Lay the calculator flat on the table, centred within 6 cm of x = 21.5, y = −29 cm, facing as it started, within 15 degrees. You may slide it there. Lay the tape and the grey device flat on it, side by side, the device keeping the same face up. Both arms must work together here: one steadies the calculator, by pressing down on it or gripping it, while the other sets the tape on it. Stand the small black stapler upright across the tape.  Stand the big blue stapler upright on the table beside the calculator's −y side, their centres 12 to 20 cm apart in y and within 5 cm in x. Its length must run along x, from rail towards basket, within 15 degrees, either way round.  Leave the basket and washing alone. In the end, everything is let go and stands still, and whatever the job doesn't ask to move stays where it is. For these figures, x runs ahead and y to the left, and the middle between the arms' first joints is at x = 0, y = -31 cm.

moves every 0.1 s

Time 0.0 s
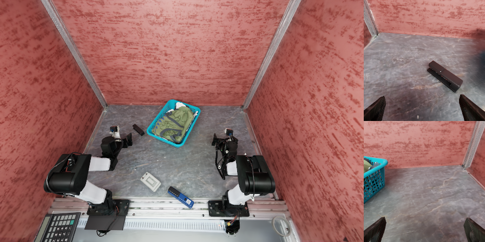C551 R565692379506523597600504493095 L410696382498534594600495504096

R493501491495499497500 L495500489496500500500
R485502481490498493500 L490500478493500499500
R479502473487497490500 L486499468490501499500
R479504469485497488500 L485500465489501498500
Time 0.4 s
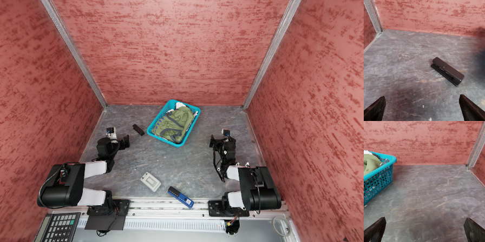C551 R559689374503527596600500497095 L406694376496537593600494507096

R483515467481498487495 L488508463486503498500
R485523465477499486495 L491515461483504498500
R486523465477499486494 L492517459482504498500
R487520466478498485500 L492516459482504498500
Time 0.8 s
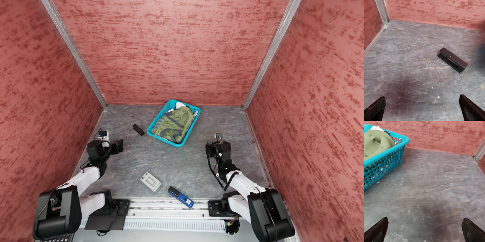C551 R551693364501543590599489504089 L400693366496547588599492509096

R487512468480498486500 L493516459482505498500
R487509468481498486500 L493514459482505498500
R487507467481497486495 L494510461484506498500
R489508466481498487495 L494504463485506498500
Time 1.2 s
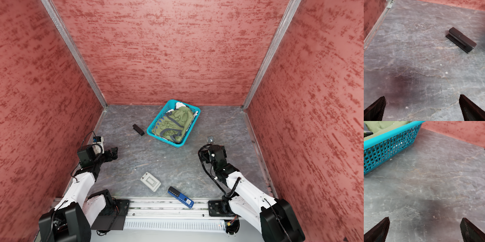C551 R543695355500558582596479515085 L395696354496560580599492511096

R490507466482498488495 L495502464486506497500
R490506466482497488500 L496502463486507497500
R490505466483497489500 L497502462486507497500
R489504466483497489500 L498501462487508497500
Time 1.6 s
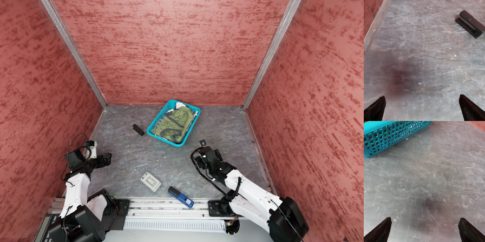C551 R536696345499571571592473528081 L389697344496570571599492513096

R489505466483496489495 L499500463487508496500
R490505466483496489495 L499499463488508496500
R491504466484496489500 L500500463488508496500
R490504466484495490500 L501500463488509496500
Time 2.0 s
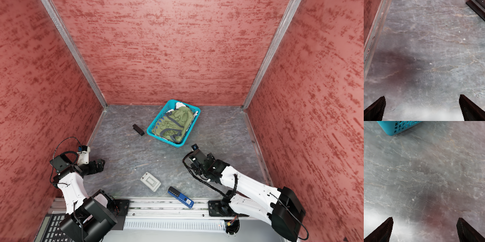C551 R529697335499581558587471541077 L383696333496578562599493515096

R490504466484495490500 L502501464488509495500
R489504466483494491500 L502499464489509495500
R487504465483493492495 L502498465489509495500
R487503464482492492495 L502498465490508495500
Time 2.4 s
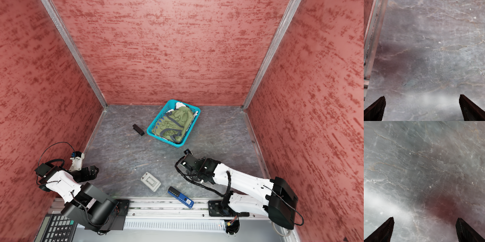C551 R522698326500589546580472553074 L379697321500586552598491515096

R487503464482492493494 L502498465489508495500
R487503464482491493500 L501499463488507496500
R487503463482491494500 L501500463488507496500
R486503462482490494500 L501500462487506496500
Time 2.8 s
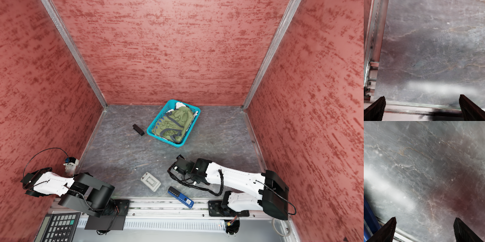C551 R515699317499595532572479566069 L374697311501590543599492515096

R486503462482490494495 L501500462487506495500
R486503463482489494495 L501499461487506495500
R486503463482489494495 L502500461487506495500
R486502463482488495500 L504500461487505496500
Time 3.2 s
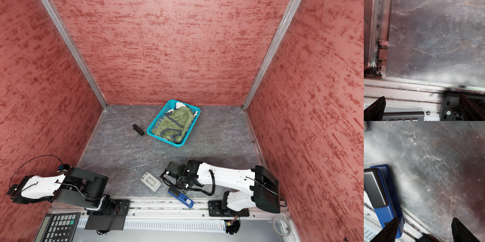C551 R508700307498599517564488576063 L370698300501595531599494515096

R486501462482488496500 L506501461488505496500
R486501462482487496500 L506501461488505495500
R494500471486490496500 L506501458487505495500
R501500481490493496500 L506501456487505495500
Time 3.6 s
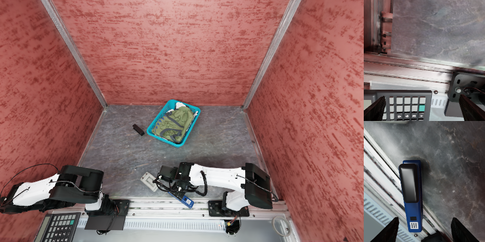C551 R502701299497600503556499583063 L368699287501598519599496515096

R507499489494496495500 L508500463489505496500
R508498492496497495500 L507501462488505496500
R508498494497498495500 L505501460488505497500
R508498495497498495500 L503502455487504497500
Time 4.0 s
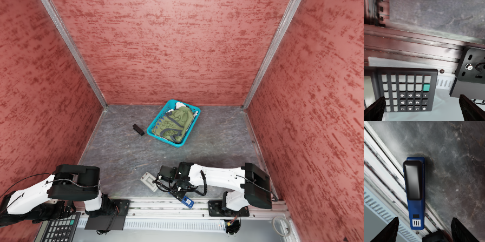C551 R502701298498600501555501584063 L367700274501600508599498515096

R507499495498498496500 L503501465490504497500
R506499497499499497500 L502501465489505497500
R504500498 L501501462489505497500
L501501457488504497500
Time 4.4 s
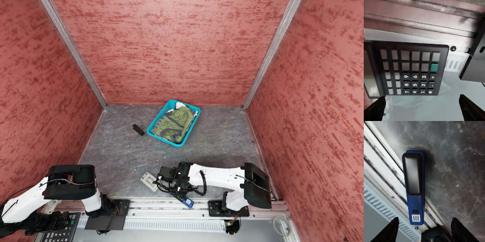C551 R504700297501600499554500584063 L366702263500600496599500515096

L501500465490504497500
L501500470491504497500
L501499474492504497500
L501500476493503496500
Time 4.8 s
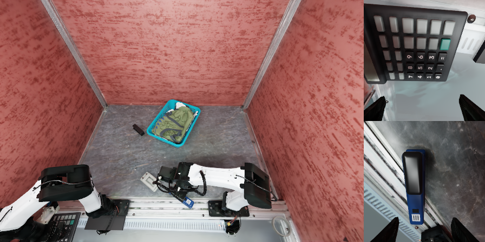C551 R504700296501600499554500584063 L364703253500599487599502513096

L501499480494502496500
L502499483495502496500
L503499486496501497500
L504499488497501497500
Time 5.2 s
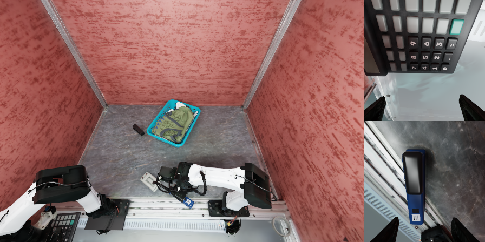C551 R504700296501600499554500584063 L363703248499598481599503512096

L504499490497501496500
L504499491498501496500
L504499491498501496500
L504498492498501497500
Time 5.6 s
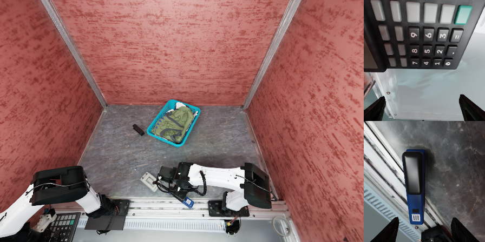C551 R504700296501600499554500584063 L363704245500598479599502511096

L505498496499501497500
L506498498500501496500
L506499500501500496500
L507499500501500496500
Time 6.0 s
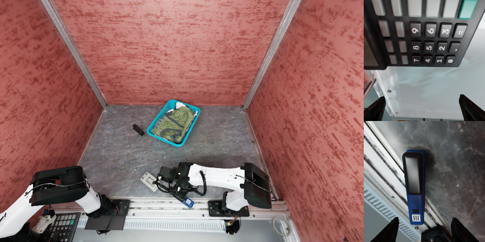C551 R503700297501600499554500584063 L362704244500597478599503511096

L507499500501500496500
L506499501501500497500
L505499502501500497500
L505500502
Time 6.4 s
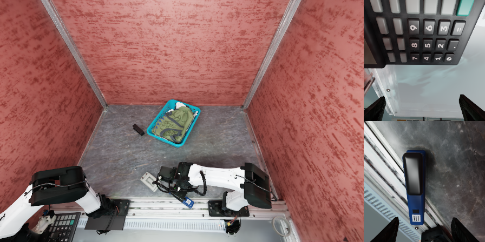C551 R503700297501600499554500584063 L363703244501597477599501511096

L504500502
L502500501
hold
hold
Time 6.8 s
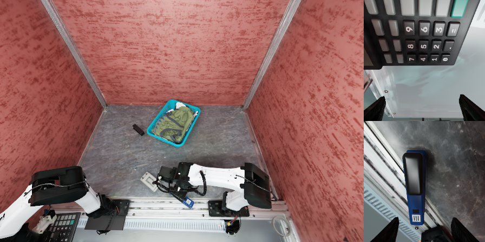C551 R503700297501600499554500584063 L364703244503598478599500511096

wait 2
R496512492
R493524485500501500500
R495525485
R498523493499503499500
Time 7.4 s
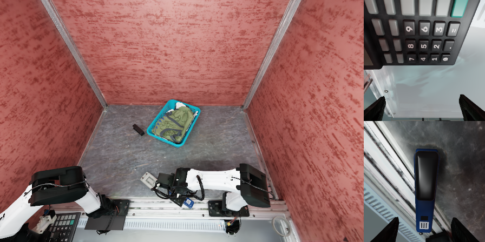C551 R502705292501600499552500585063 L364703244503598478599500511096

R499518500499504500500
R500518501500503500500
R502519500
R502524500
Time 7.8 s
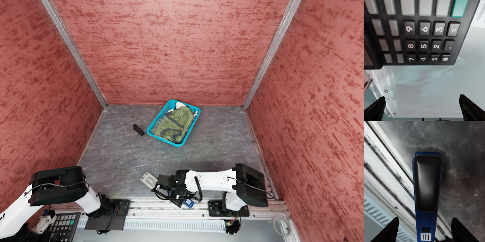C551 R501709293500600500554501584063 L364703244503598478599500511096

R502527500
R502527500499501498495
R501524500499501499495
R500517500500501500490
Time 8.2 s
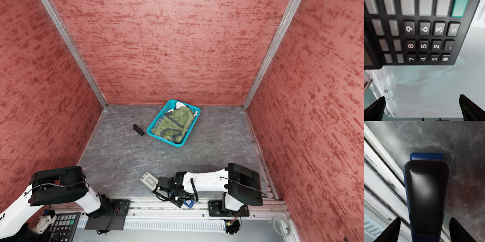C551 R501716293500600499554500584056 L364703244503598478599500511096

R502513500500501500490
R503509500499501499490
R504508499499500499490
R505507499499500498490
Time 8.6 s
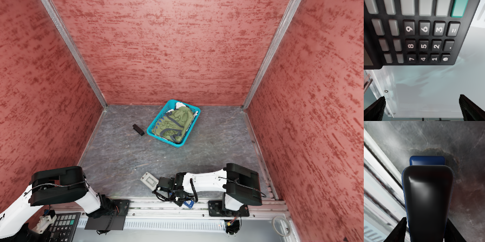C551 R501717293499600500554501584041 L364703244503598478599500511096

R506507499499501498490
R506506499499501497490
R506506499499501497490
R506505499499500498490
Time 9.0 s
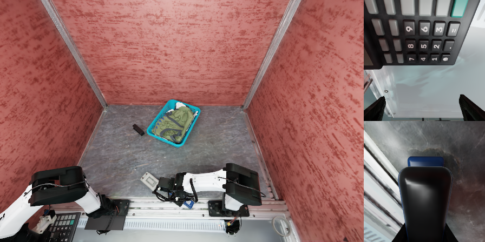C551 R501718293499600500554501584030 L364703244503598478599500511096

R505505499499500498490
R505504499499500498495
R505504499499500498495
R505504499499500498495 L498506498
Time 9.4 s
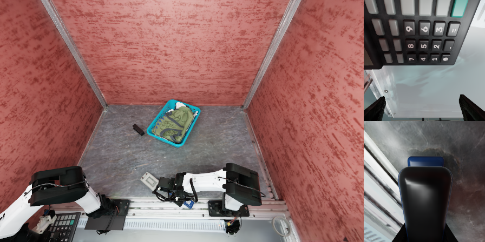C551 R501718293499600500554501584030 L364703244503598478599500511096

R505504498499500498505 L497511496
R507490502499503498500 L496521493
R508475505499506498500 L496529492
R506475505499505499500 L498525495
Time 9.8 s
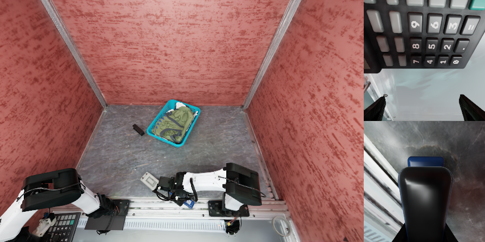C551 R502717293502600499556500583030 L362708242503598478599500512096

R508476514500512499500 L499527497500502501500
R506479523501517502500 L498529498500503501500
R507481531502523503500 L500530501
R507481533502525504500 L500526502
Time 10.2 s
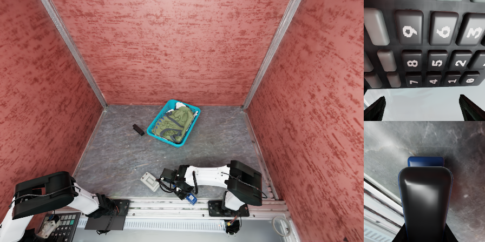C551 R506715300504600497571499571030 L362716241503598478599499511096

R506482533503525504500 L500517501
R506482533503525504500 L500514502
R506483533503525504500 L501511503
R506482534503525504500 L503509504
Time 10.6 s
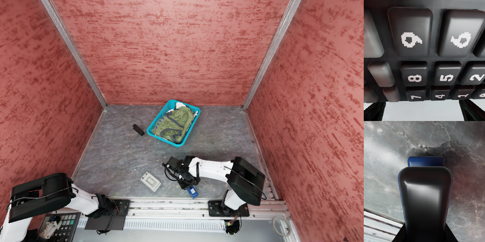C551 R511714310504600496587499549030 L361719240502597477599500510096

R505482535503525504500 L504507505
R505483535503525503500 L504507505
R501485524503517503500 L504507504
R502487522502516502500 L504507505
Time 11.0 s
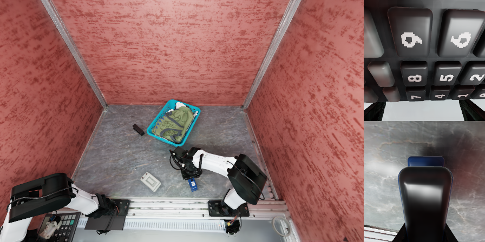C551 R513712319501600497596500527030 L361719240502597477599500510096

R503488520502515501500 L504507505
R503488523502516501500 L504507505
R501488519503512501500 L504507504
R500489516503509501500 L504507505
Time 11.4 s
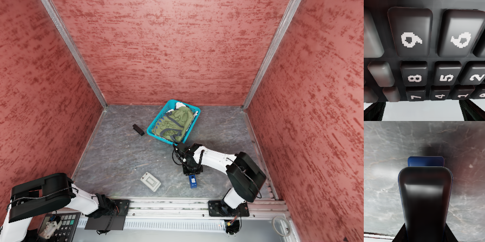C551 R515712323501600497599500513030 L361719240502597477599500510096

R500489515502508501500 L504507505
R500489516502509501500 L504507505
R500488516503509501500 L504507505
R500488515503508501500 L504507505
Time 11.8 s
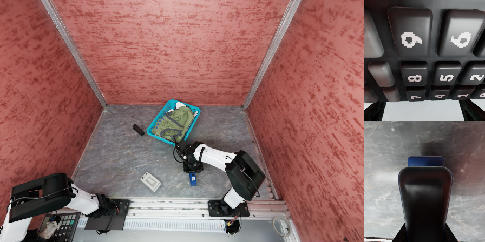C551 R516712326501600496600500505030 L361719240502597477599500510096

R500488515503508501500 L504507505
R500489515503507501500 L504507504
R499489512502505501500 L504507505
R498489509502503501500 L504507505
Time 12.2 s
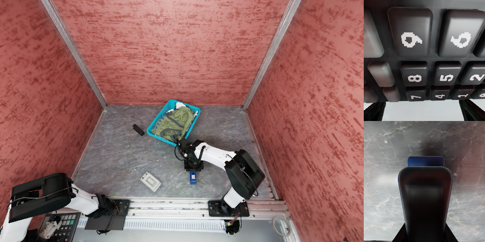C551 R517712328501600496600499499030 L361719240502597477599500510096

R497489508503502501500 L504507504
R497489507503501501500 L504507504
R497489507 L504507504
R497489507 L504507505
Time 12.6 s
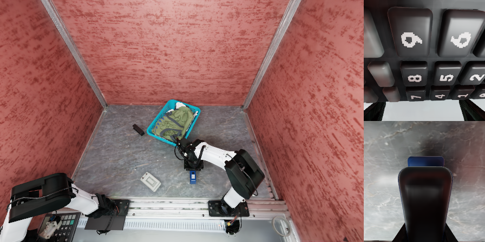C551 R517711329500600497600500499030 L361719240502597477599500510096

R497490506 L504507505
R499493504 L504507504
R501496502 L504507504
R501497502 L504507504
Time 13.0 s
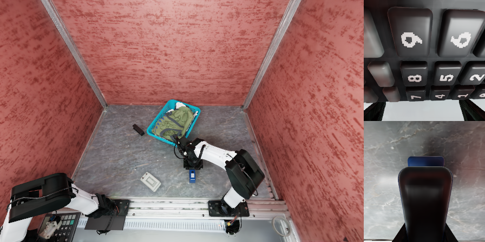C551 R516710330500600497600500498030 L361719240502597477599500510096

R500497502 L504507504
R500497502 L504506504
R499497502 L504507504
R499498501 L504507504
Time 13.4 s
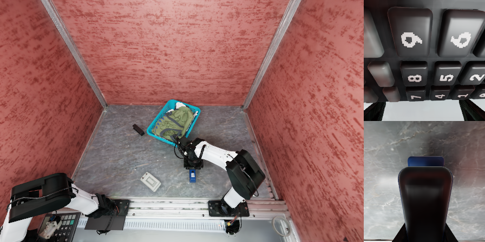C551 R516709330500600498600500498030 L361719240502597477599500510096

L504507504
L504506504
L504506504
R500511500 L504503505
R500522500 L504499505
R500526500 L503499514501505499500
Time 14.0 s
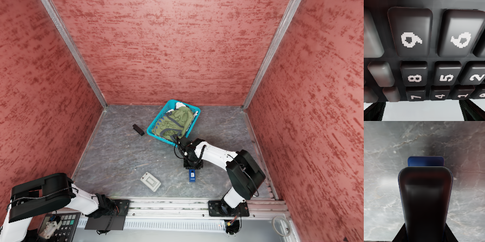C551 R516710330499600500600501498030 L361719240502597477599500510096

R501526498 L501499522501508498500
R500522499 L498499532501511499500
R500520499 L497499539501512499500
R501518498 L499500542501512499500
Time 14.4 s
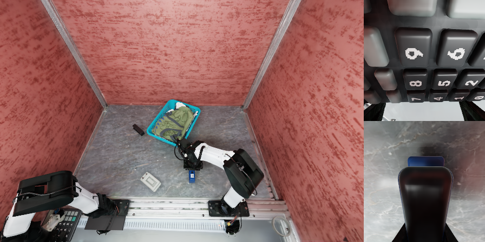C551 R516714331498600501600502498030 L358718248498597476600501497096

R502517497 L502501543501511498500
R503515496497500498500 L504501542502509498500
R503513495497500498500 L506501542502508498500
R504513495497500498522 L508501544502509498500
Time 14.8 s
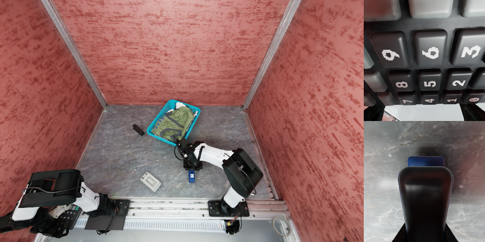C551 R516715331498600501600502498034 L357719260495597476599501483096

R504512495497500498522 L508500547501510498500
R504512495497500498514 L510500548501511498500
R504511495497500498500 L513501536501507497500
R502501496 L514501525501503497500
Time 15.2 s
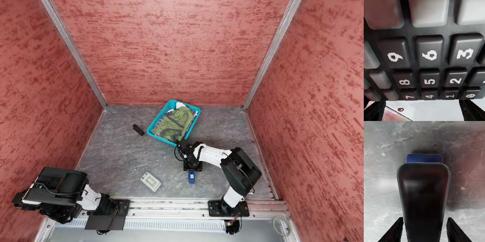C551 R516717331499600499600501498051 L356718274491597477595501468096

R501489498 L514501519501501497500
R500472499 L515502525501504497500
R499458500 L516503533501507497500
R498447500 L518504536501509497500
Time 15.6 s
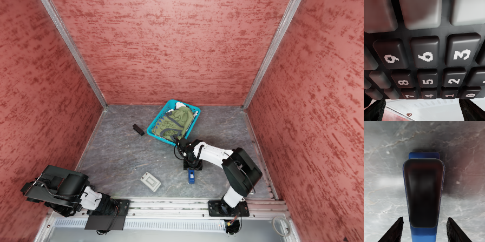C551 R516711331500600499600500498051 L357718282489597477592501461096

R501458498 L517504524501505497500
R493473490502494503500 L518503523501504497500
R484487483504488505500 L519503526501505497500
R474490482507483509507 L521502533502508497500
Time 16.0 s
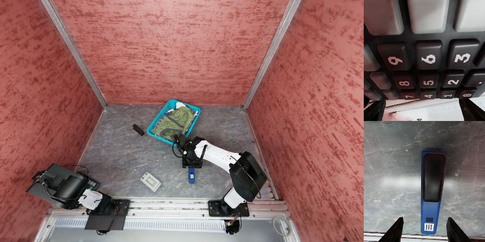C551 R513704329497600501600503503053 L359719291487597479588501452096

R467491482510481511507 L524503535503509495500
R464491486512481513507 L525503533504508494500
R461491488513480514500 L526502533506508493500
R460492490514480514506 L527502533506508492500
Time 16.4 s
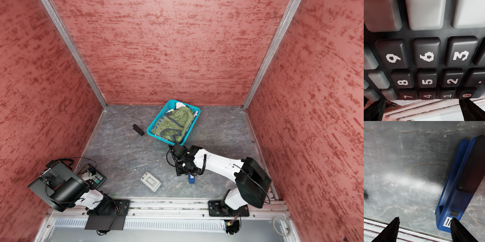C551 R504704322488599508597510523062 L364719301486598483581502441096

R459491491516480514500 L527502534507508491500
R458491492517481514506 L527501535507509491500
R458490493518481514500 L527501535507509491500
R457489495519481514506 L528500535507509491500
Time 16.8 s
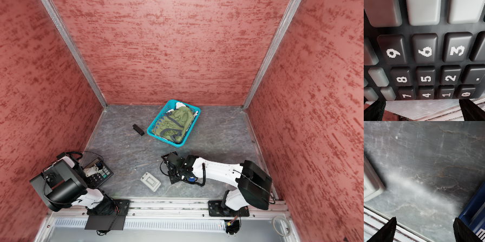C551 R494706317477596516589515543069 L370720312489599490572501431096

R456488495520482515500 L529500534506509490500
R455487494521482515505 L531500533506509490500
R455486494522482515500 L531500532506509490500
R459485497520485513500 L524491520505506491500
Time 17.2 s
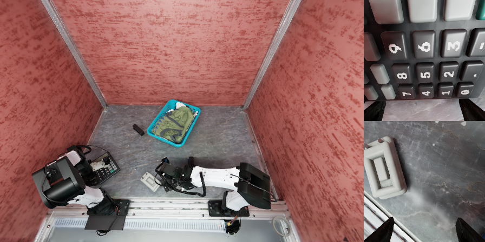C551 R484706312464590525578514561075 L376720322494600496563501423096

R464486500517488512500 L515482510503502493500
R463488499518488511506 L509474512506499490495
R461491495520487510506 L508470518509499486495
R457491491522485510507 L508472525513499482490
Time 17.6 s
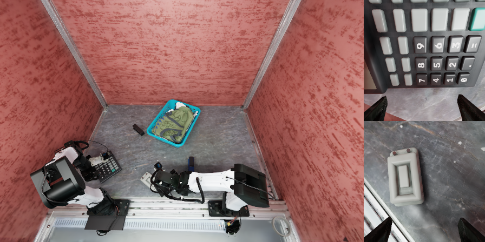C551 R476707309455584532568509573081 L376713328500600503564503423090

R455489491523485512500 L511477528514500479490
R465486497518490511500 L515485523512501480490
R476485502513494510500 L516489519510501482494
R483483505508498508500 L516487521511501482490
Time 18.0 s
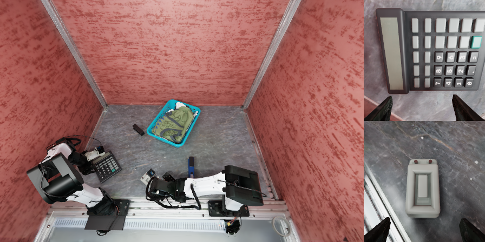C551 R469707307448577537560501580084 L376709335514598515565502424076

R488485504506499507500 L513485523511501482491
R489487502504499506500 L511485523511501483495
R490488502504499505500 L512488515509501487500
R492490500503499504500 L513489512508501488495
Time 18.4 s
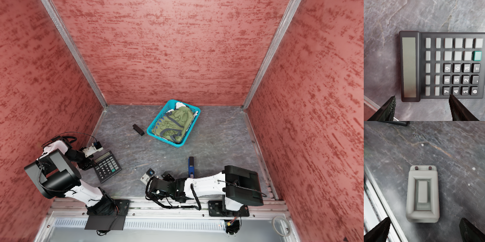C551 R467706308446574540559500580084 L377706341525594523565501424069

R494492500502499503500 L513490511507501489495
R495494500 L511489512507501489494
R497495500 L510490512506501489500
R498496500 L509490511506501490500
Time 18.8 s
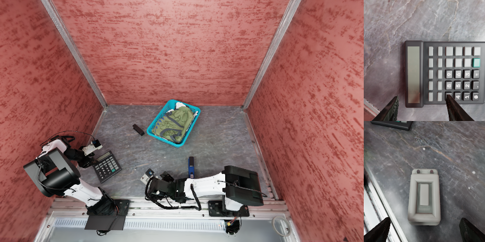C551 R466705308445573540559500581084 L377704344530591527565501424062

R498497500 L509490511506500490500
R499497500 L510490510506500490500
R498497500 L510491507505500491500
R499497500 L510492505504501492500
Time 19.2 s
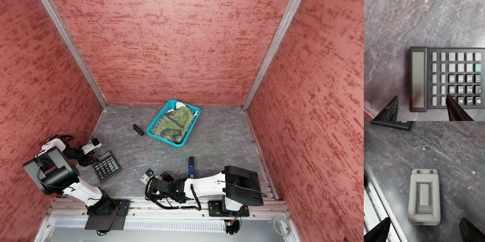C551 R466705308445573540559500581084 L377703346534589530565501424062

R499497500 L509493503503501494500
R499498500 L508493503502501494500
R499498500 L508494502502500495500
L508494502502500495500
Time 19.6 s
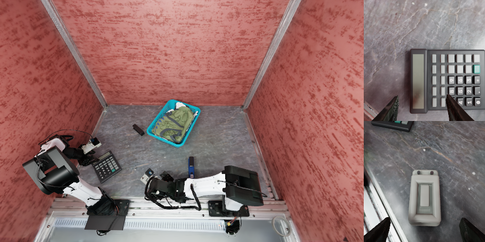C551 R466704308444573540559500581084 L378703346536588531565500424062

L507495501502500496500
L505496500501500497500
L503497500
L501498500
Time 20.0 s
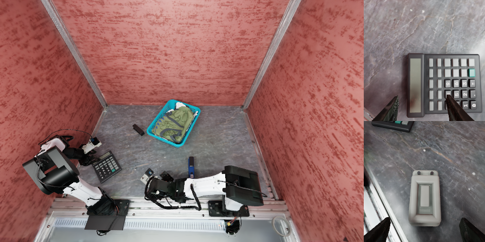C551 R466704308444572540559500581084 L380702346539586532565498424062

hold
hold
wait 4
R492511505500501500500 L496514504
R483522511500502500500 L493528507501501501500
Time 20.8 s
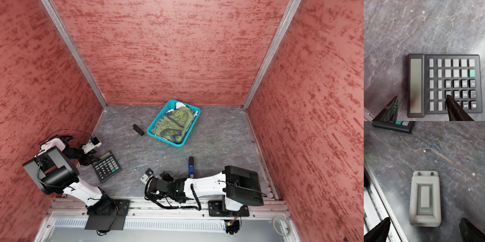C551 R465704308444572540559501581084 L379702347539586532565499424062

R482523511 L493529507
R486524510 L497528504
R490517507 L499521501
R489514507 L500518501
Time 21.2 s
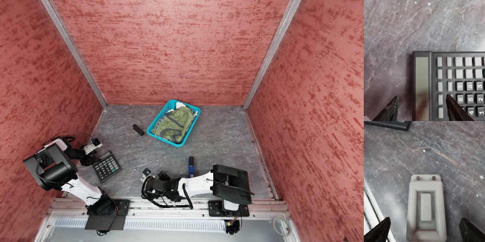C551 R461709310445572541560500580084 L377708349538586533565501424062

R490517506 L502520499
R492519506 L503522498
R493519505 L503523498
R492519505499499500495 L503522498
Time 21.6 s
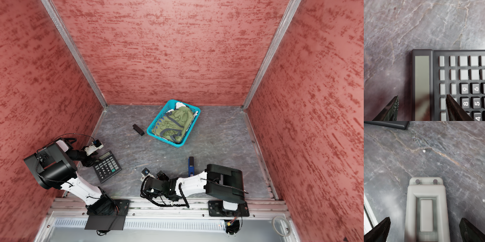C551 R459713312444572541560501580083 L377712349538586533565501424062

R492519506499499500495 L502521499
R493518505500499499494 L502517498499501499495
R495515504500499499495 L503513498499501499495
R496512502500499499494 L504511497499501499494
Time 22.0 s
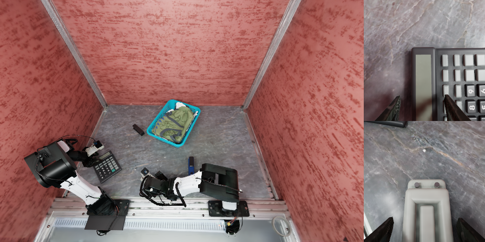C551 R457715313444572541560501580075 L377714349538586533564502423057

R498510502500500499494 L504510497498500498494
R499511502500500499494 L504510497498500498494
R500511502500500499494 L504510496498500498494
R500512502500500498494 L504508497498500498494
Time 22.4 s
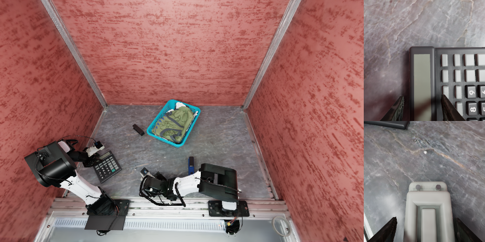C551 R457716313444572541560501580066 L377716348539586532564500423048

R501510501499500498494 L503505498499500499494
R501506501500500499494 L501502500500500500494
R500501500500499500494 L501501500500500500494
R500500499500499500494 L501500500500500500494
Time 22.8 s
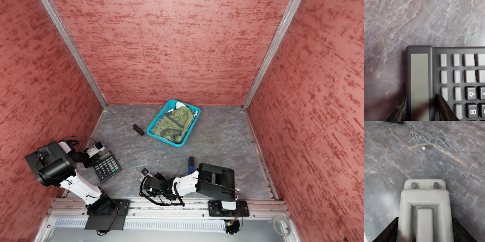C551 R457718314445572541560500580060 L378717348539586532564500423039

R500501499500499500494 L501499500500500500494
R500501499500500500495 L501499499499500500494
R500501500500500500495 L501499499499500499494
R500500500500500500507 L501500499499500499495
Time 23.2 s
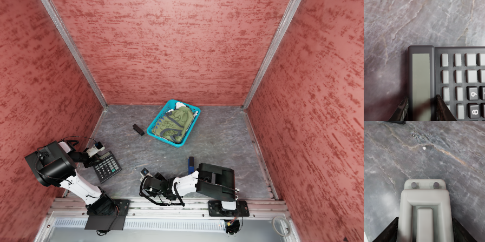C551 R457718314445572541560500580059 L377717348538586533564500423036

L501500499499500499495
L501499499499500499507
hold
hold
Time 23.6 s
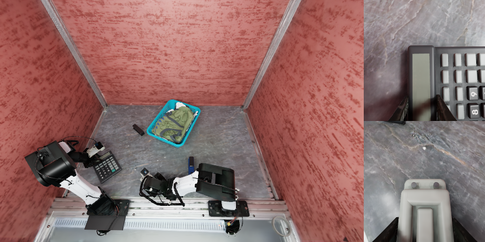C551 R457718314445572541560500580059 L378717348539586532564500423036

hold
R501491500
R501482500
R511479498499499500500 L499486500
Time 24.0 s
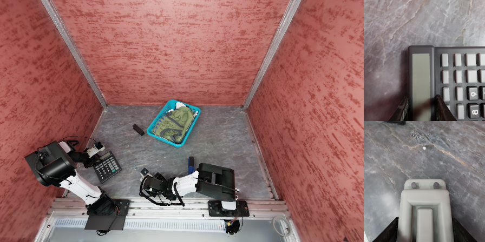C551 R457718313445573541560500580059 L378716348540586531564498423036

R521476497 L499471501
R530480498498498500500 L510473499501496501500
R537488499498498500500 L522479497502493503500
R542495501497497499500 L535487492502489502500
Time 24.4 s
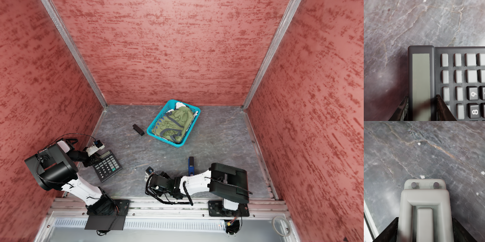C551 R466714313445574538559502581059 L382711346539586532566497425036

R545497502497496499500 L542494492501487502500
R543493503497495500500 L538496496502484503500
R529491501498495502500 L522496502503485504500
R528488502498493501500 L519496503504484504500
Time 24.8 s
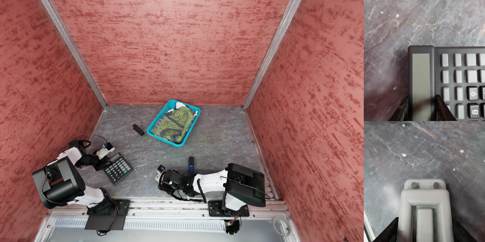C551 R479714315445576534557504582060 L398710341537587533573495431036

R531486504499492501500 L522498503503483504500
R539484508499491500500 L530498500503482504500
R530487504499491500500 L522496503504484504500
R527485504500487499500 L504496508505486504500
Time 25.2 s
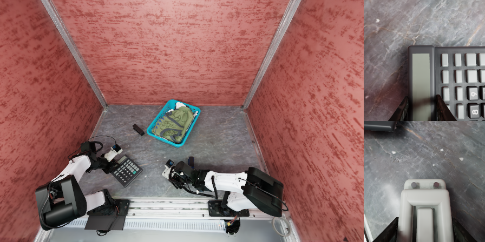C551 R489709320442575532554505584060 L409710338533588534579494439036

R526483505500483498500 L491496513505489504500
R531478509501480499500 L488497514506492504500
R523481504501483499500 L490497513506495504500
R518481504502478501500 L491497512506497504500
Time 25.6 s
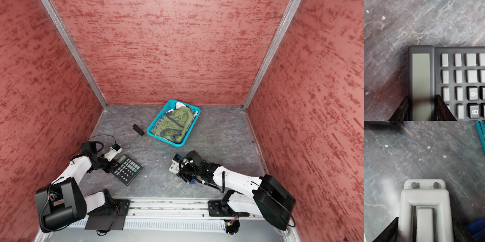C551 R499705326441576527545503589060 L409710339531588535582494444036

R517482506502474502500 L491497512506498504500
R517482509502476503500 L492497510506498504500
R514485507501475504500 L494498508505499503500
R509491499499474504500 L496498506504499502500
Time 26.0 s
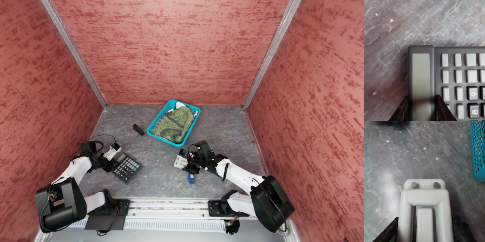C551 R507701333437575520531500595060 L407710340528588539583498445036

R508494497498476504500 L498497504503500501500
R504493493498482504500 L499498502
R501492491498484504500
R501492492498486505500
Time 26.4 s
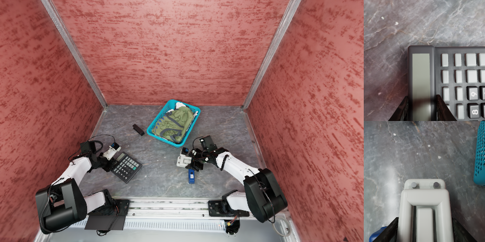C551 R510701336434575512517499599060 L406710341527587541584500445036

R502493494497488505500
R503494494496490504500
R502493493496490504500
R501493493496490504500
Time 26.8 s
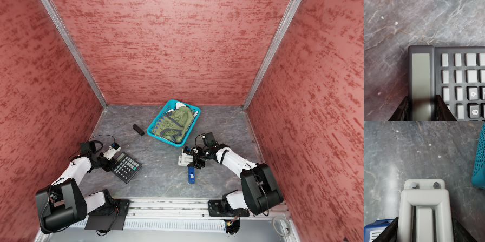C551 R512702338433574508510498599060 L406710341527587541584500445036

R502493493495491505500
R501493491495492505500
R499493488495494504500
R496492486494495504500
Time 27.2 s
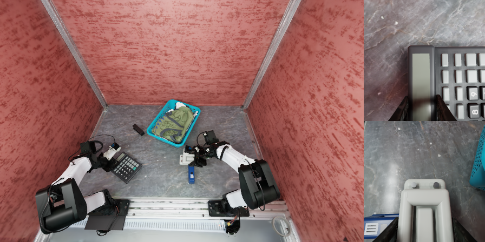C551 R514702339433574505505498600060 L406710341527587541584500445036

R496492487494496504500
R496492488494497504500
R496493488494498504500
R496494489494498504500
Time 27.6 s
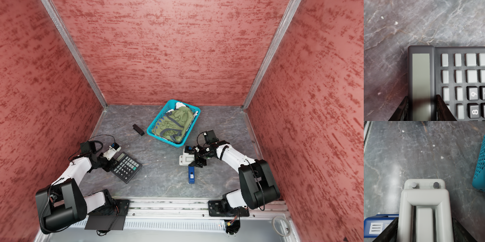C551 R513701338432573502503500600060 L406710341527587541584500445036

R497496491496499503500
R498496495498499502500
R499498498
hold
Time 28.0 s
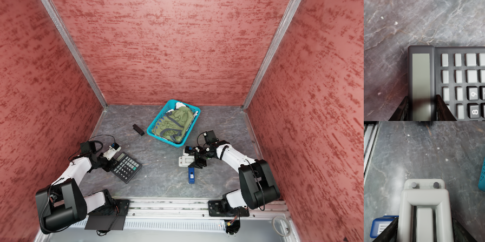C551 R512700336430572499502504600060 L406710341527587541584500445036

hold
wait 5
L514500497500495500500
L529500493500491500500
L530500493500490501500
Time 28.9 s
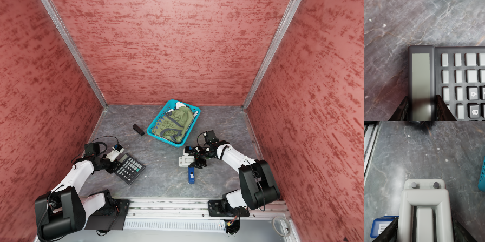C551 R512700336430571499502503600060 L414710338529587541583499444036

L527499495499484501500
L524500498499479502500
L529501497499477503500
L518500501501479503500
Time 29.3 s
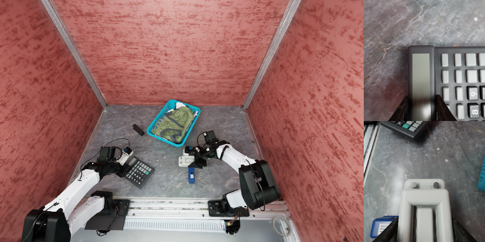C551 R512700336430571499502503600060 L427710333527588539585497448036

L515498505502475502500
L517497507504473503500
L528496505505475503500
L519495509506476502500
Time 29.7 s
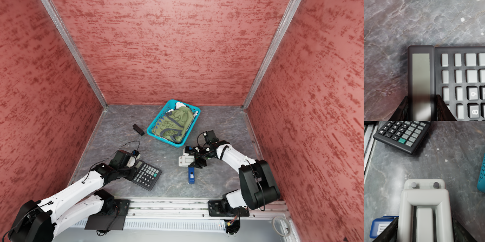C551 R512700336430571500502503600060 L437713328520591537590498457036

L519492513508474501500
L524487516510473500500
L537484515512474500500
L530483518512477498500
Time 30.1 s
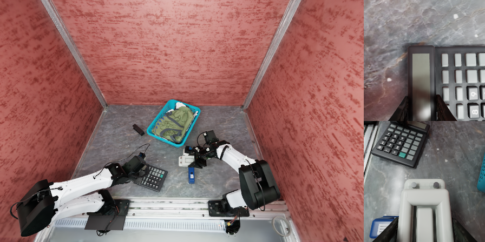C551 R512700336430571500502503600060 L446714325510592537595502469036

L529484518513475498500
L527486515513476498500
L530488512512479499500
L526489511511481499500
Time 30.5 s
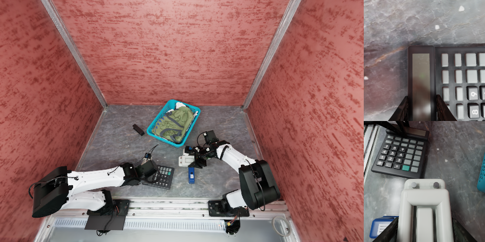C551 R512700336430571500502503600060 L456713324505591541599501484036

L517489513511482500500
L508492514511486501500
L501495514510490501500
L497499515510493502500
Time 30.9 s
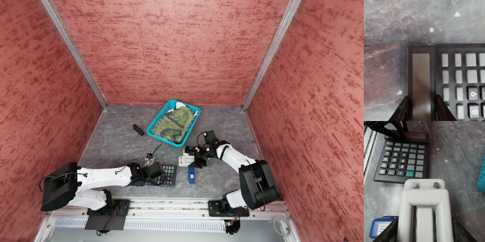C551 R512700336430571500502503600060 L460713324503591542600500493036

L497501514510494502500
L497502514510495503500
L496504514510495503500
L497504514510496503500
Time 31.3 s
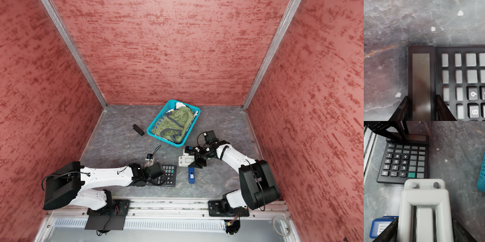C551 R512700336430571500502503600060 L460715325502591542600500494036

L497504514510496502500
L496505512509496503500
L496505510508497503500
L496504509507497503500
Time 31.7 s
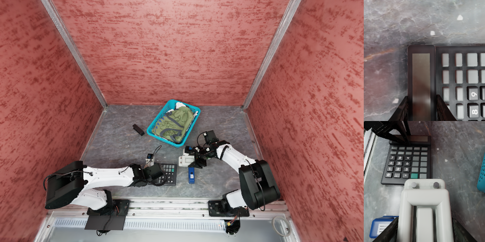C551 R512700336430571500502503600060 L460716326503589545600500495036

L495503508506497503500
L495502507506497504500
L495502507506497504500
L495501507506497504500
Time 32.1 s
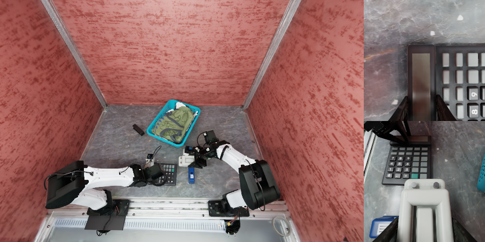C551 R512700336430571500502503600060 L460717326503589545600500495036

L495501507506497504500
L495501507505497503500
L495501507504497503500
L494501505503498503500
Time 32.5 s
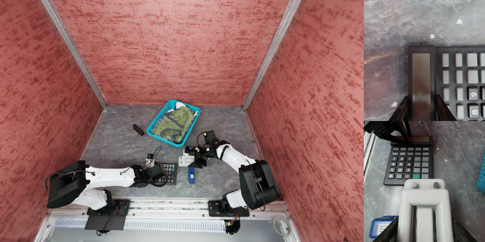C551 R512700336430571500502503600060 L461717327502588548600500496036

L495501503502499503500
L495501502501499503500
L495501501
L495501501
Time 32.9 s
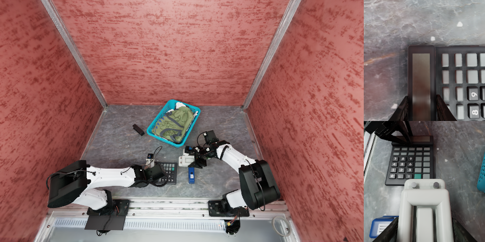C551 R512700336430571500502503600060 L461717328501587549600501497036

L495501500
L495501500
L495501499
L495501499
L495501499
L496501500
L496501500
L497501500
L497501500
L497501500
L497501499
L497501499
L497501499
L497501499
L497501499
L498501499
L498501499
R486503501 L498501499
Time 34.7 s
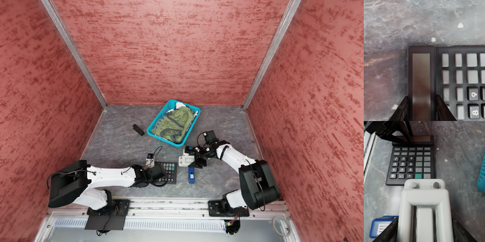C551 R512700336430572500502502600060 L461717328500587550600501497036

R471506502 L498501499
R459509503 L498501499
R467510505498503500500 L498501499
R467512510498505500500
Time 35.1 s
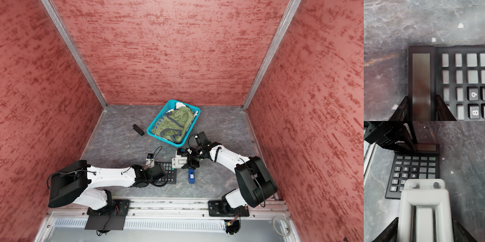C551 R502702335430572498498502600060 L461717328500587550600501497036

R463510512499506500500 L498501499
R455511512499505500500
R464509511499505500500
R467515513500505501500
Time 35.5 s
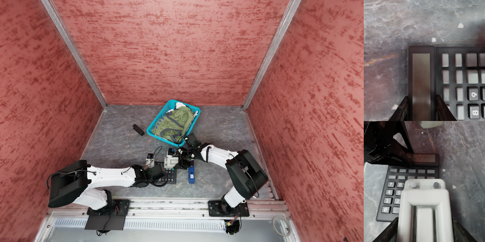C551 R491704336431572497499503600060 L460717328500587550600501497036

R468521512500505501500
R466525510501504500500
R475522508501504501500
R485515510502504502500
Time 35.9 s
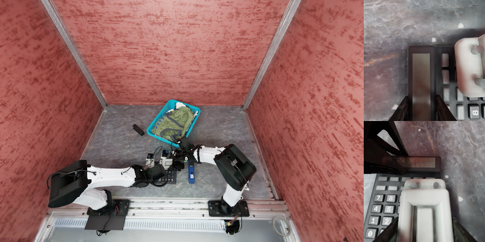C551 R483712337432573497500504600060 L460717328500587550600501497036

R492509511502504502500
R495510508501503501500
R498511505
R498511504
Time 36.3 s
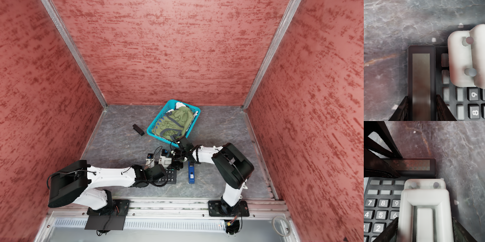C551 R482712338431572499502503600060 L460717328500587550600501497036

R499509503
R499509503
R500508502500502500515
R500508502500502500515
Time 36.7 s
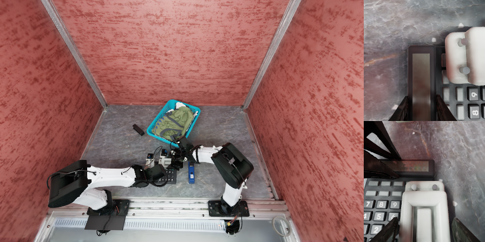C551 R481712339430571500502501600069 L460717328500587550600501497036

R500509501499502500509
R503511499498502498500
R504511497498502498500
R504508497498501498500
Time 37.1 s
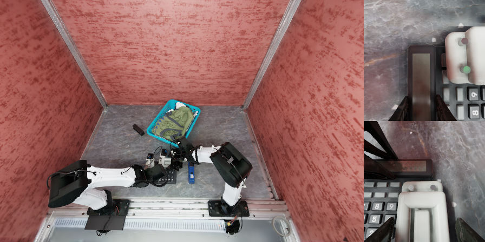C551 R481714339430571501503502600073 L460717328500587550600501497036

R502481498
R501455500
R511454496495505497500
R521459492491510496500
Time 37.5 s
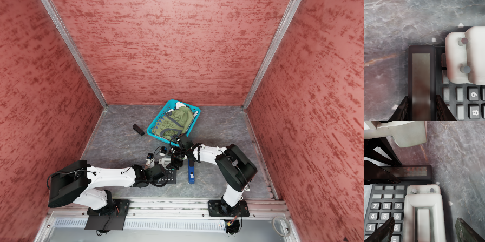C551 R481705339430572501505504600073 L460717328500587550600501497036

R534479484485514492500
R541494482480517489500
R544498480479518488500
R544498479480518488500
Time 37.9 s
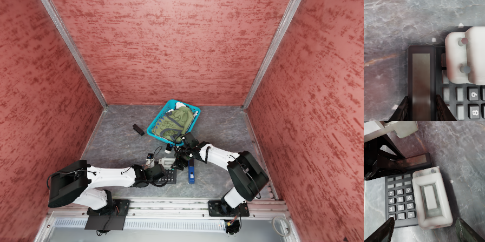C551 R491702336436577500522518596073 L460717328500587550600501497036

R543496479481519488500
R543495478481519488500
R543496478481520488495
R544497477481520488495
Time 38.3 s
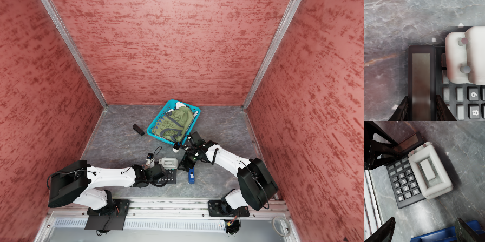C551 R502700332444583499542530586071 L460717328500587550600501497036

R544498477481520488500
R544498476481520488500
R544498476482521488500
R544499474482521488500
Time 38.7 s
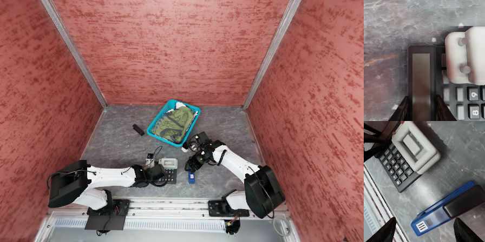C551 R514699329451587498562537569069 L460717328500587550600501497036

R544499474483521488500
R544499474483521487500
R543499474483521487500
R543499473483521487500
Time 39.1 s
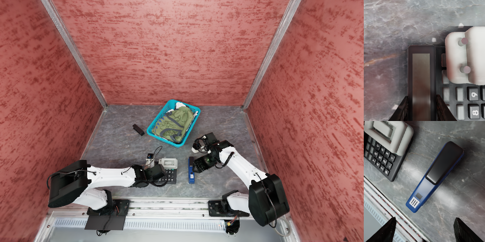C551 R525699325460591496580537547069 L460717328500587550600501497036

R543499472484521487495
R543499471485521487495
R542498471485521487500
R542498471485521487500
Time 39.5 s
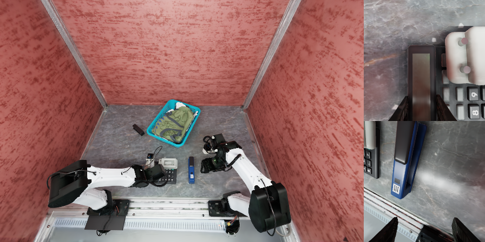C551 R537698322468595495592532523065 L460717328500587550600501497036

R541499470485522487500
R541499470486522487500
R540498469487521487500
R540497469487521487500
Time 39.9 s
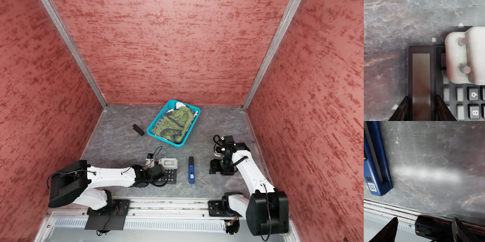C551 R549699319477597494597522497065 L460717328500587550600501497036

R527497473489514490500
R524498473489513491495
R522498473490512491495
R523498474491513492500
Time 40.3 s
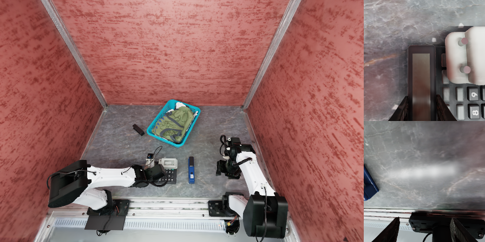C551 R556699316484598492597514480061 L460717328500587550600501497036

R517497476492509494500
R513497478492507495500
R511497478492506495500
R511497479492506495500
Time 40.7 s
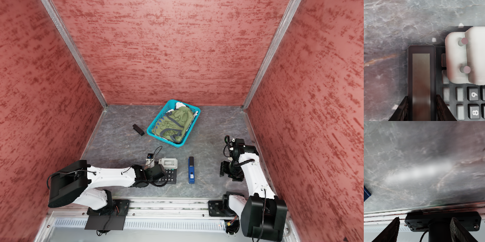C551 R561699314489599491595508471060 L460717328500587550600501497036

R511497479493506496500
R510497479493505496500
R509497479493505497500
R508497479493505497500
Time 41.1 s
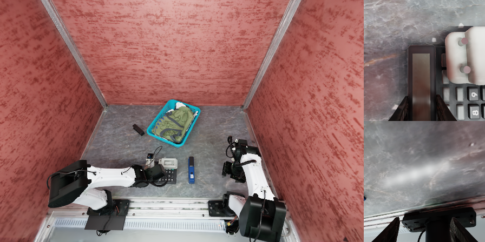C551 R564699313491599490593504464060 L460717328500587550600502497036

R506498480493504498500
R502498482494502499500
R500497483494500499500
R499497484494499500500
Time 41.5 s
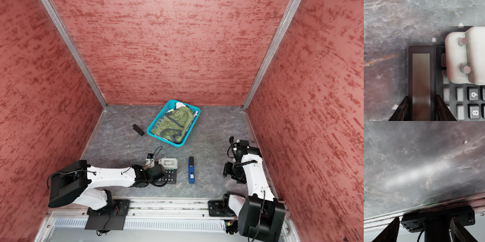C551 R565699312492599489592503462060 L460717328500587550600502497036

R499497484494499500500
R499497484494500500500
R499497486495499500500
R499498489496499500500
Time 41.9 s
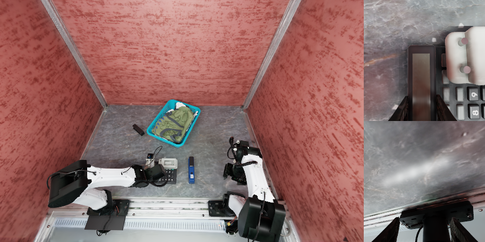C551 R565698309493599486592501462060 L460717328500587550600502497036

R499499493
R499500496
hold
hold
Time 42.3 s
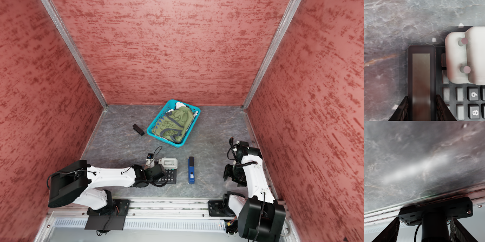C551 R565698308493598484592501462060 L460717328500587550600502497036

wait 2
R505500499500504499500
R510501497499508497500
R519501492498514495500
R524501489497519492500
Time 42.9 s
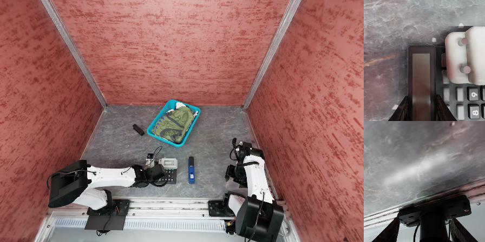C551 R568698306494598483588498453060 L460717328500587550600502497036

R527501486497522490500
R527501484496523490500
R526501482496524489495
R525501481497525489495
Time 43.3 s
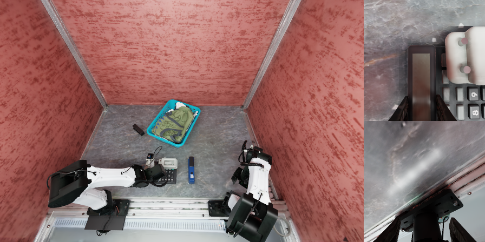C551 R576699302498598481574489433057 L460717328500587550600502497036

R523501480497524488500
R524500480498525487500
R524500481498524487500
R524500481499525486500
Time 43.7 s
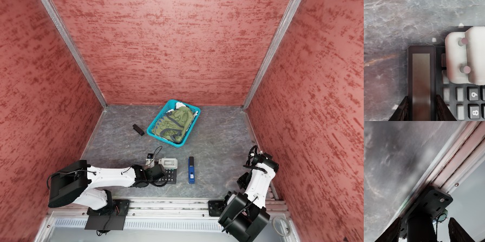C551 R582699295502597478552480417056 L460717328500587550600502497036

R525501482500524486500
R525501482500524485500
R526500482500524485500
R526500482501524484500
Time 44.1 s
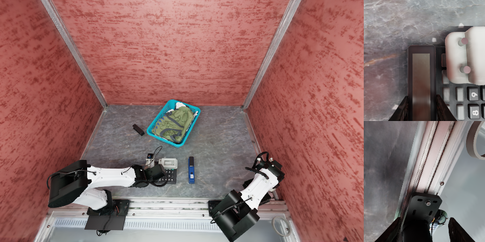C551 R588700288507597476527475407056 L460717328500587550600502497036

R527500482501524484495
R528500482501524483495
R529500482501524483500
R529499481502523483500
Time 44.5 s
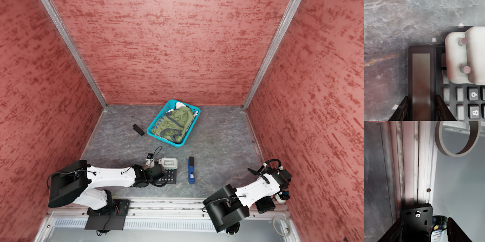C551 R593701281511596474499474404052 L460717328500587550600502497036

R530499481502523482500
R530498481502523481500
R531498481502523481500
R532497480503524481500
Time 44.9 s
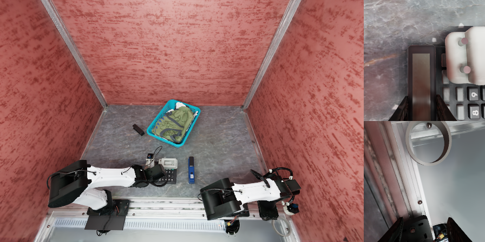C551 R598701275516595472473477407052 L460717328500587550600502497036

R533497479503524480500
R533497479503524480500
R532497481503522481495
R531496484503519482495
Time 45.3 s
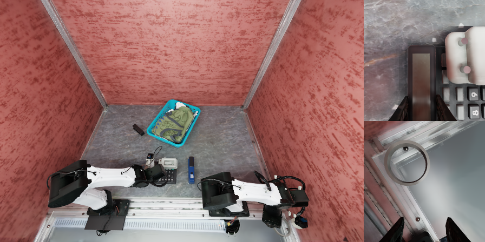C551 R604701268521593470449484416048 L460717328500587550600502497036

R529496487503516483500
R524496492503511486500
R522497493503510488500
R522496494503509488500
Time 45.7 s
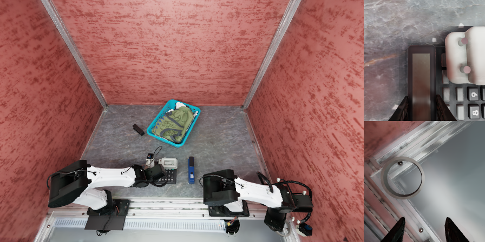C551 R607702265524592469438489422047 L460717328500587550600502497036

R521496493503509488500
R521496493503509488500
R521496493503509488500
R521496493502509489500
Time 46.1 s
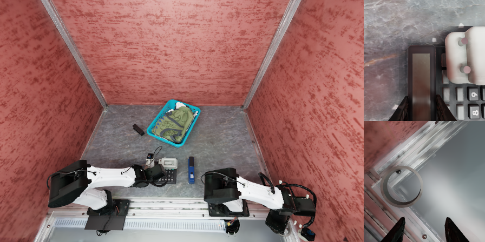C551 R609702263526591468432494427047 L460717328500587550600502497036

R518496495502506490500
R516496497501504491500
R515495498501503492500
R515495499500502492500
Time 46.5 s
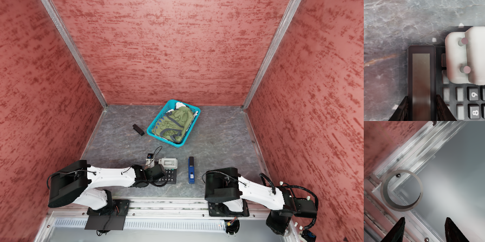C551 R610702262527591468430496429047 L460717328500587550600502497036

R515494499500502493500
R514494498500502493500
R512495498500502494500
R510496499500501495500
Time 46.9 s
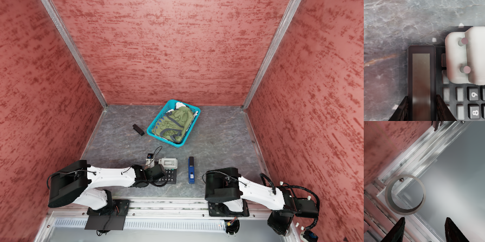C551 R612702262530590468428499430047 L460717328500587550600502497036

R507497500500500497500
R504498500
R501498500
hold
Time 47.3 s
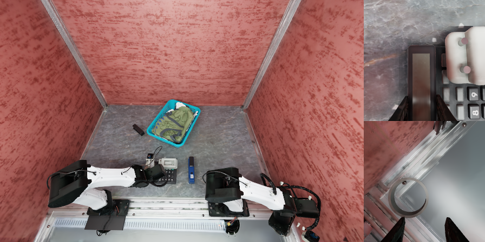C551 R614701262532589468428500430047 L460717328500587550600502497036

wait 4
R505512495
R510525490
R513535487
R510533491
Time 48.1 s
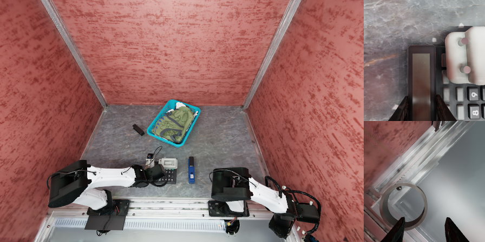C551 R615708259529590468427499432047 L460717328500587550600502497036

R511522494499498497500
R511514495499498496500
R508515495499499497500
R504516496499499499495
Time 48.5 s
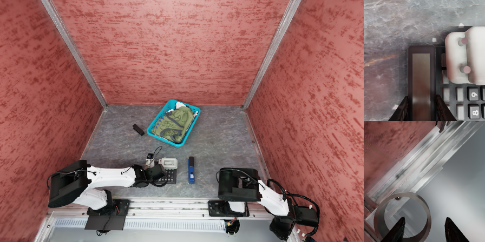C551 R618713257532589468427501431046 L460717328500587550600502497036

R502516497499499500495
R501513498500499500494
R500512498500499500494
R498510499500499501494
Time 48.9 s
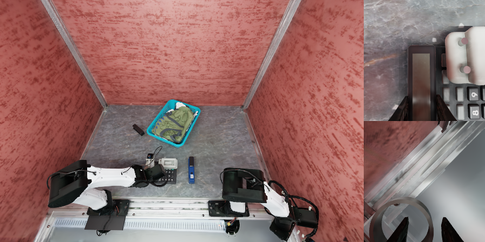C551 R620715257533589468427502431038 L460717328500587550600502497036

R496509500500499501494
R495508500500499502494
R495507500500499502494
R495507500500499502494
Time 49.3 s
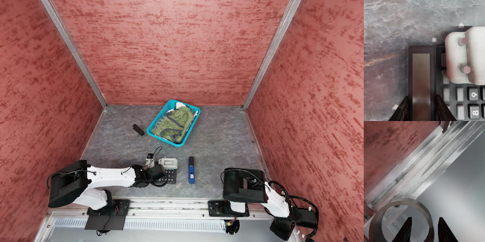C551 R620715256533589468428502431029 L460717328500587550600502497036

R495507500500499502494
R495507501500499502494
R497504501500499501494
R499502500500500500494
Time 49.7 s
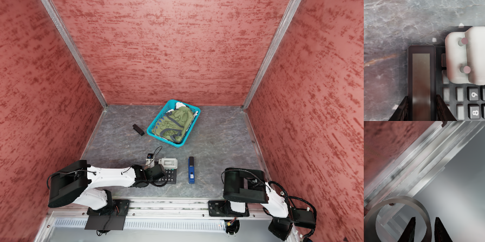C551 R619717257532589468428501431020 L460717328500587550600502497036

R500500500500500500494
R500500500500500500494
R499500500500500500494
R499500500500500500495
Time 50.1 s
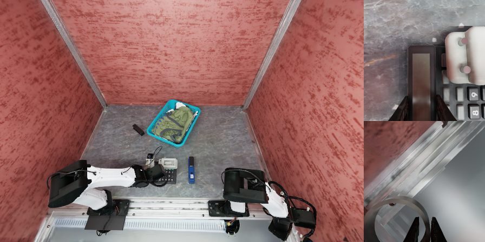C551 R619717257532589468428501430012 L460717328500587550600502497036

R500500500500500500495
R500500500500500500495
R500500500500500500495
R500500500500500500495
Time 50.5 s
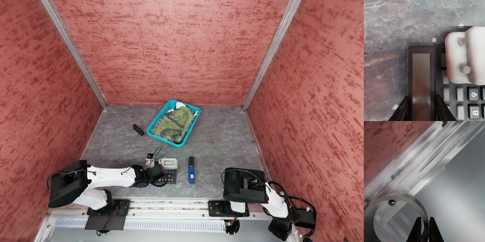C551 R619717257532589468428501430008 L460717328500587550600502497036

R500500500500500500495
R500500500500500500507
hold
hold
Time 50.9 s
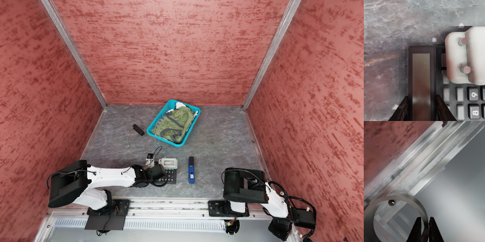C551 R619717257532589468428501430008 L460717328500587550600502497036

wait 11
R498484503500498500500
R496469507500495500500
R491466517500488500500
R488471525501482501500
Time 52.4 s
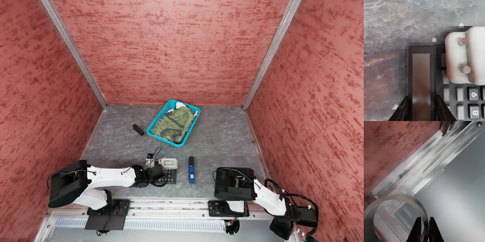C551 R618710258537588469432502427008 L460717328500587550600502497036

R481484533501476504500
R478490535501474506500
R477492536501473505500
R476494536501473505500
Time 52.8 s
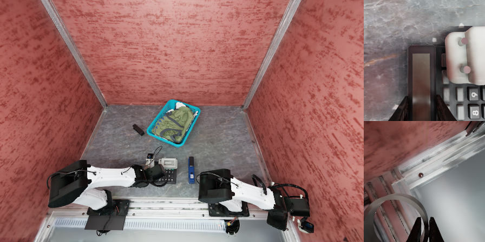C551 R614704269544588479453503412008 L460717328500587550600502497036

R475496536501473506500
R474496536500473506500
R474496536500473506500
R475494535500473505500
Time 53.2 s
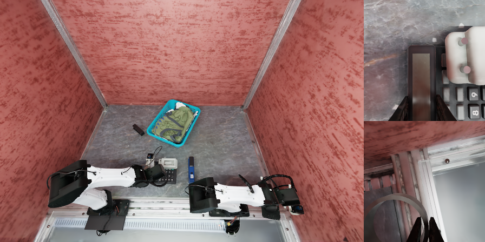C551 R608702280546588492480502402008 L460717328500587550600502497036

R475493533499474505500
R477490532499474503500
R477487531499475502500
R479484530500476501500
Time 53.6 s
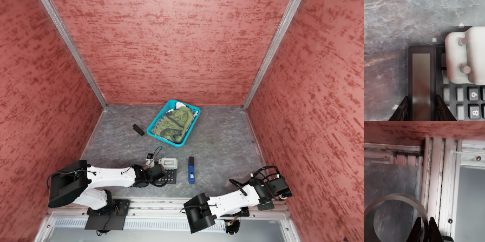C551 R601700291545589505510501401008 L460717328500587550600502497036

R478484529500476501500
R477485527500477501500
R477486524500479501500
R480487520500483501500
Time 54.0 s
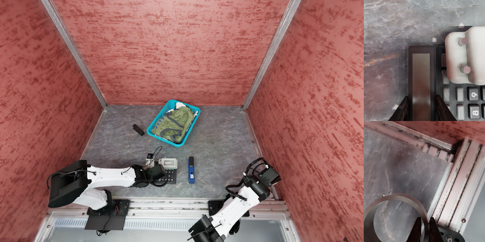C551 R593698301540590518539501408008 L460717328500587550600502497036

R484488514500488500500
R490490507500494499500
R492491505500496499500
R493491504500496499500
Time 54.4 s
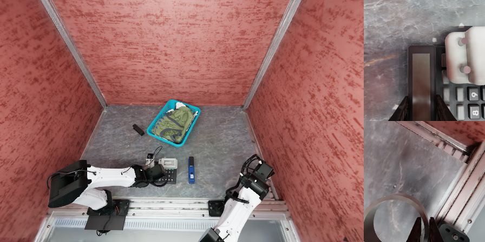C551 R589697304536591522551501414008 L460717328500587550600502497036

R493490505501496499500
R494490505501496499500
R494490504501496498500
R494490505501496498500
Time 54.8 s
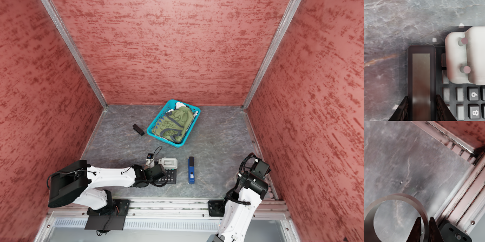C551 R586696307534591524557501418008 L460717328500587550600502497036

R495490505501497498500
R497490503
R500491500
R501492499
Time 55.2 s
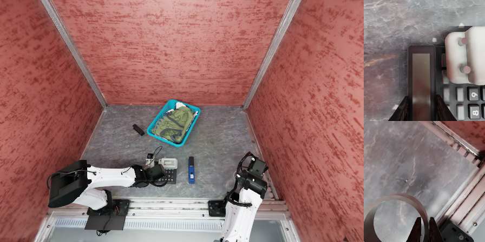C551 R585696308533591526560501420008 L460717328500587550600502497036

R502492498
R502492498
R501492499
R501493499
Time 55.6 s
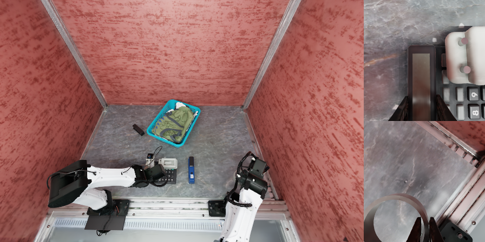C551 R585695308535590526559501419008 L460717328500587550600502497036

R501496499
hold
hold
hold
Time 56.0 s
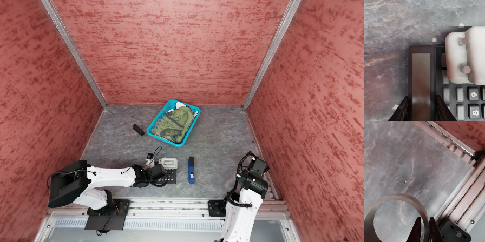C551 R585694307535590526558500419008 L460717328500587550600502497036

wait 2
R490498507500492500500
R479496514500485500500
R470496518500480500500
R469497516500481500500
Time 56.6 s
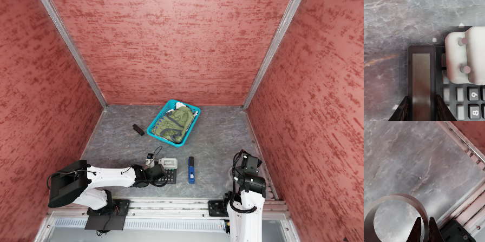C551 R578692312529590534574501433008 L460717328500587550600502497036

R470499512499484500500
R471501510499485500500
R470502509499485500500
R471503508499485499500
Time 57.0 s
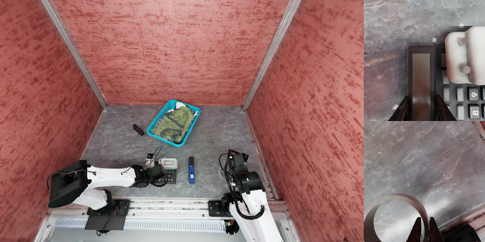C551 R566692316520590540588502453008 L460717328500587550600502497036

R470504507500485499500
R469504508500485499500
R469505508501485499500
R468506510501485499500
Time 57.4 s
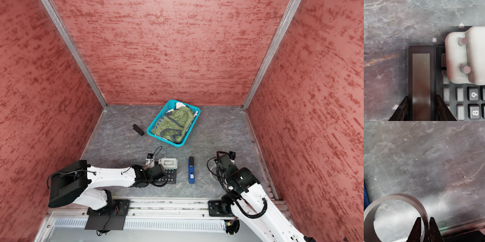C551 R556693317511590542596501473008 L460717328500587550600502497036

R467506510502484500500
R466507510502484500500
R464508510502483500500
R464509510501482499500
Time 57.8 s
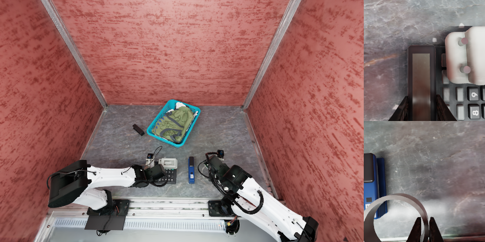C551 R544694319502590544600501493008 L460717328500587550600502497036

R463510510501481499500
R462510509501480500500
R460510508501478501500
R459510506501477501500
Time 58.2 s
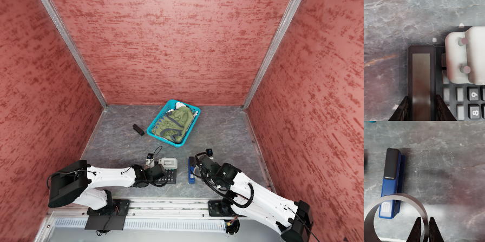C551 R534696322495589544599500511008 L460717328500587550600502497036

R458511506500476501500
R457511505500476501500
R456510505500476501500
R454508505501475502500
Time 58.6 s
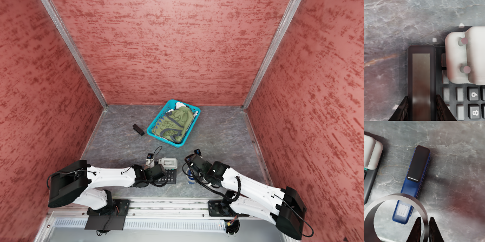C551 R524700323488591541595498532008 L460717328500587550600502497036

R453505506501475504500
R452504506501474504500
R451503505501474504500
R451504504501473504500
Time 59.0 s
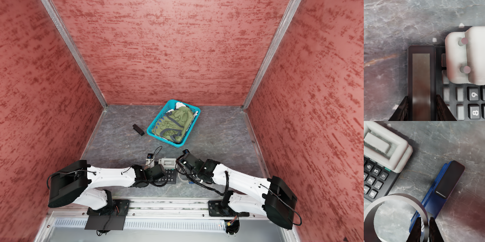C551 R512702325479591537586499551008 L460717328500587550600502497036

R451504503500473504500
R452505503500473504500
R454505502500475504500
R459505501501477504500
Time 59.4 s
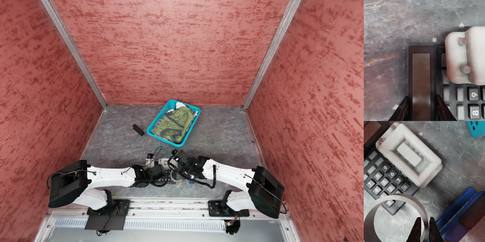C551 R501704326472591530573500568008 L460717328500587550600502497036

R465504499501479504500
R474502498501484504500
R477501498501487503500
R479502498500488503500
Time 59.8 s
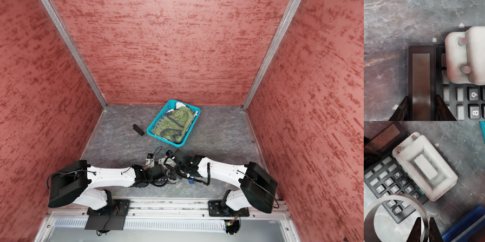C551 R495705327467590528564500577008 L460717328500587550600502497036

R479503498500489502500
R482504497500489502500
R483503497500490502500
R483503497500490503500
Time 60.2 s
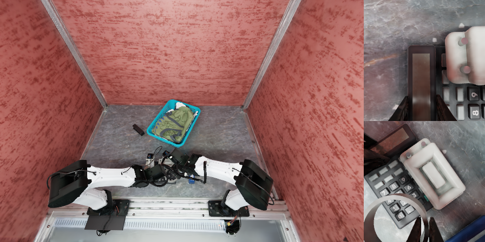C551 R491706327465590526559500581008 L460717328500587550600502497036

R482503497500490503500
R485503497500491503500
R488502496500493502500
R490501496499494502500
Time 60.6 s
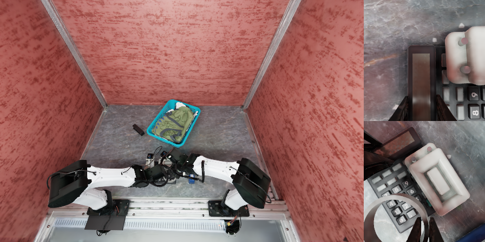C551 R489706328464590525555499583008 L460717328500587550600502497036

R491501496499495502500
R492502496499496502500
R494503496499496501500
R494503496499497501500
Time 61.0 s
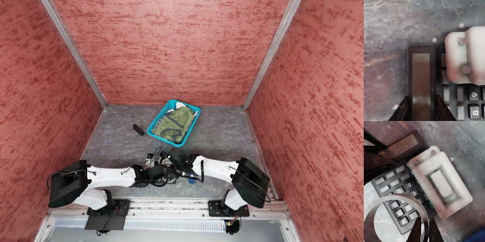C551 R488706327463590524554500584008 L460717328500587550600502497036

R496502497
R498501499
hold
hold
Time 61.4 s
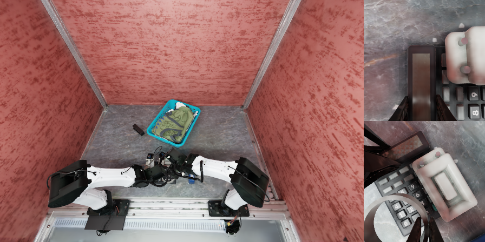C551 R487706327461589523552501585008 L460717328500587550600502497036

hold
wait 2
R502511500
R502522499
R503526498
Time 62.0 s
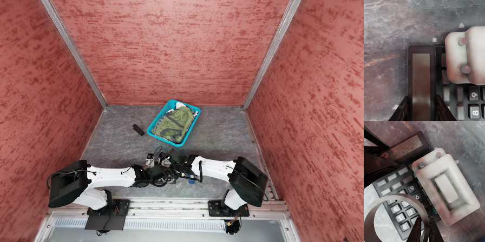C551 R487709327461589523552501585008 L460717328500587550600502497036

R504524498
R501514499
R499508500
R500507499
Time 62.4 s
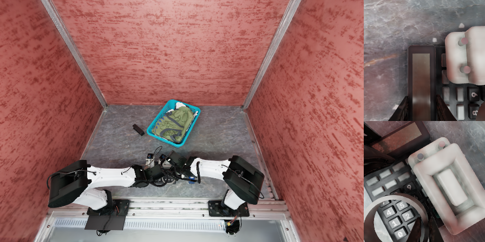C551 R487713327461589523552501585008 L460717328500587550600502497036

R502508498
R503507498
R504507498
R504506498499500499517
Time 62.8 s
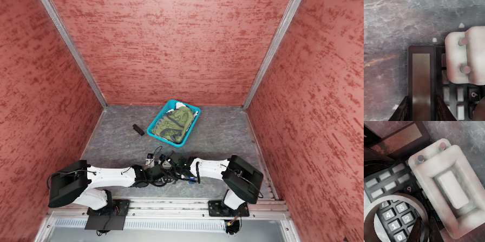C551 R486714327460589523552501586011 L460717328500587550600502497036

R504506497499500499517
R505506497499500499510
R506506497
R505505497
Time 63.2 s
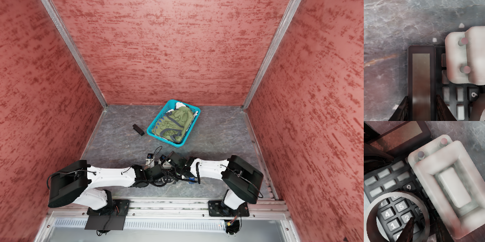C551 R487715326461589523552501586024 L460717328500587550600502497036

R502502499
R501486500
R501470500
R500461500
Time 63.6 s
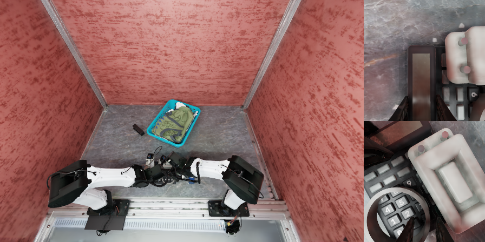C551 R488713326462590522552501586024 L460717328500587550600502497036

R504462502
R511473501
R528484499499501499521 L500500499500501500514
R540485500498501498521 L500500499500501500513
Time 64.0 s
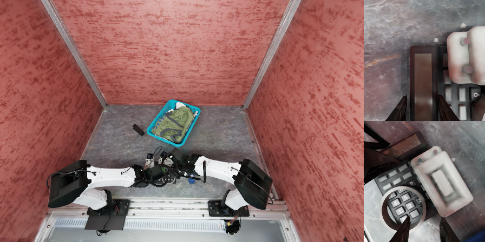C551 R490705327460589523552502585039 L459717328498586550600504498045

R548484499498501498511 L502500499500501499508
R536488497 L506501499499501497500
R534490494498498498514 L506486499499501497500
R537492492498497498514 L506471499499501497500
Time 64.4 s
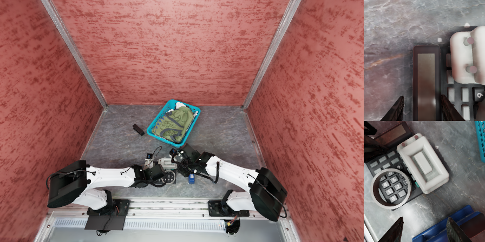C551 R502701328460589524554502584055 L457716328495587550600507497049

R537492492498497498507 L507465499499501497500
R536489492499497499509 L508465511500498490500
R533490491499496498509 L511466524502495482500
R539490490498497498518 L509469535503491478500
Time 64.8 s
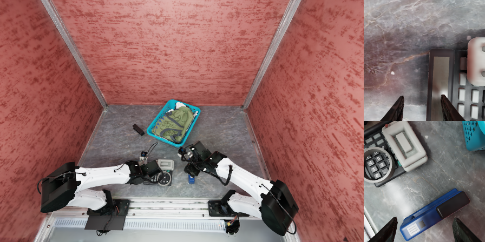C551 R512697328460588525554501584070 L447712328485589544599515503049

R543489489498497498514 L511470541503491476500
R537491488498496498507 L518473539504494477500
R523497486497495498500 L521472544505495477500
R510502486497494498500 L524468552507495476500
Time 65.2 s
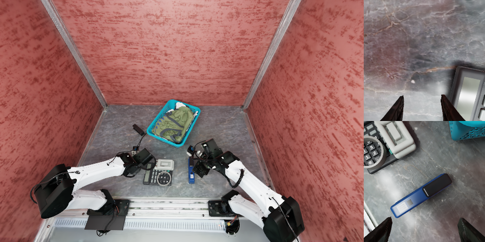C551 R522694328460588526555500584080 L438711334483593534598512516049

R504503488497495499500 L526467553509495477500
R503501491497497499500 L524468557510494479500
R502500492 L521469559509493481500
R502499493 L518468565509491481500
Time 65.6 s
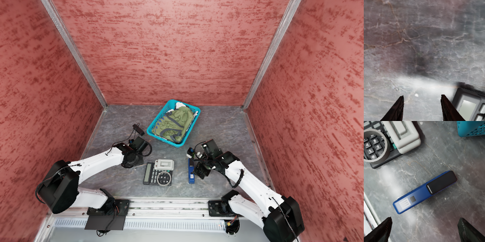C551 R523695326461589523552501585080 L434708343485595527596508528049

R501499495 L520469560512493482500
R501498497 L519470560512494483500
R500498499 L516470563512493485500
L512468572512490485500
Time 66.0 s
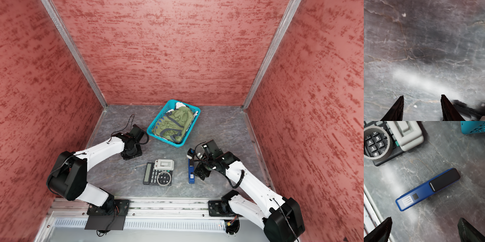C551 R523695325461589521551502586080 L431707353485597520592506538049

R499498501 L514469565514492486500
R499498502 L514471564514492488505
R499498502 L512472566513490489505
R499498502 L509472574513487489500
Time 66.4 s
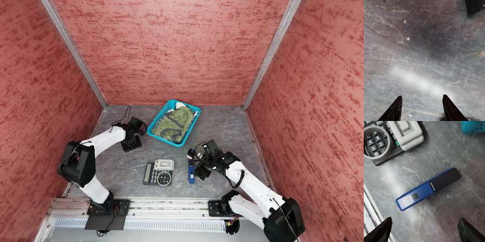C551 R523695325461590521551502586080 L428705364485598515588506547053

R499498502 L510473566514489489500
R499498502 L511474565514488491500
R499498502 L512476566513487493500
R499499501 L511478573514485494500
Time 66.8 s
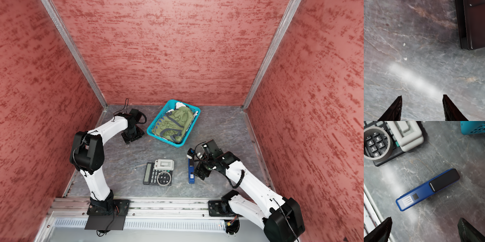C551 R523694325461589522551502586080 L426704376483598510582508557053

L509480565515487494500
L508481557514488496500
L509481554514489497500
L511481556516489498500
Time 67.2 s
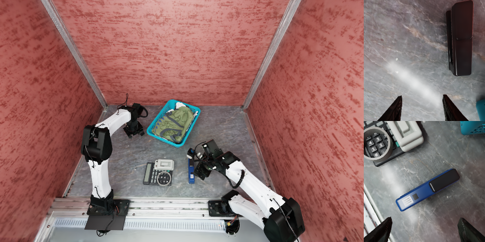C551 R523694325461589522551502586080 L425705386481598506576511564053

L511483551516490498500
L510482546516491498500
L510481544516492497500
L510481544517493497500
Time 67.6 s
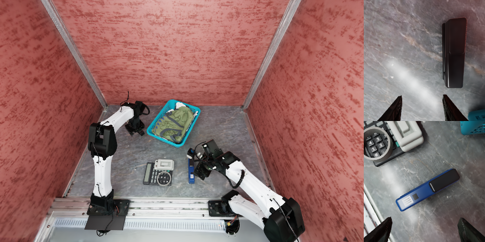C551 R523694325461589522551502586080 L425705391478597503571514569053

L510481543517494497500
L510482543517494497500
L510482543517494497500
L510482541517494496500
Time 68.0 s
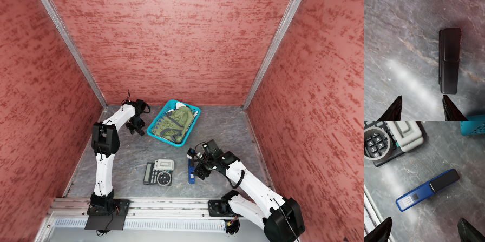C551 R523694325461589522551502586080 L425706394476597502569516571053

L510482537517495496500
L510482534517496496500
L511481534518497496500
L512482536518497495500
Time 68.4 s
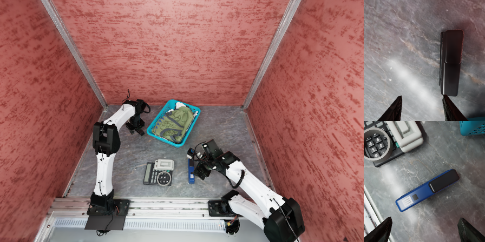C551 R523694325460589522551502586080 L424706394476597501568516572053

L512482536519497495500
L512484534517498496500
L510489527514499496500
L508491522511500497500
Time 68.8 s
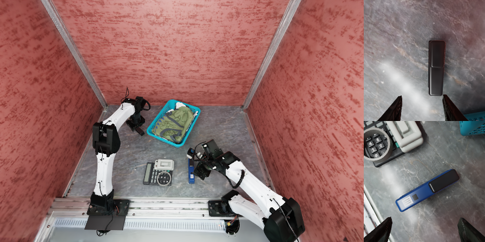C551 R523694325460589522551502586080 L426703399478597509566508575053

L505494516508500498500
L504495511506500498500
L503496507504500499500
L502497504
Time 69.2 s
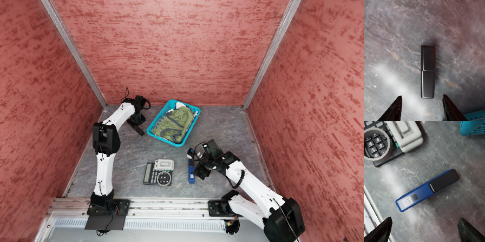C551 R523694325460589522551502586080 L426702402479597514566504575053

L501497501
L501497499
L501498499
L501498499
L501498499
L501498499
L501498499
L501498499
L500498499
L500498499
L500498499
L498511506500501499500
L496523512
L496528512
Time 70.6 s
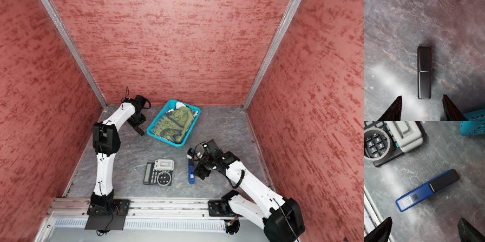C551 R523694325460589522552502586080 L427702404479596517566501575053

L497531509
L496536505497502500500
L494539501496502500500
L493542500495501501500
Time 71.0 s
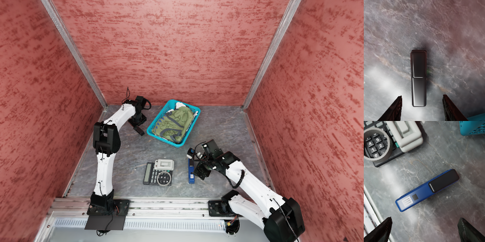C551 R523694325460589522552502586080 L427705406480596519567499575053

L493541501495501500500
L494540502496501500496
L493540500495501500500
L494538499495501500490
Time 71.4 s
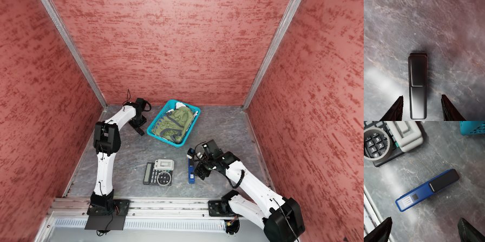C551 R523694325461589522552502586080 L426710407480596519566499575048

L494535499495501500492
L495531497495501500490
L495528496495501500490
L495527496494501500490
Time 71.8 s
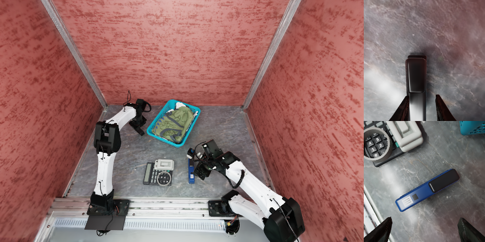C551 R523694325461589522552502586080 L426712407480596520567499575033

L495526495494501500490
L496526496495501500490
L497526498495501500490
L499525499496501499490
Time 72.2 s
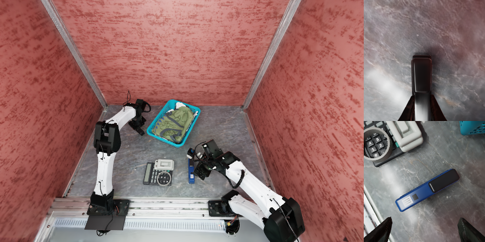C551 R523694325461589522552502586080 L425712406478596518567501575019

L500525499496501499490
L500525500496501499492
L501525500496501498494
L501524499497501498495
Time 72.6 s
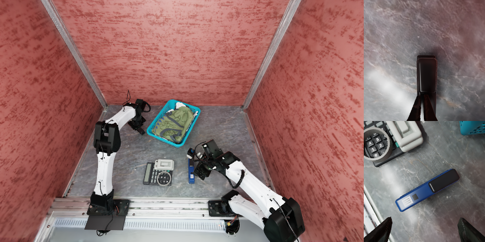C551 R523694325461589522552502586080 L424712407478596518567501574005

L502525499496501498495
L502524499496500498500
L502524498496500498500
L502524498496500498500
L502524497496500498500
L502524497496500498500
L502524497496500498500
L503505488496506498500
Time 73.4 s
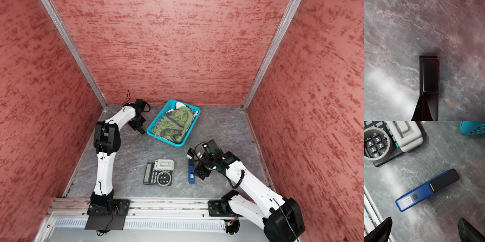C551 R523694325461589522552502586080 L424712407478596519567501574000

L504487479496512498500
L506484468495519497500
L508481459495523497500
L509477458497525498500
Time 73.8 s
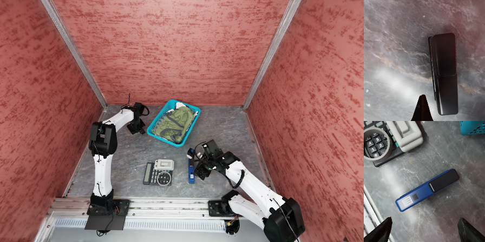C551 R523694325461589522552502586080 L425714397483598514578505563000

L510468466502526498500
L513465473506526498500
L517468472506527499500
L519474471505527500500
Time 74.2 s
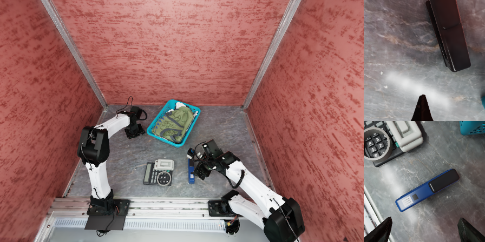C551 R523694325461589522552502586080 L428709385489598517591503542000

L519478470505527500500
L519480471505526500500
L519480471505525500500
L520480473505525500500
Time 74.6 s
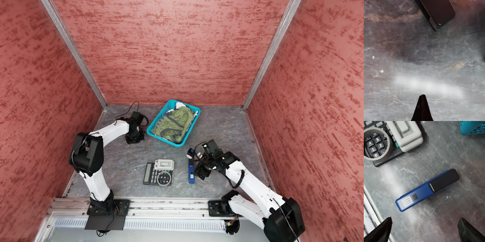C551 R523694325461589522552502586080 L434708374494598519598502518000

L521481472505525500500
L521482472505525500500
L522483471505525499500
L524483473504525499500
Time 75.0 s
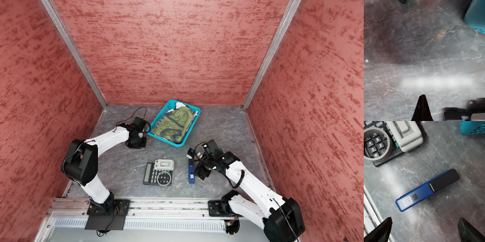C551 R523694325461589522552502586080 L440706364500598520600501494000

L525484473504525499500
L526485474504525499500
L525486472503525499500
L525486473503525499500
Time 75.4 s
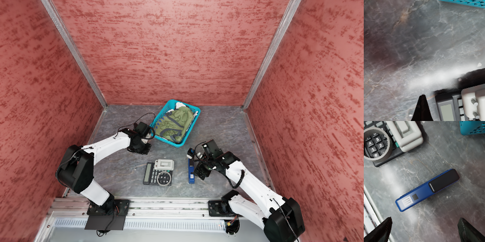C551 R523694325461589522552502586080 L448705355506598520595501469000

L526486473503525499500
L526487472503525499500
L526487472503525499500
L525487472503525499500
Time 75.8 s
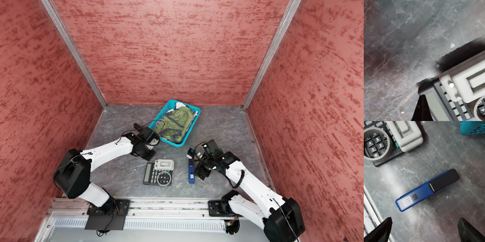C551 R523694325461589522552502586080 L457704346511598518584501446000

L525487472503525499500
L525488472502525498500
L524489471502525499500
L515489480502518499500
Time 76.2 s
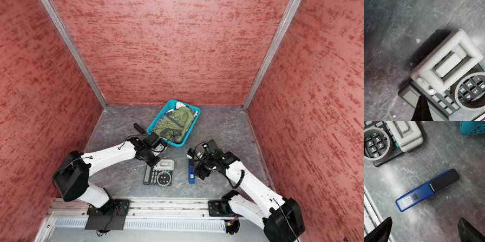C551 R523694325461589522552502586080 L466704338516598515568501426000

L513489481502516499500
L512489482501515499500
L513489481501515499500
L510489484501512499500
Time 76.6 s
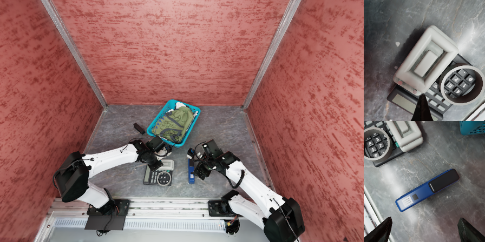C551 R523694325461589522552502586080 L470704333518598513556500417000

L508489488501510498500
L507489490501509498500
L507489490501509498500
L508489489502508498500
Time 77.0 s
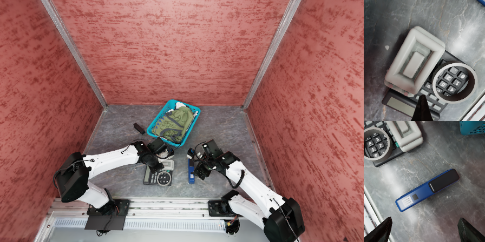C551 R523694325461589522552502586080 L472704330519598511549500413000

L508489490502508499500
L508489491502507499500
L507489492501507499500
L505489495501505498500
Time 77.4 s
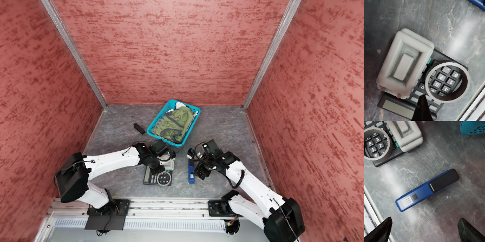C551 R523694325461589522552502586080 L474704328520598510544500410000

L504489497501504498500
L503489498501503498500
L503489498
L503489499
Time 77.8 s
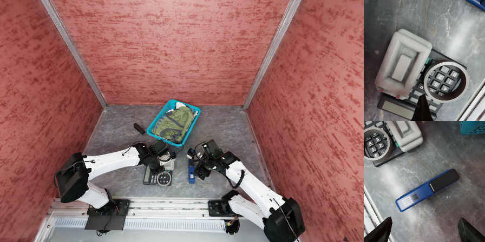C551 R523694325461589522552502586080 L474704327520598509542500409000

L503489499
L503489499
L502491499
L500493499
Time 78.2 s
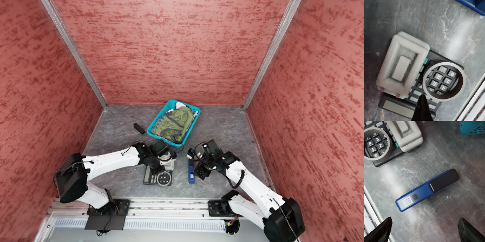C551 R523694325461589522552502586080 L475702327521597509541500409000

L500495500
L500497500
hold
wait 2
L493497510499493501507
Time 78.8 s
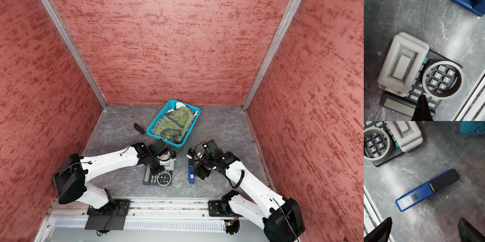C551 R523694325461589522552502586080 L475701327521597510541500409000

L486494519498486501507
L481491527497480501510
L476492531496476502506
L475494529495476502507
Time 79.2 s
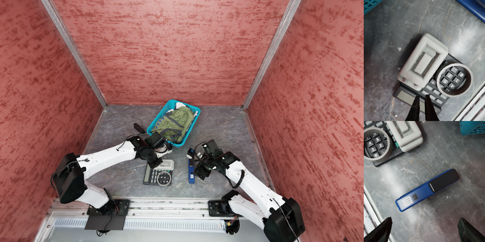C551 R523694325461589522552502586080 L470696335521597513555499417010

L475497527494475503505
L474500526494475504508
L474501526493475504505
L474500526494475504507
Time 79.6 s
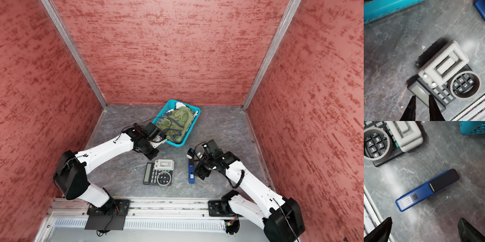C551 R523694325461589522552502586080 L464693345518597514573497432019

L473500528494474504505
L473500527494474504508
L472501528494474504505
L472501527495474504508
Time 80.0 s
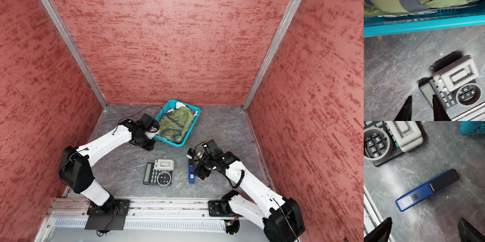C551 R523694325461589522552502586080 L458689355515598515587494451029

L472501527495474504505
L471502527495473504508
L471502528495473504505
L470503528495473504507
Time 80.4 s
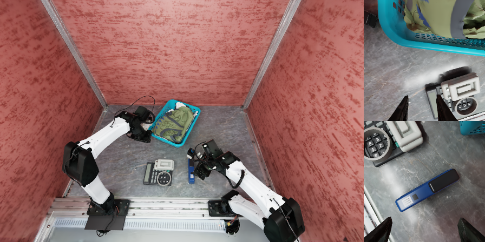C551 R523694325461589522552502586080 L452686365511598517596493473038

L471504528496473505505
L471505528496472505508
L470506528496472505506
L470508529496471504508
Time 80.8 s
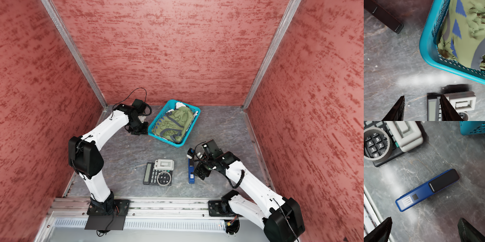C551 R523694325461589522552502586080 L445684376507598518600494497048

L470510529496471504505
L471514529496471505508
L472518529496471505506
L474523528497470506508
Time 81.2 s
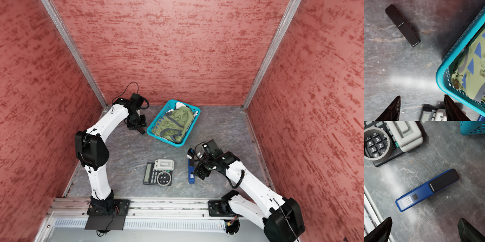C551 R523694325461589522552502586080 L439684387501598519597494523058

L475526528497470506505
L476529528498470507508
L476530529498471507506
L479525518498478506500
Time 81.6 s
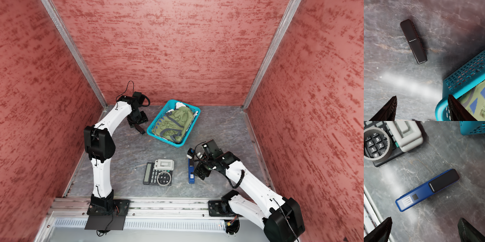C551 R523694325461589522552502586080 L436690396494598519589496545067

L480524515498479506505
L481523513498481506505
L482523517499481506500
L483523511498485506500
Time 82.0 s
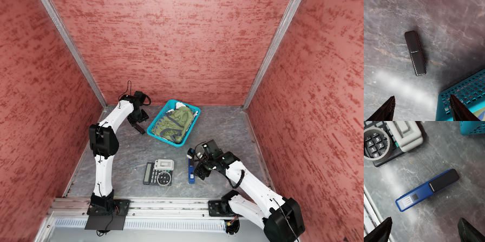C551 R523694325461589522552502586080 L434693402490598519582497558071

L483523507497486506505
L484520506497487506505
L484519507498488506500
L483521506497489506500
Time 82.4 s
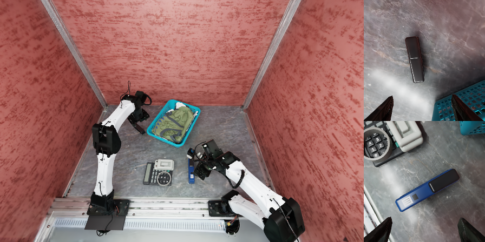C551 R523694325461589522552502586080 L433695405488597519577497564076

L483521504497489506500
L484520505497489506500
L484520505497490506500
L485519503497491505500
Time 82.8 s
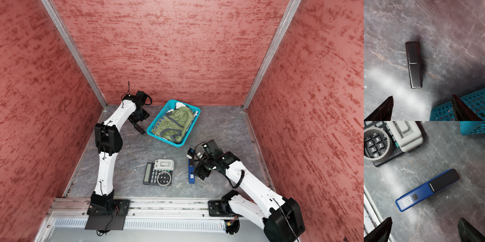C551 R523694325461589522552502586080 L432697407486597519573497569076

L485518500496493505500
L485516498496494505500
L486515498496495505500
L486516497496495505500
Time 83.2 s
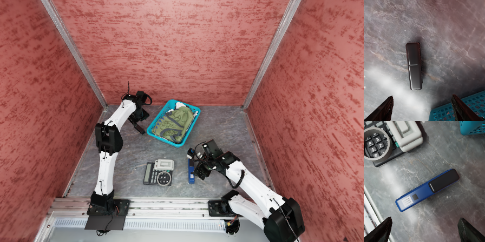C551 R523694325461589522552502586080 L432697408485597519571497570076

L487516497496496505500
L488514497497496505500
L492510497497498503500
L496506497498499502500
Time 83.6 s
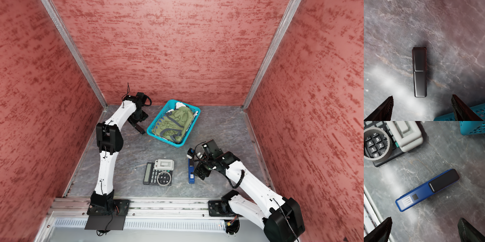C551 R523694325461589522552502586080 L429700408481597517569501573076

L499504497
L500503498
L500502498
L501501499
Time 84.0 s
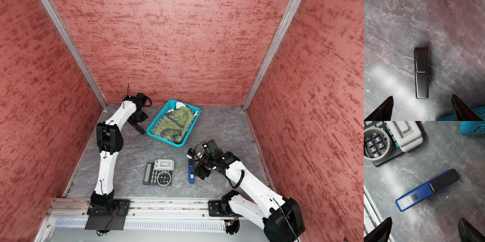C551 R523694325461589522552502586080 L428701407480597516568502573076

hold
hold
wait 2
L497513503
L493526504500499500500
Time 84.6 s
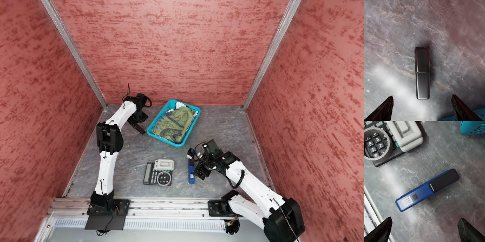C551 R523694325461589522552502586080 L428703406479597514568504573076

L493528505
L494520509
L497513511504500499500
L499512510504500499500
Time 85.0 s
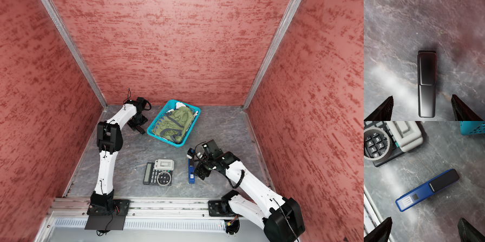C551 R523694325461589522552502586080 L426710407479597513567505574076

L499515508
L498516508
L498517508502501499495
L497517507502501499495
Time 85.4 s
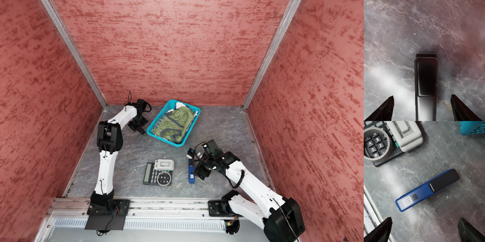C551 R523694325461589522552502586080 L425715407479597514567504574073

L498513507501501499490
L499510506501501499490
L500505506502502499490
L501501506502502499490
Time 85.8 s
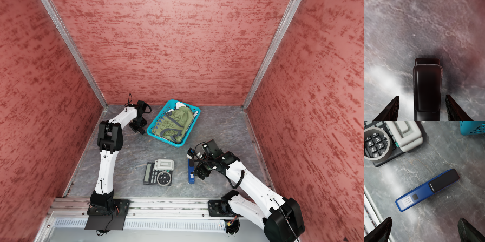C551 R523694325461589522552502586080 L425718408479597513566504575058

L501500505502502499490
L501498504501502499490
L501498504501502499490
L501499504501502499490
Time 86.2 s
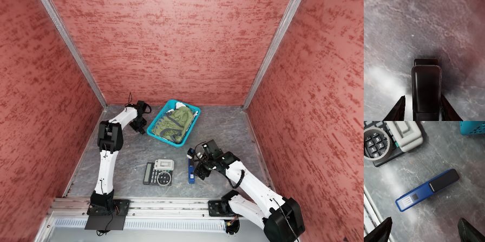C551 R523694325461589522552502586080 L425719408479597514567504574043

L501499504501501499490
L501498503501501499490
L501499503501500499490
L501499502501500499490
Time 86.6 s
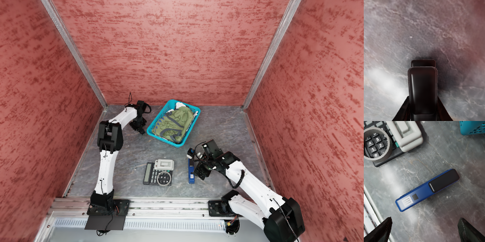C551 R523694325461589522552502586080 L425718409479597515568503574028

L501499502501500499490
L501499501500500500490
L500499501500500500495
L500499501500500500495
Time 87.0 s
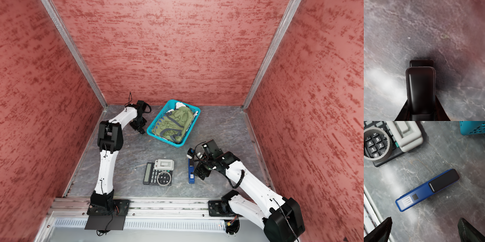C551 R523694325461589522552502586080 L425718409480597515568503574026

L500499499500500500495
L500499499500500500505
L501483495500502500500
L501468492500504500500
L502466488500507500500
L503466487501508499500
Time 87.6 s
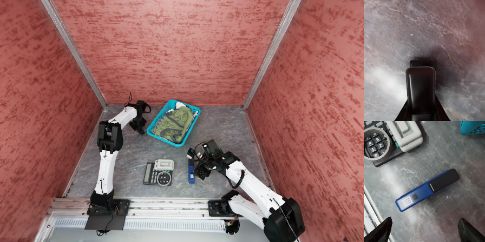C551 R523694325461589522552502586080 L425717407480597513570505571026

L503468488503508499500
L503474489503508499500
L503480489503508499500
L504482492503508499500
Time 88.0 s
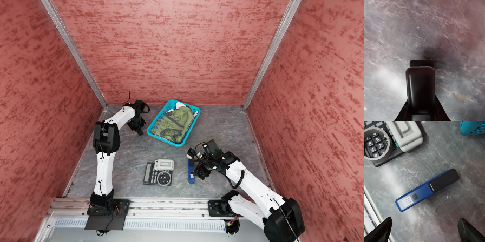C551 R523694325461589522552502586080 L425713403482597513575506566026

L505481493504507499500
L505480498505505499500
L504480500505504499500
L504482502505502499500
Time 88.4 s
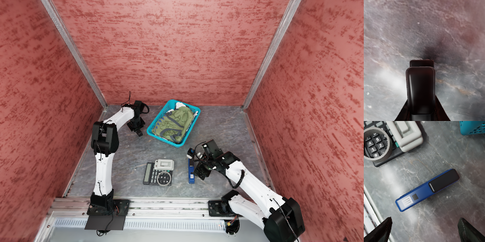C551 R523694325461589522552502586080 L425713401483598513578505563026

L504483501505502499500
L504483501505501499500
L503483500505501499500
L503484502504501499500
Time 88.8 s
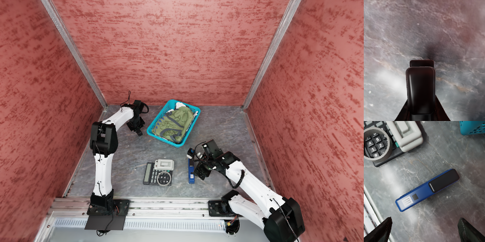C551 R523694325461589522552502586080 L425710401483597516578503562026

L502490502503500499500
L501498501
hold
L500502500
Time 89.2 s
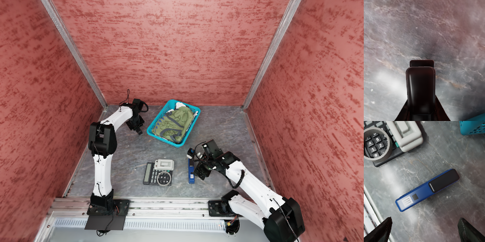C551 R523694325461589522552502586080 L425708402484597518578502562026

L500502499
L500502499
L500502499
L500502499
L500502499
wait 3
L501499494500504500500
L502498489500508500500
L505493479500515500500
L508484475502520499500
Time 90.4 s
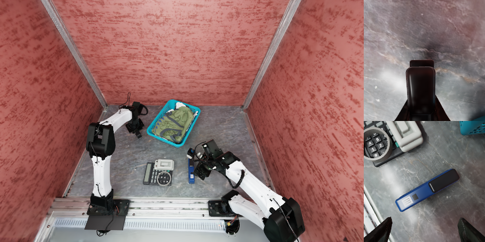C551 R523694325461589522552502586080 L425710395485598515582504557026

L512481473503524499500
L514482474504526499500
L516488475504527499500
L517492474503527500500
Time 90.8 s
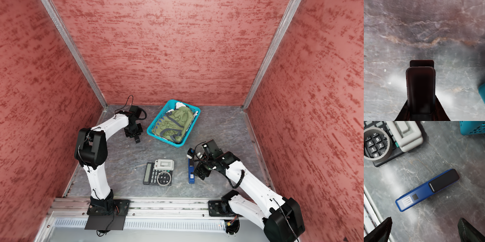C551 R523694325461589522552502586080 L428706384490598519593502536026

L518494474503527500500
L519493475503527500500
L520494475503527499500
L520494476503527499500
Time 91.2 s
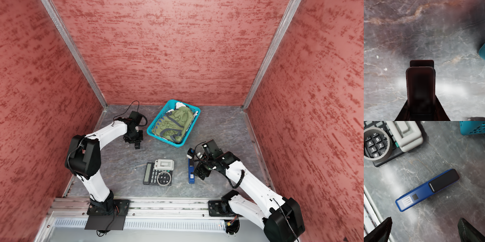C551 R523694325461589522552502586080 L433704373496598521599502512026

L521495476502526499500
L522495476502526500500
L524496476502527500500
L525496475502527499500
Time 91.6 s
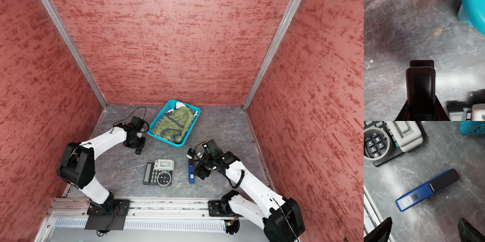C551 R523694325461589522552502586080 L440703363502598522599501486026

L525496475502527499500
L526496476502526499500
L527496477502526499500
L528497477501527499500
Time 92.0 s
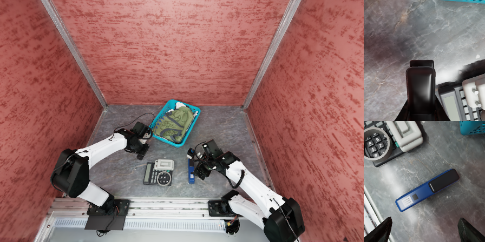C551 R523694325461589522552502586080 L447702353507597521592502462026

L527498476501527499500
L527498475501527499500
L527498474501526499500
L528497475500526499500
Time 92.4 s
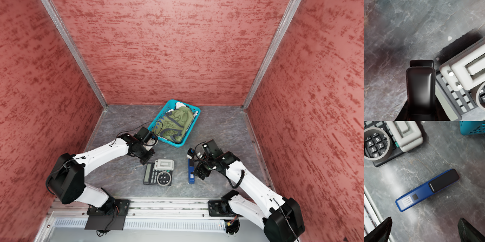C551 R523694325461589522552502586080 L455702344513597519579501439026

L527498474500526499500
L527499473499526500500
L526500471499526500500
L526500471499526500500
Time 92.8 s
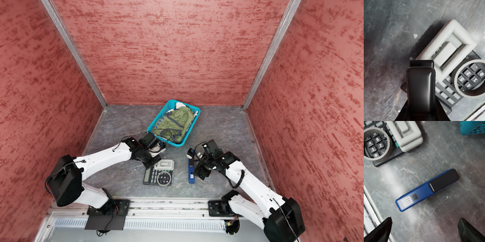C551 R523694325461589522552502586080 L463701336518597515561501420026

L525500472499526500500
L525500472499526500500
L523500473499524499500
L521500476499522499500
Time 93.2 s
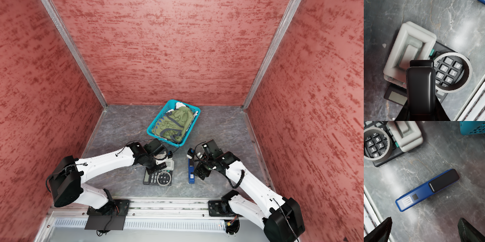C551 R523694325461589522552502586080 L470701327521597510539501408026

L519499481499519499500
L513500488499513499500
L512500490499511500500
L512500492499510500500
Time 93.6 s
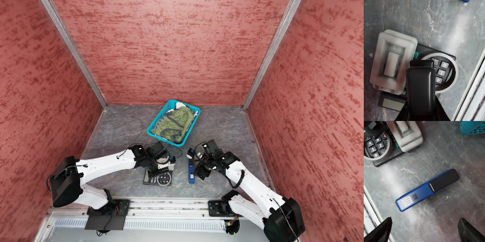C551 R523694325461589522552502586080 L473701322523597508527501404026

L513500491499510500500
L513500492499509499500
L513499493499508499500
L513499494499508499500
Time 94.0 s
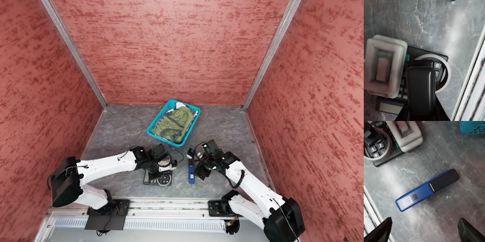C551 R523694325461589522552502586080 L475701319523597506520501402026

L514499494498508499500
L513499496498507499500
L510499498498505499500
L508499499499504499500
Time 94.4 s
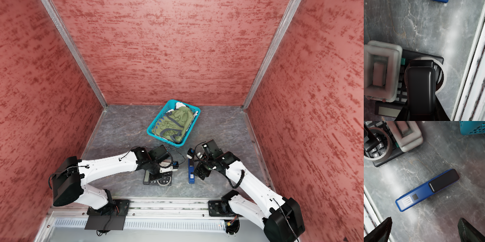C551 R523694325461589522552502586080 L476701318523597505516501401026

L507499499499503499500
L507499500
L507499500
L507500500
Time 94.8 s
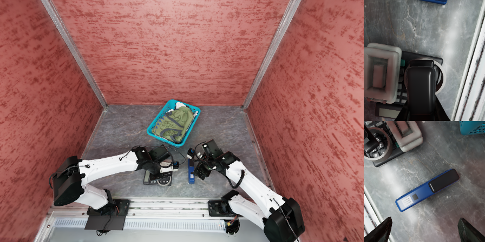C551 R523694325461589522552502586080 L477701318524597504514501401026

L505500500
L503500499
hold
hold
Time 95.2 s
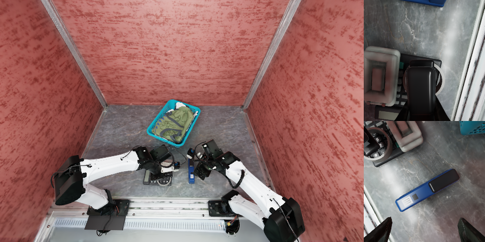C551 R523694325461589522552502586080 L478701318524597503513500401026

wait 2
L500502501500503500500
L500504500500507500500
L500508500500513500500
L501510500500518500500
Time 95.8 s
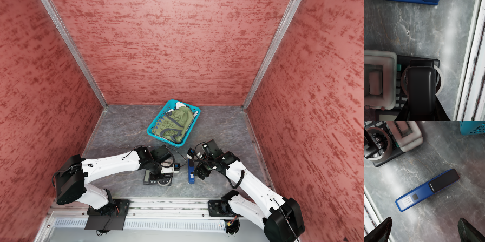C551 R523694325461589522552502586080 L478702317524597500505499400026

L501513500500515500500
L500515501500509499500
L500515501500504499500
L498517500
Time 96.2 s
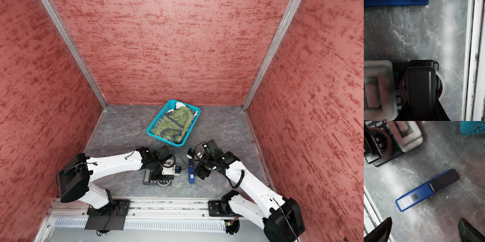C551 R523694325461589522552502586080 L480705317525597498494500400026

L497517500
L496515499
L496512499
L496510499
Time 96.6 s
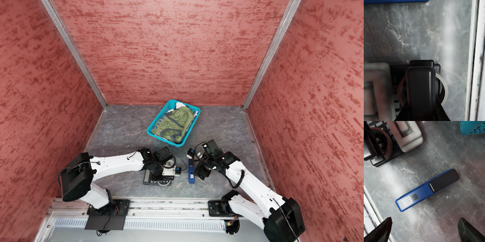C551 R523694325461589522552502586080 L480708317525597498494500400026

L495509499
L495509498
L494508498499500501535
L494508498499500501535
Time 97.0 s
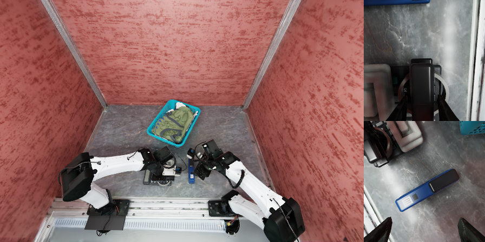C551 R523694325461589522552502586080 L480708317526597499494500400050

L494508498499500501520
L494507498
L496504500
L498501500
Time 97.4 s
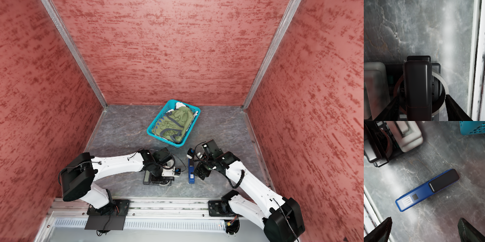C551 R523694325461589522552502586080 L479710317525597498494499400060

L499495500
L499489500
L499483500
L500478500
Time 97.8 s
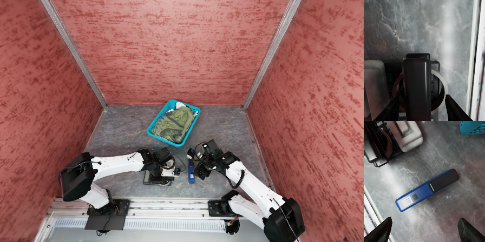C551 R523694325461589522552502586080 L478709317524597497494498400060

L502473501
L501471501
L492467502
L483463503500500498500
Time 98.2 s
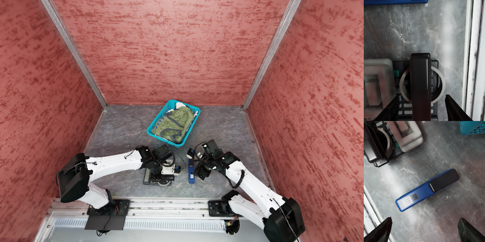C551 R523694325461589522552502586080 L478703318525597497494499400060

L470473505500500496505
L461484506499501494505
L456497504498502494500
L467503498498503497500
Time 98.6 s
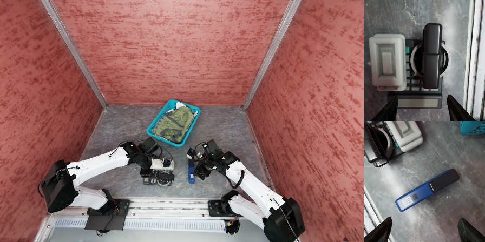C551 R523694325461589522552502586080 L466699322530595498499499400064

L472505499499505496500
L472506501500505495500
L466508505500504493500
L475505505501504494500
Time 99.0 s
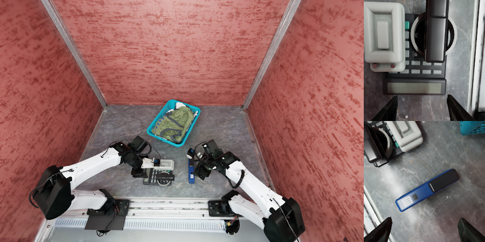C551 R523694325461589522552502586080 L455703323533594496499496400064

L483503504502506494506
L487502503502506494506
L487503503502505494500
L488502502502504495500
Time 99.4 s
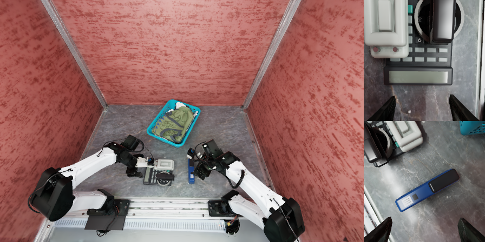C551 R523694325461589522552502586080 L448705325537593496497497400070

L492501501502504495500
L494499500501504496500
L495499500501503496500
L495499500501503496500
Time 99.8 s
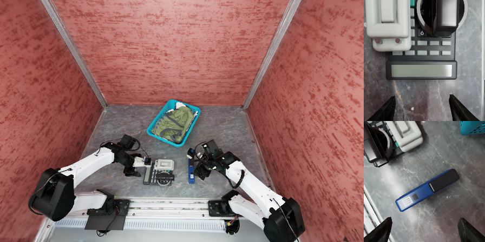C551 R523694325461589522552502586080 L445706327539592497496498400070

L495501499500502497500
L495501499500502497500
L498500498499502497500
L500499496499502498500
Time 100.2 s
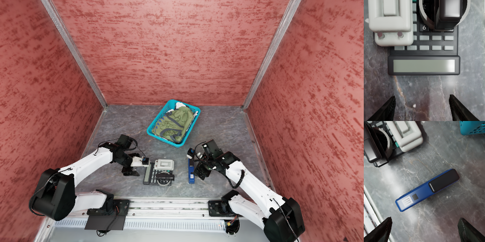C551 R523694325461589522552502586080 L443707328541591498495500400070

L502499495
L502499495
L502499495
L502499495
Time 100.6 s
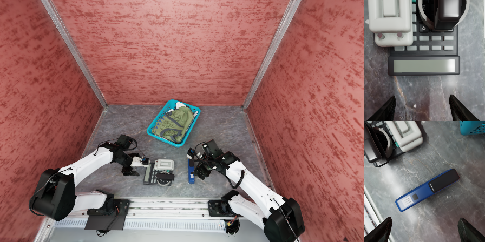C551 R523694325461589522552502586080 L444707328541591498494500400070

L501499495
L501500496
L500500496
L500500497
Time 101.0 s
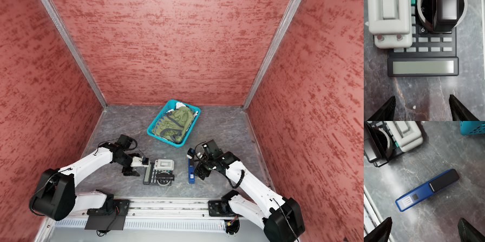C551 R523694325461589522552502586080 L444706327542591497494499400070

hold
hold
hold
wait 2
L500507501
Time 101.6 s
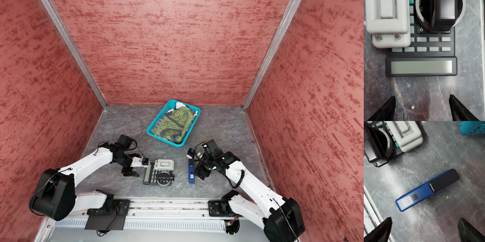C551 R523694325461589522552502586080 L444707327542591496494499400070

L500515501
L501522501
L502524505
L504523508
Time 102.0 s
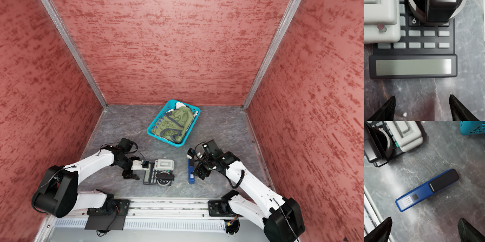C551 R523694325461589522552502586080 L443713324541591494494496400070

L506520509503499499500
L509515509503499499500
L511511508503499499500
L513506509503499499500
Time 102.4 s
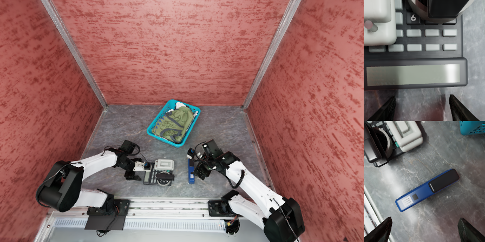C551 R523694325461589522552502586080 L445717325542591495493497400070

L513504508
L513503507501497500500
L513502507501496500500
L513501508501495500500
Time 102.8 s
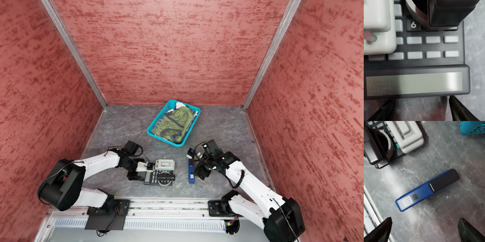C551 R523694325461589522552502586080 L448718325542591495493497400070

L514501510501495500500
L514501511502495500500
L515500512502495500500
L516498514503496500500
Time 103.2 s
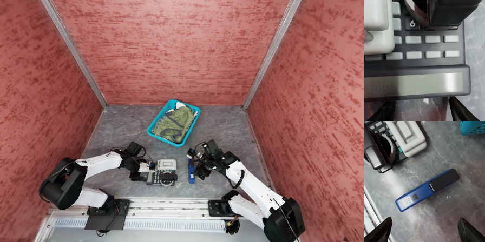C551 R523694325461589522552502586080 L452719324542591494495495400070

L517498516504496500500
L517497517504495500500
L518497518505495500500
L514497517505496500500
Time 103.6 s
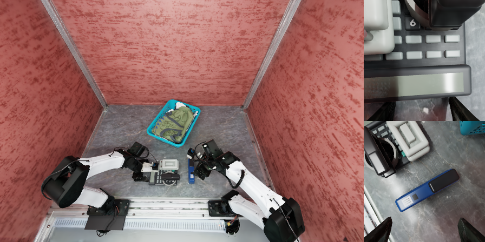C551 R523694325461589522552502586080 L455719324541591493496494400070

L510497517505496500500
L502496517505496499500
L496494517505497499500
L489486516505497499500
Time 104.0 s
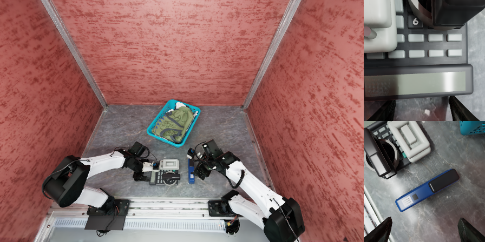C551 R523694325461589522552502586080 L455719325541591494498495400070

L484477514505498500500
L482464510504500500505
L482455508503501500505
L477444504502502500508
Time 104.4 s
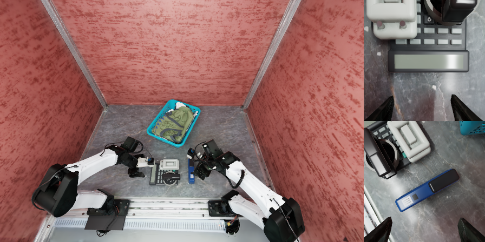C551 R523694325461589522552502586080 L449708329542591500501499400076

L471437499500502500506
L478454495498503501500
L488476491497504501500
L496496488495504502500
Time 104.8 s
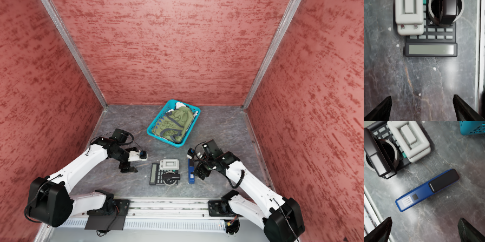C551 R523694325461589522552502586080 L443695329543590501501501400080

L498499493497502501500
L500499498
L500498501
L501498502
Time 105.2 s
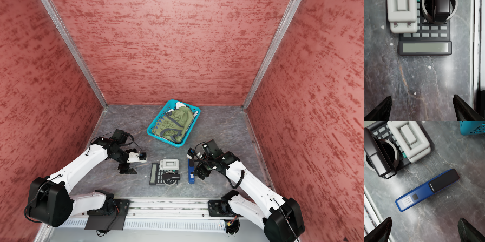C551 R523694325461589522552502586080 L442695328542591498500498400080

L501498503
L501498503
L501498503
L501498503
L501499502
hold
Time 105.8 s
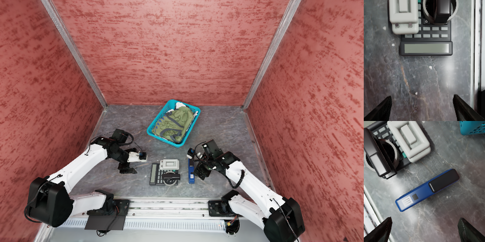C551 R523694325461589522552502586080 L443695328542591499500499400080

hold
hold
hold
hold
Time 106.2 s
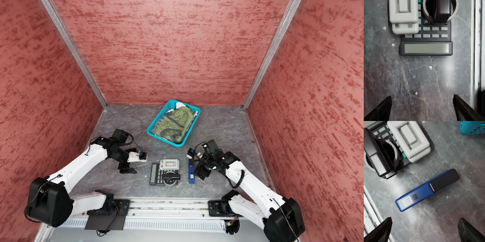C551 R523694325461589522552502586080 L443695328542591499500499400080

hold
hold
hold
hold
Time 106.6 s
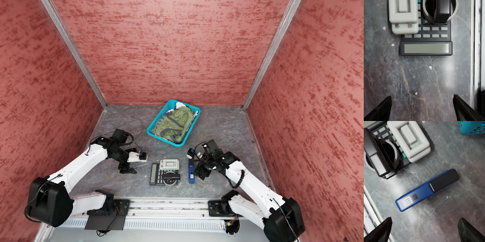C551 R523694325461589522552502586080 L443695328542591499500499400080

hold
hold
hold
hold
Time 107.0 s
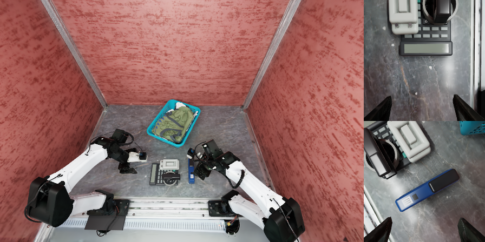C551 R523694325461589522552502586080 L443695328542591499500499400080

done
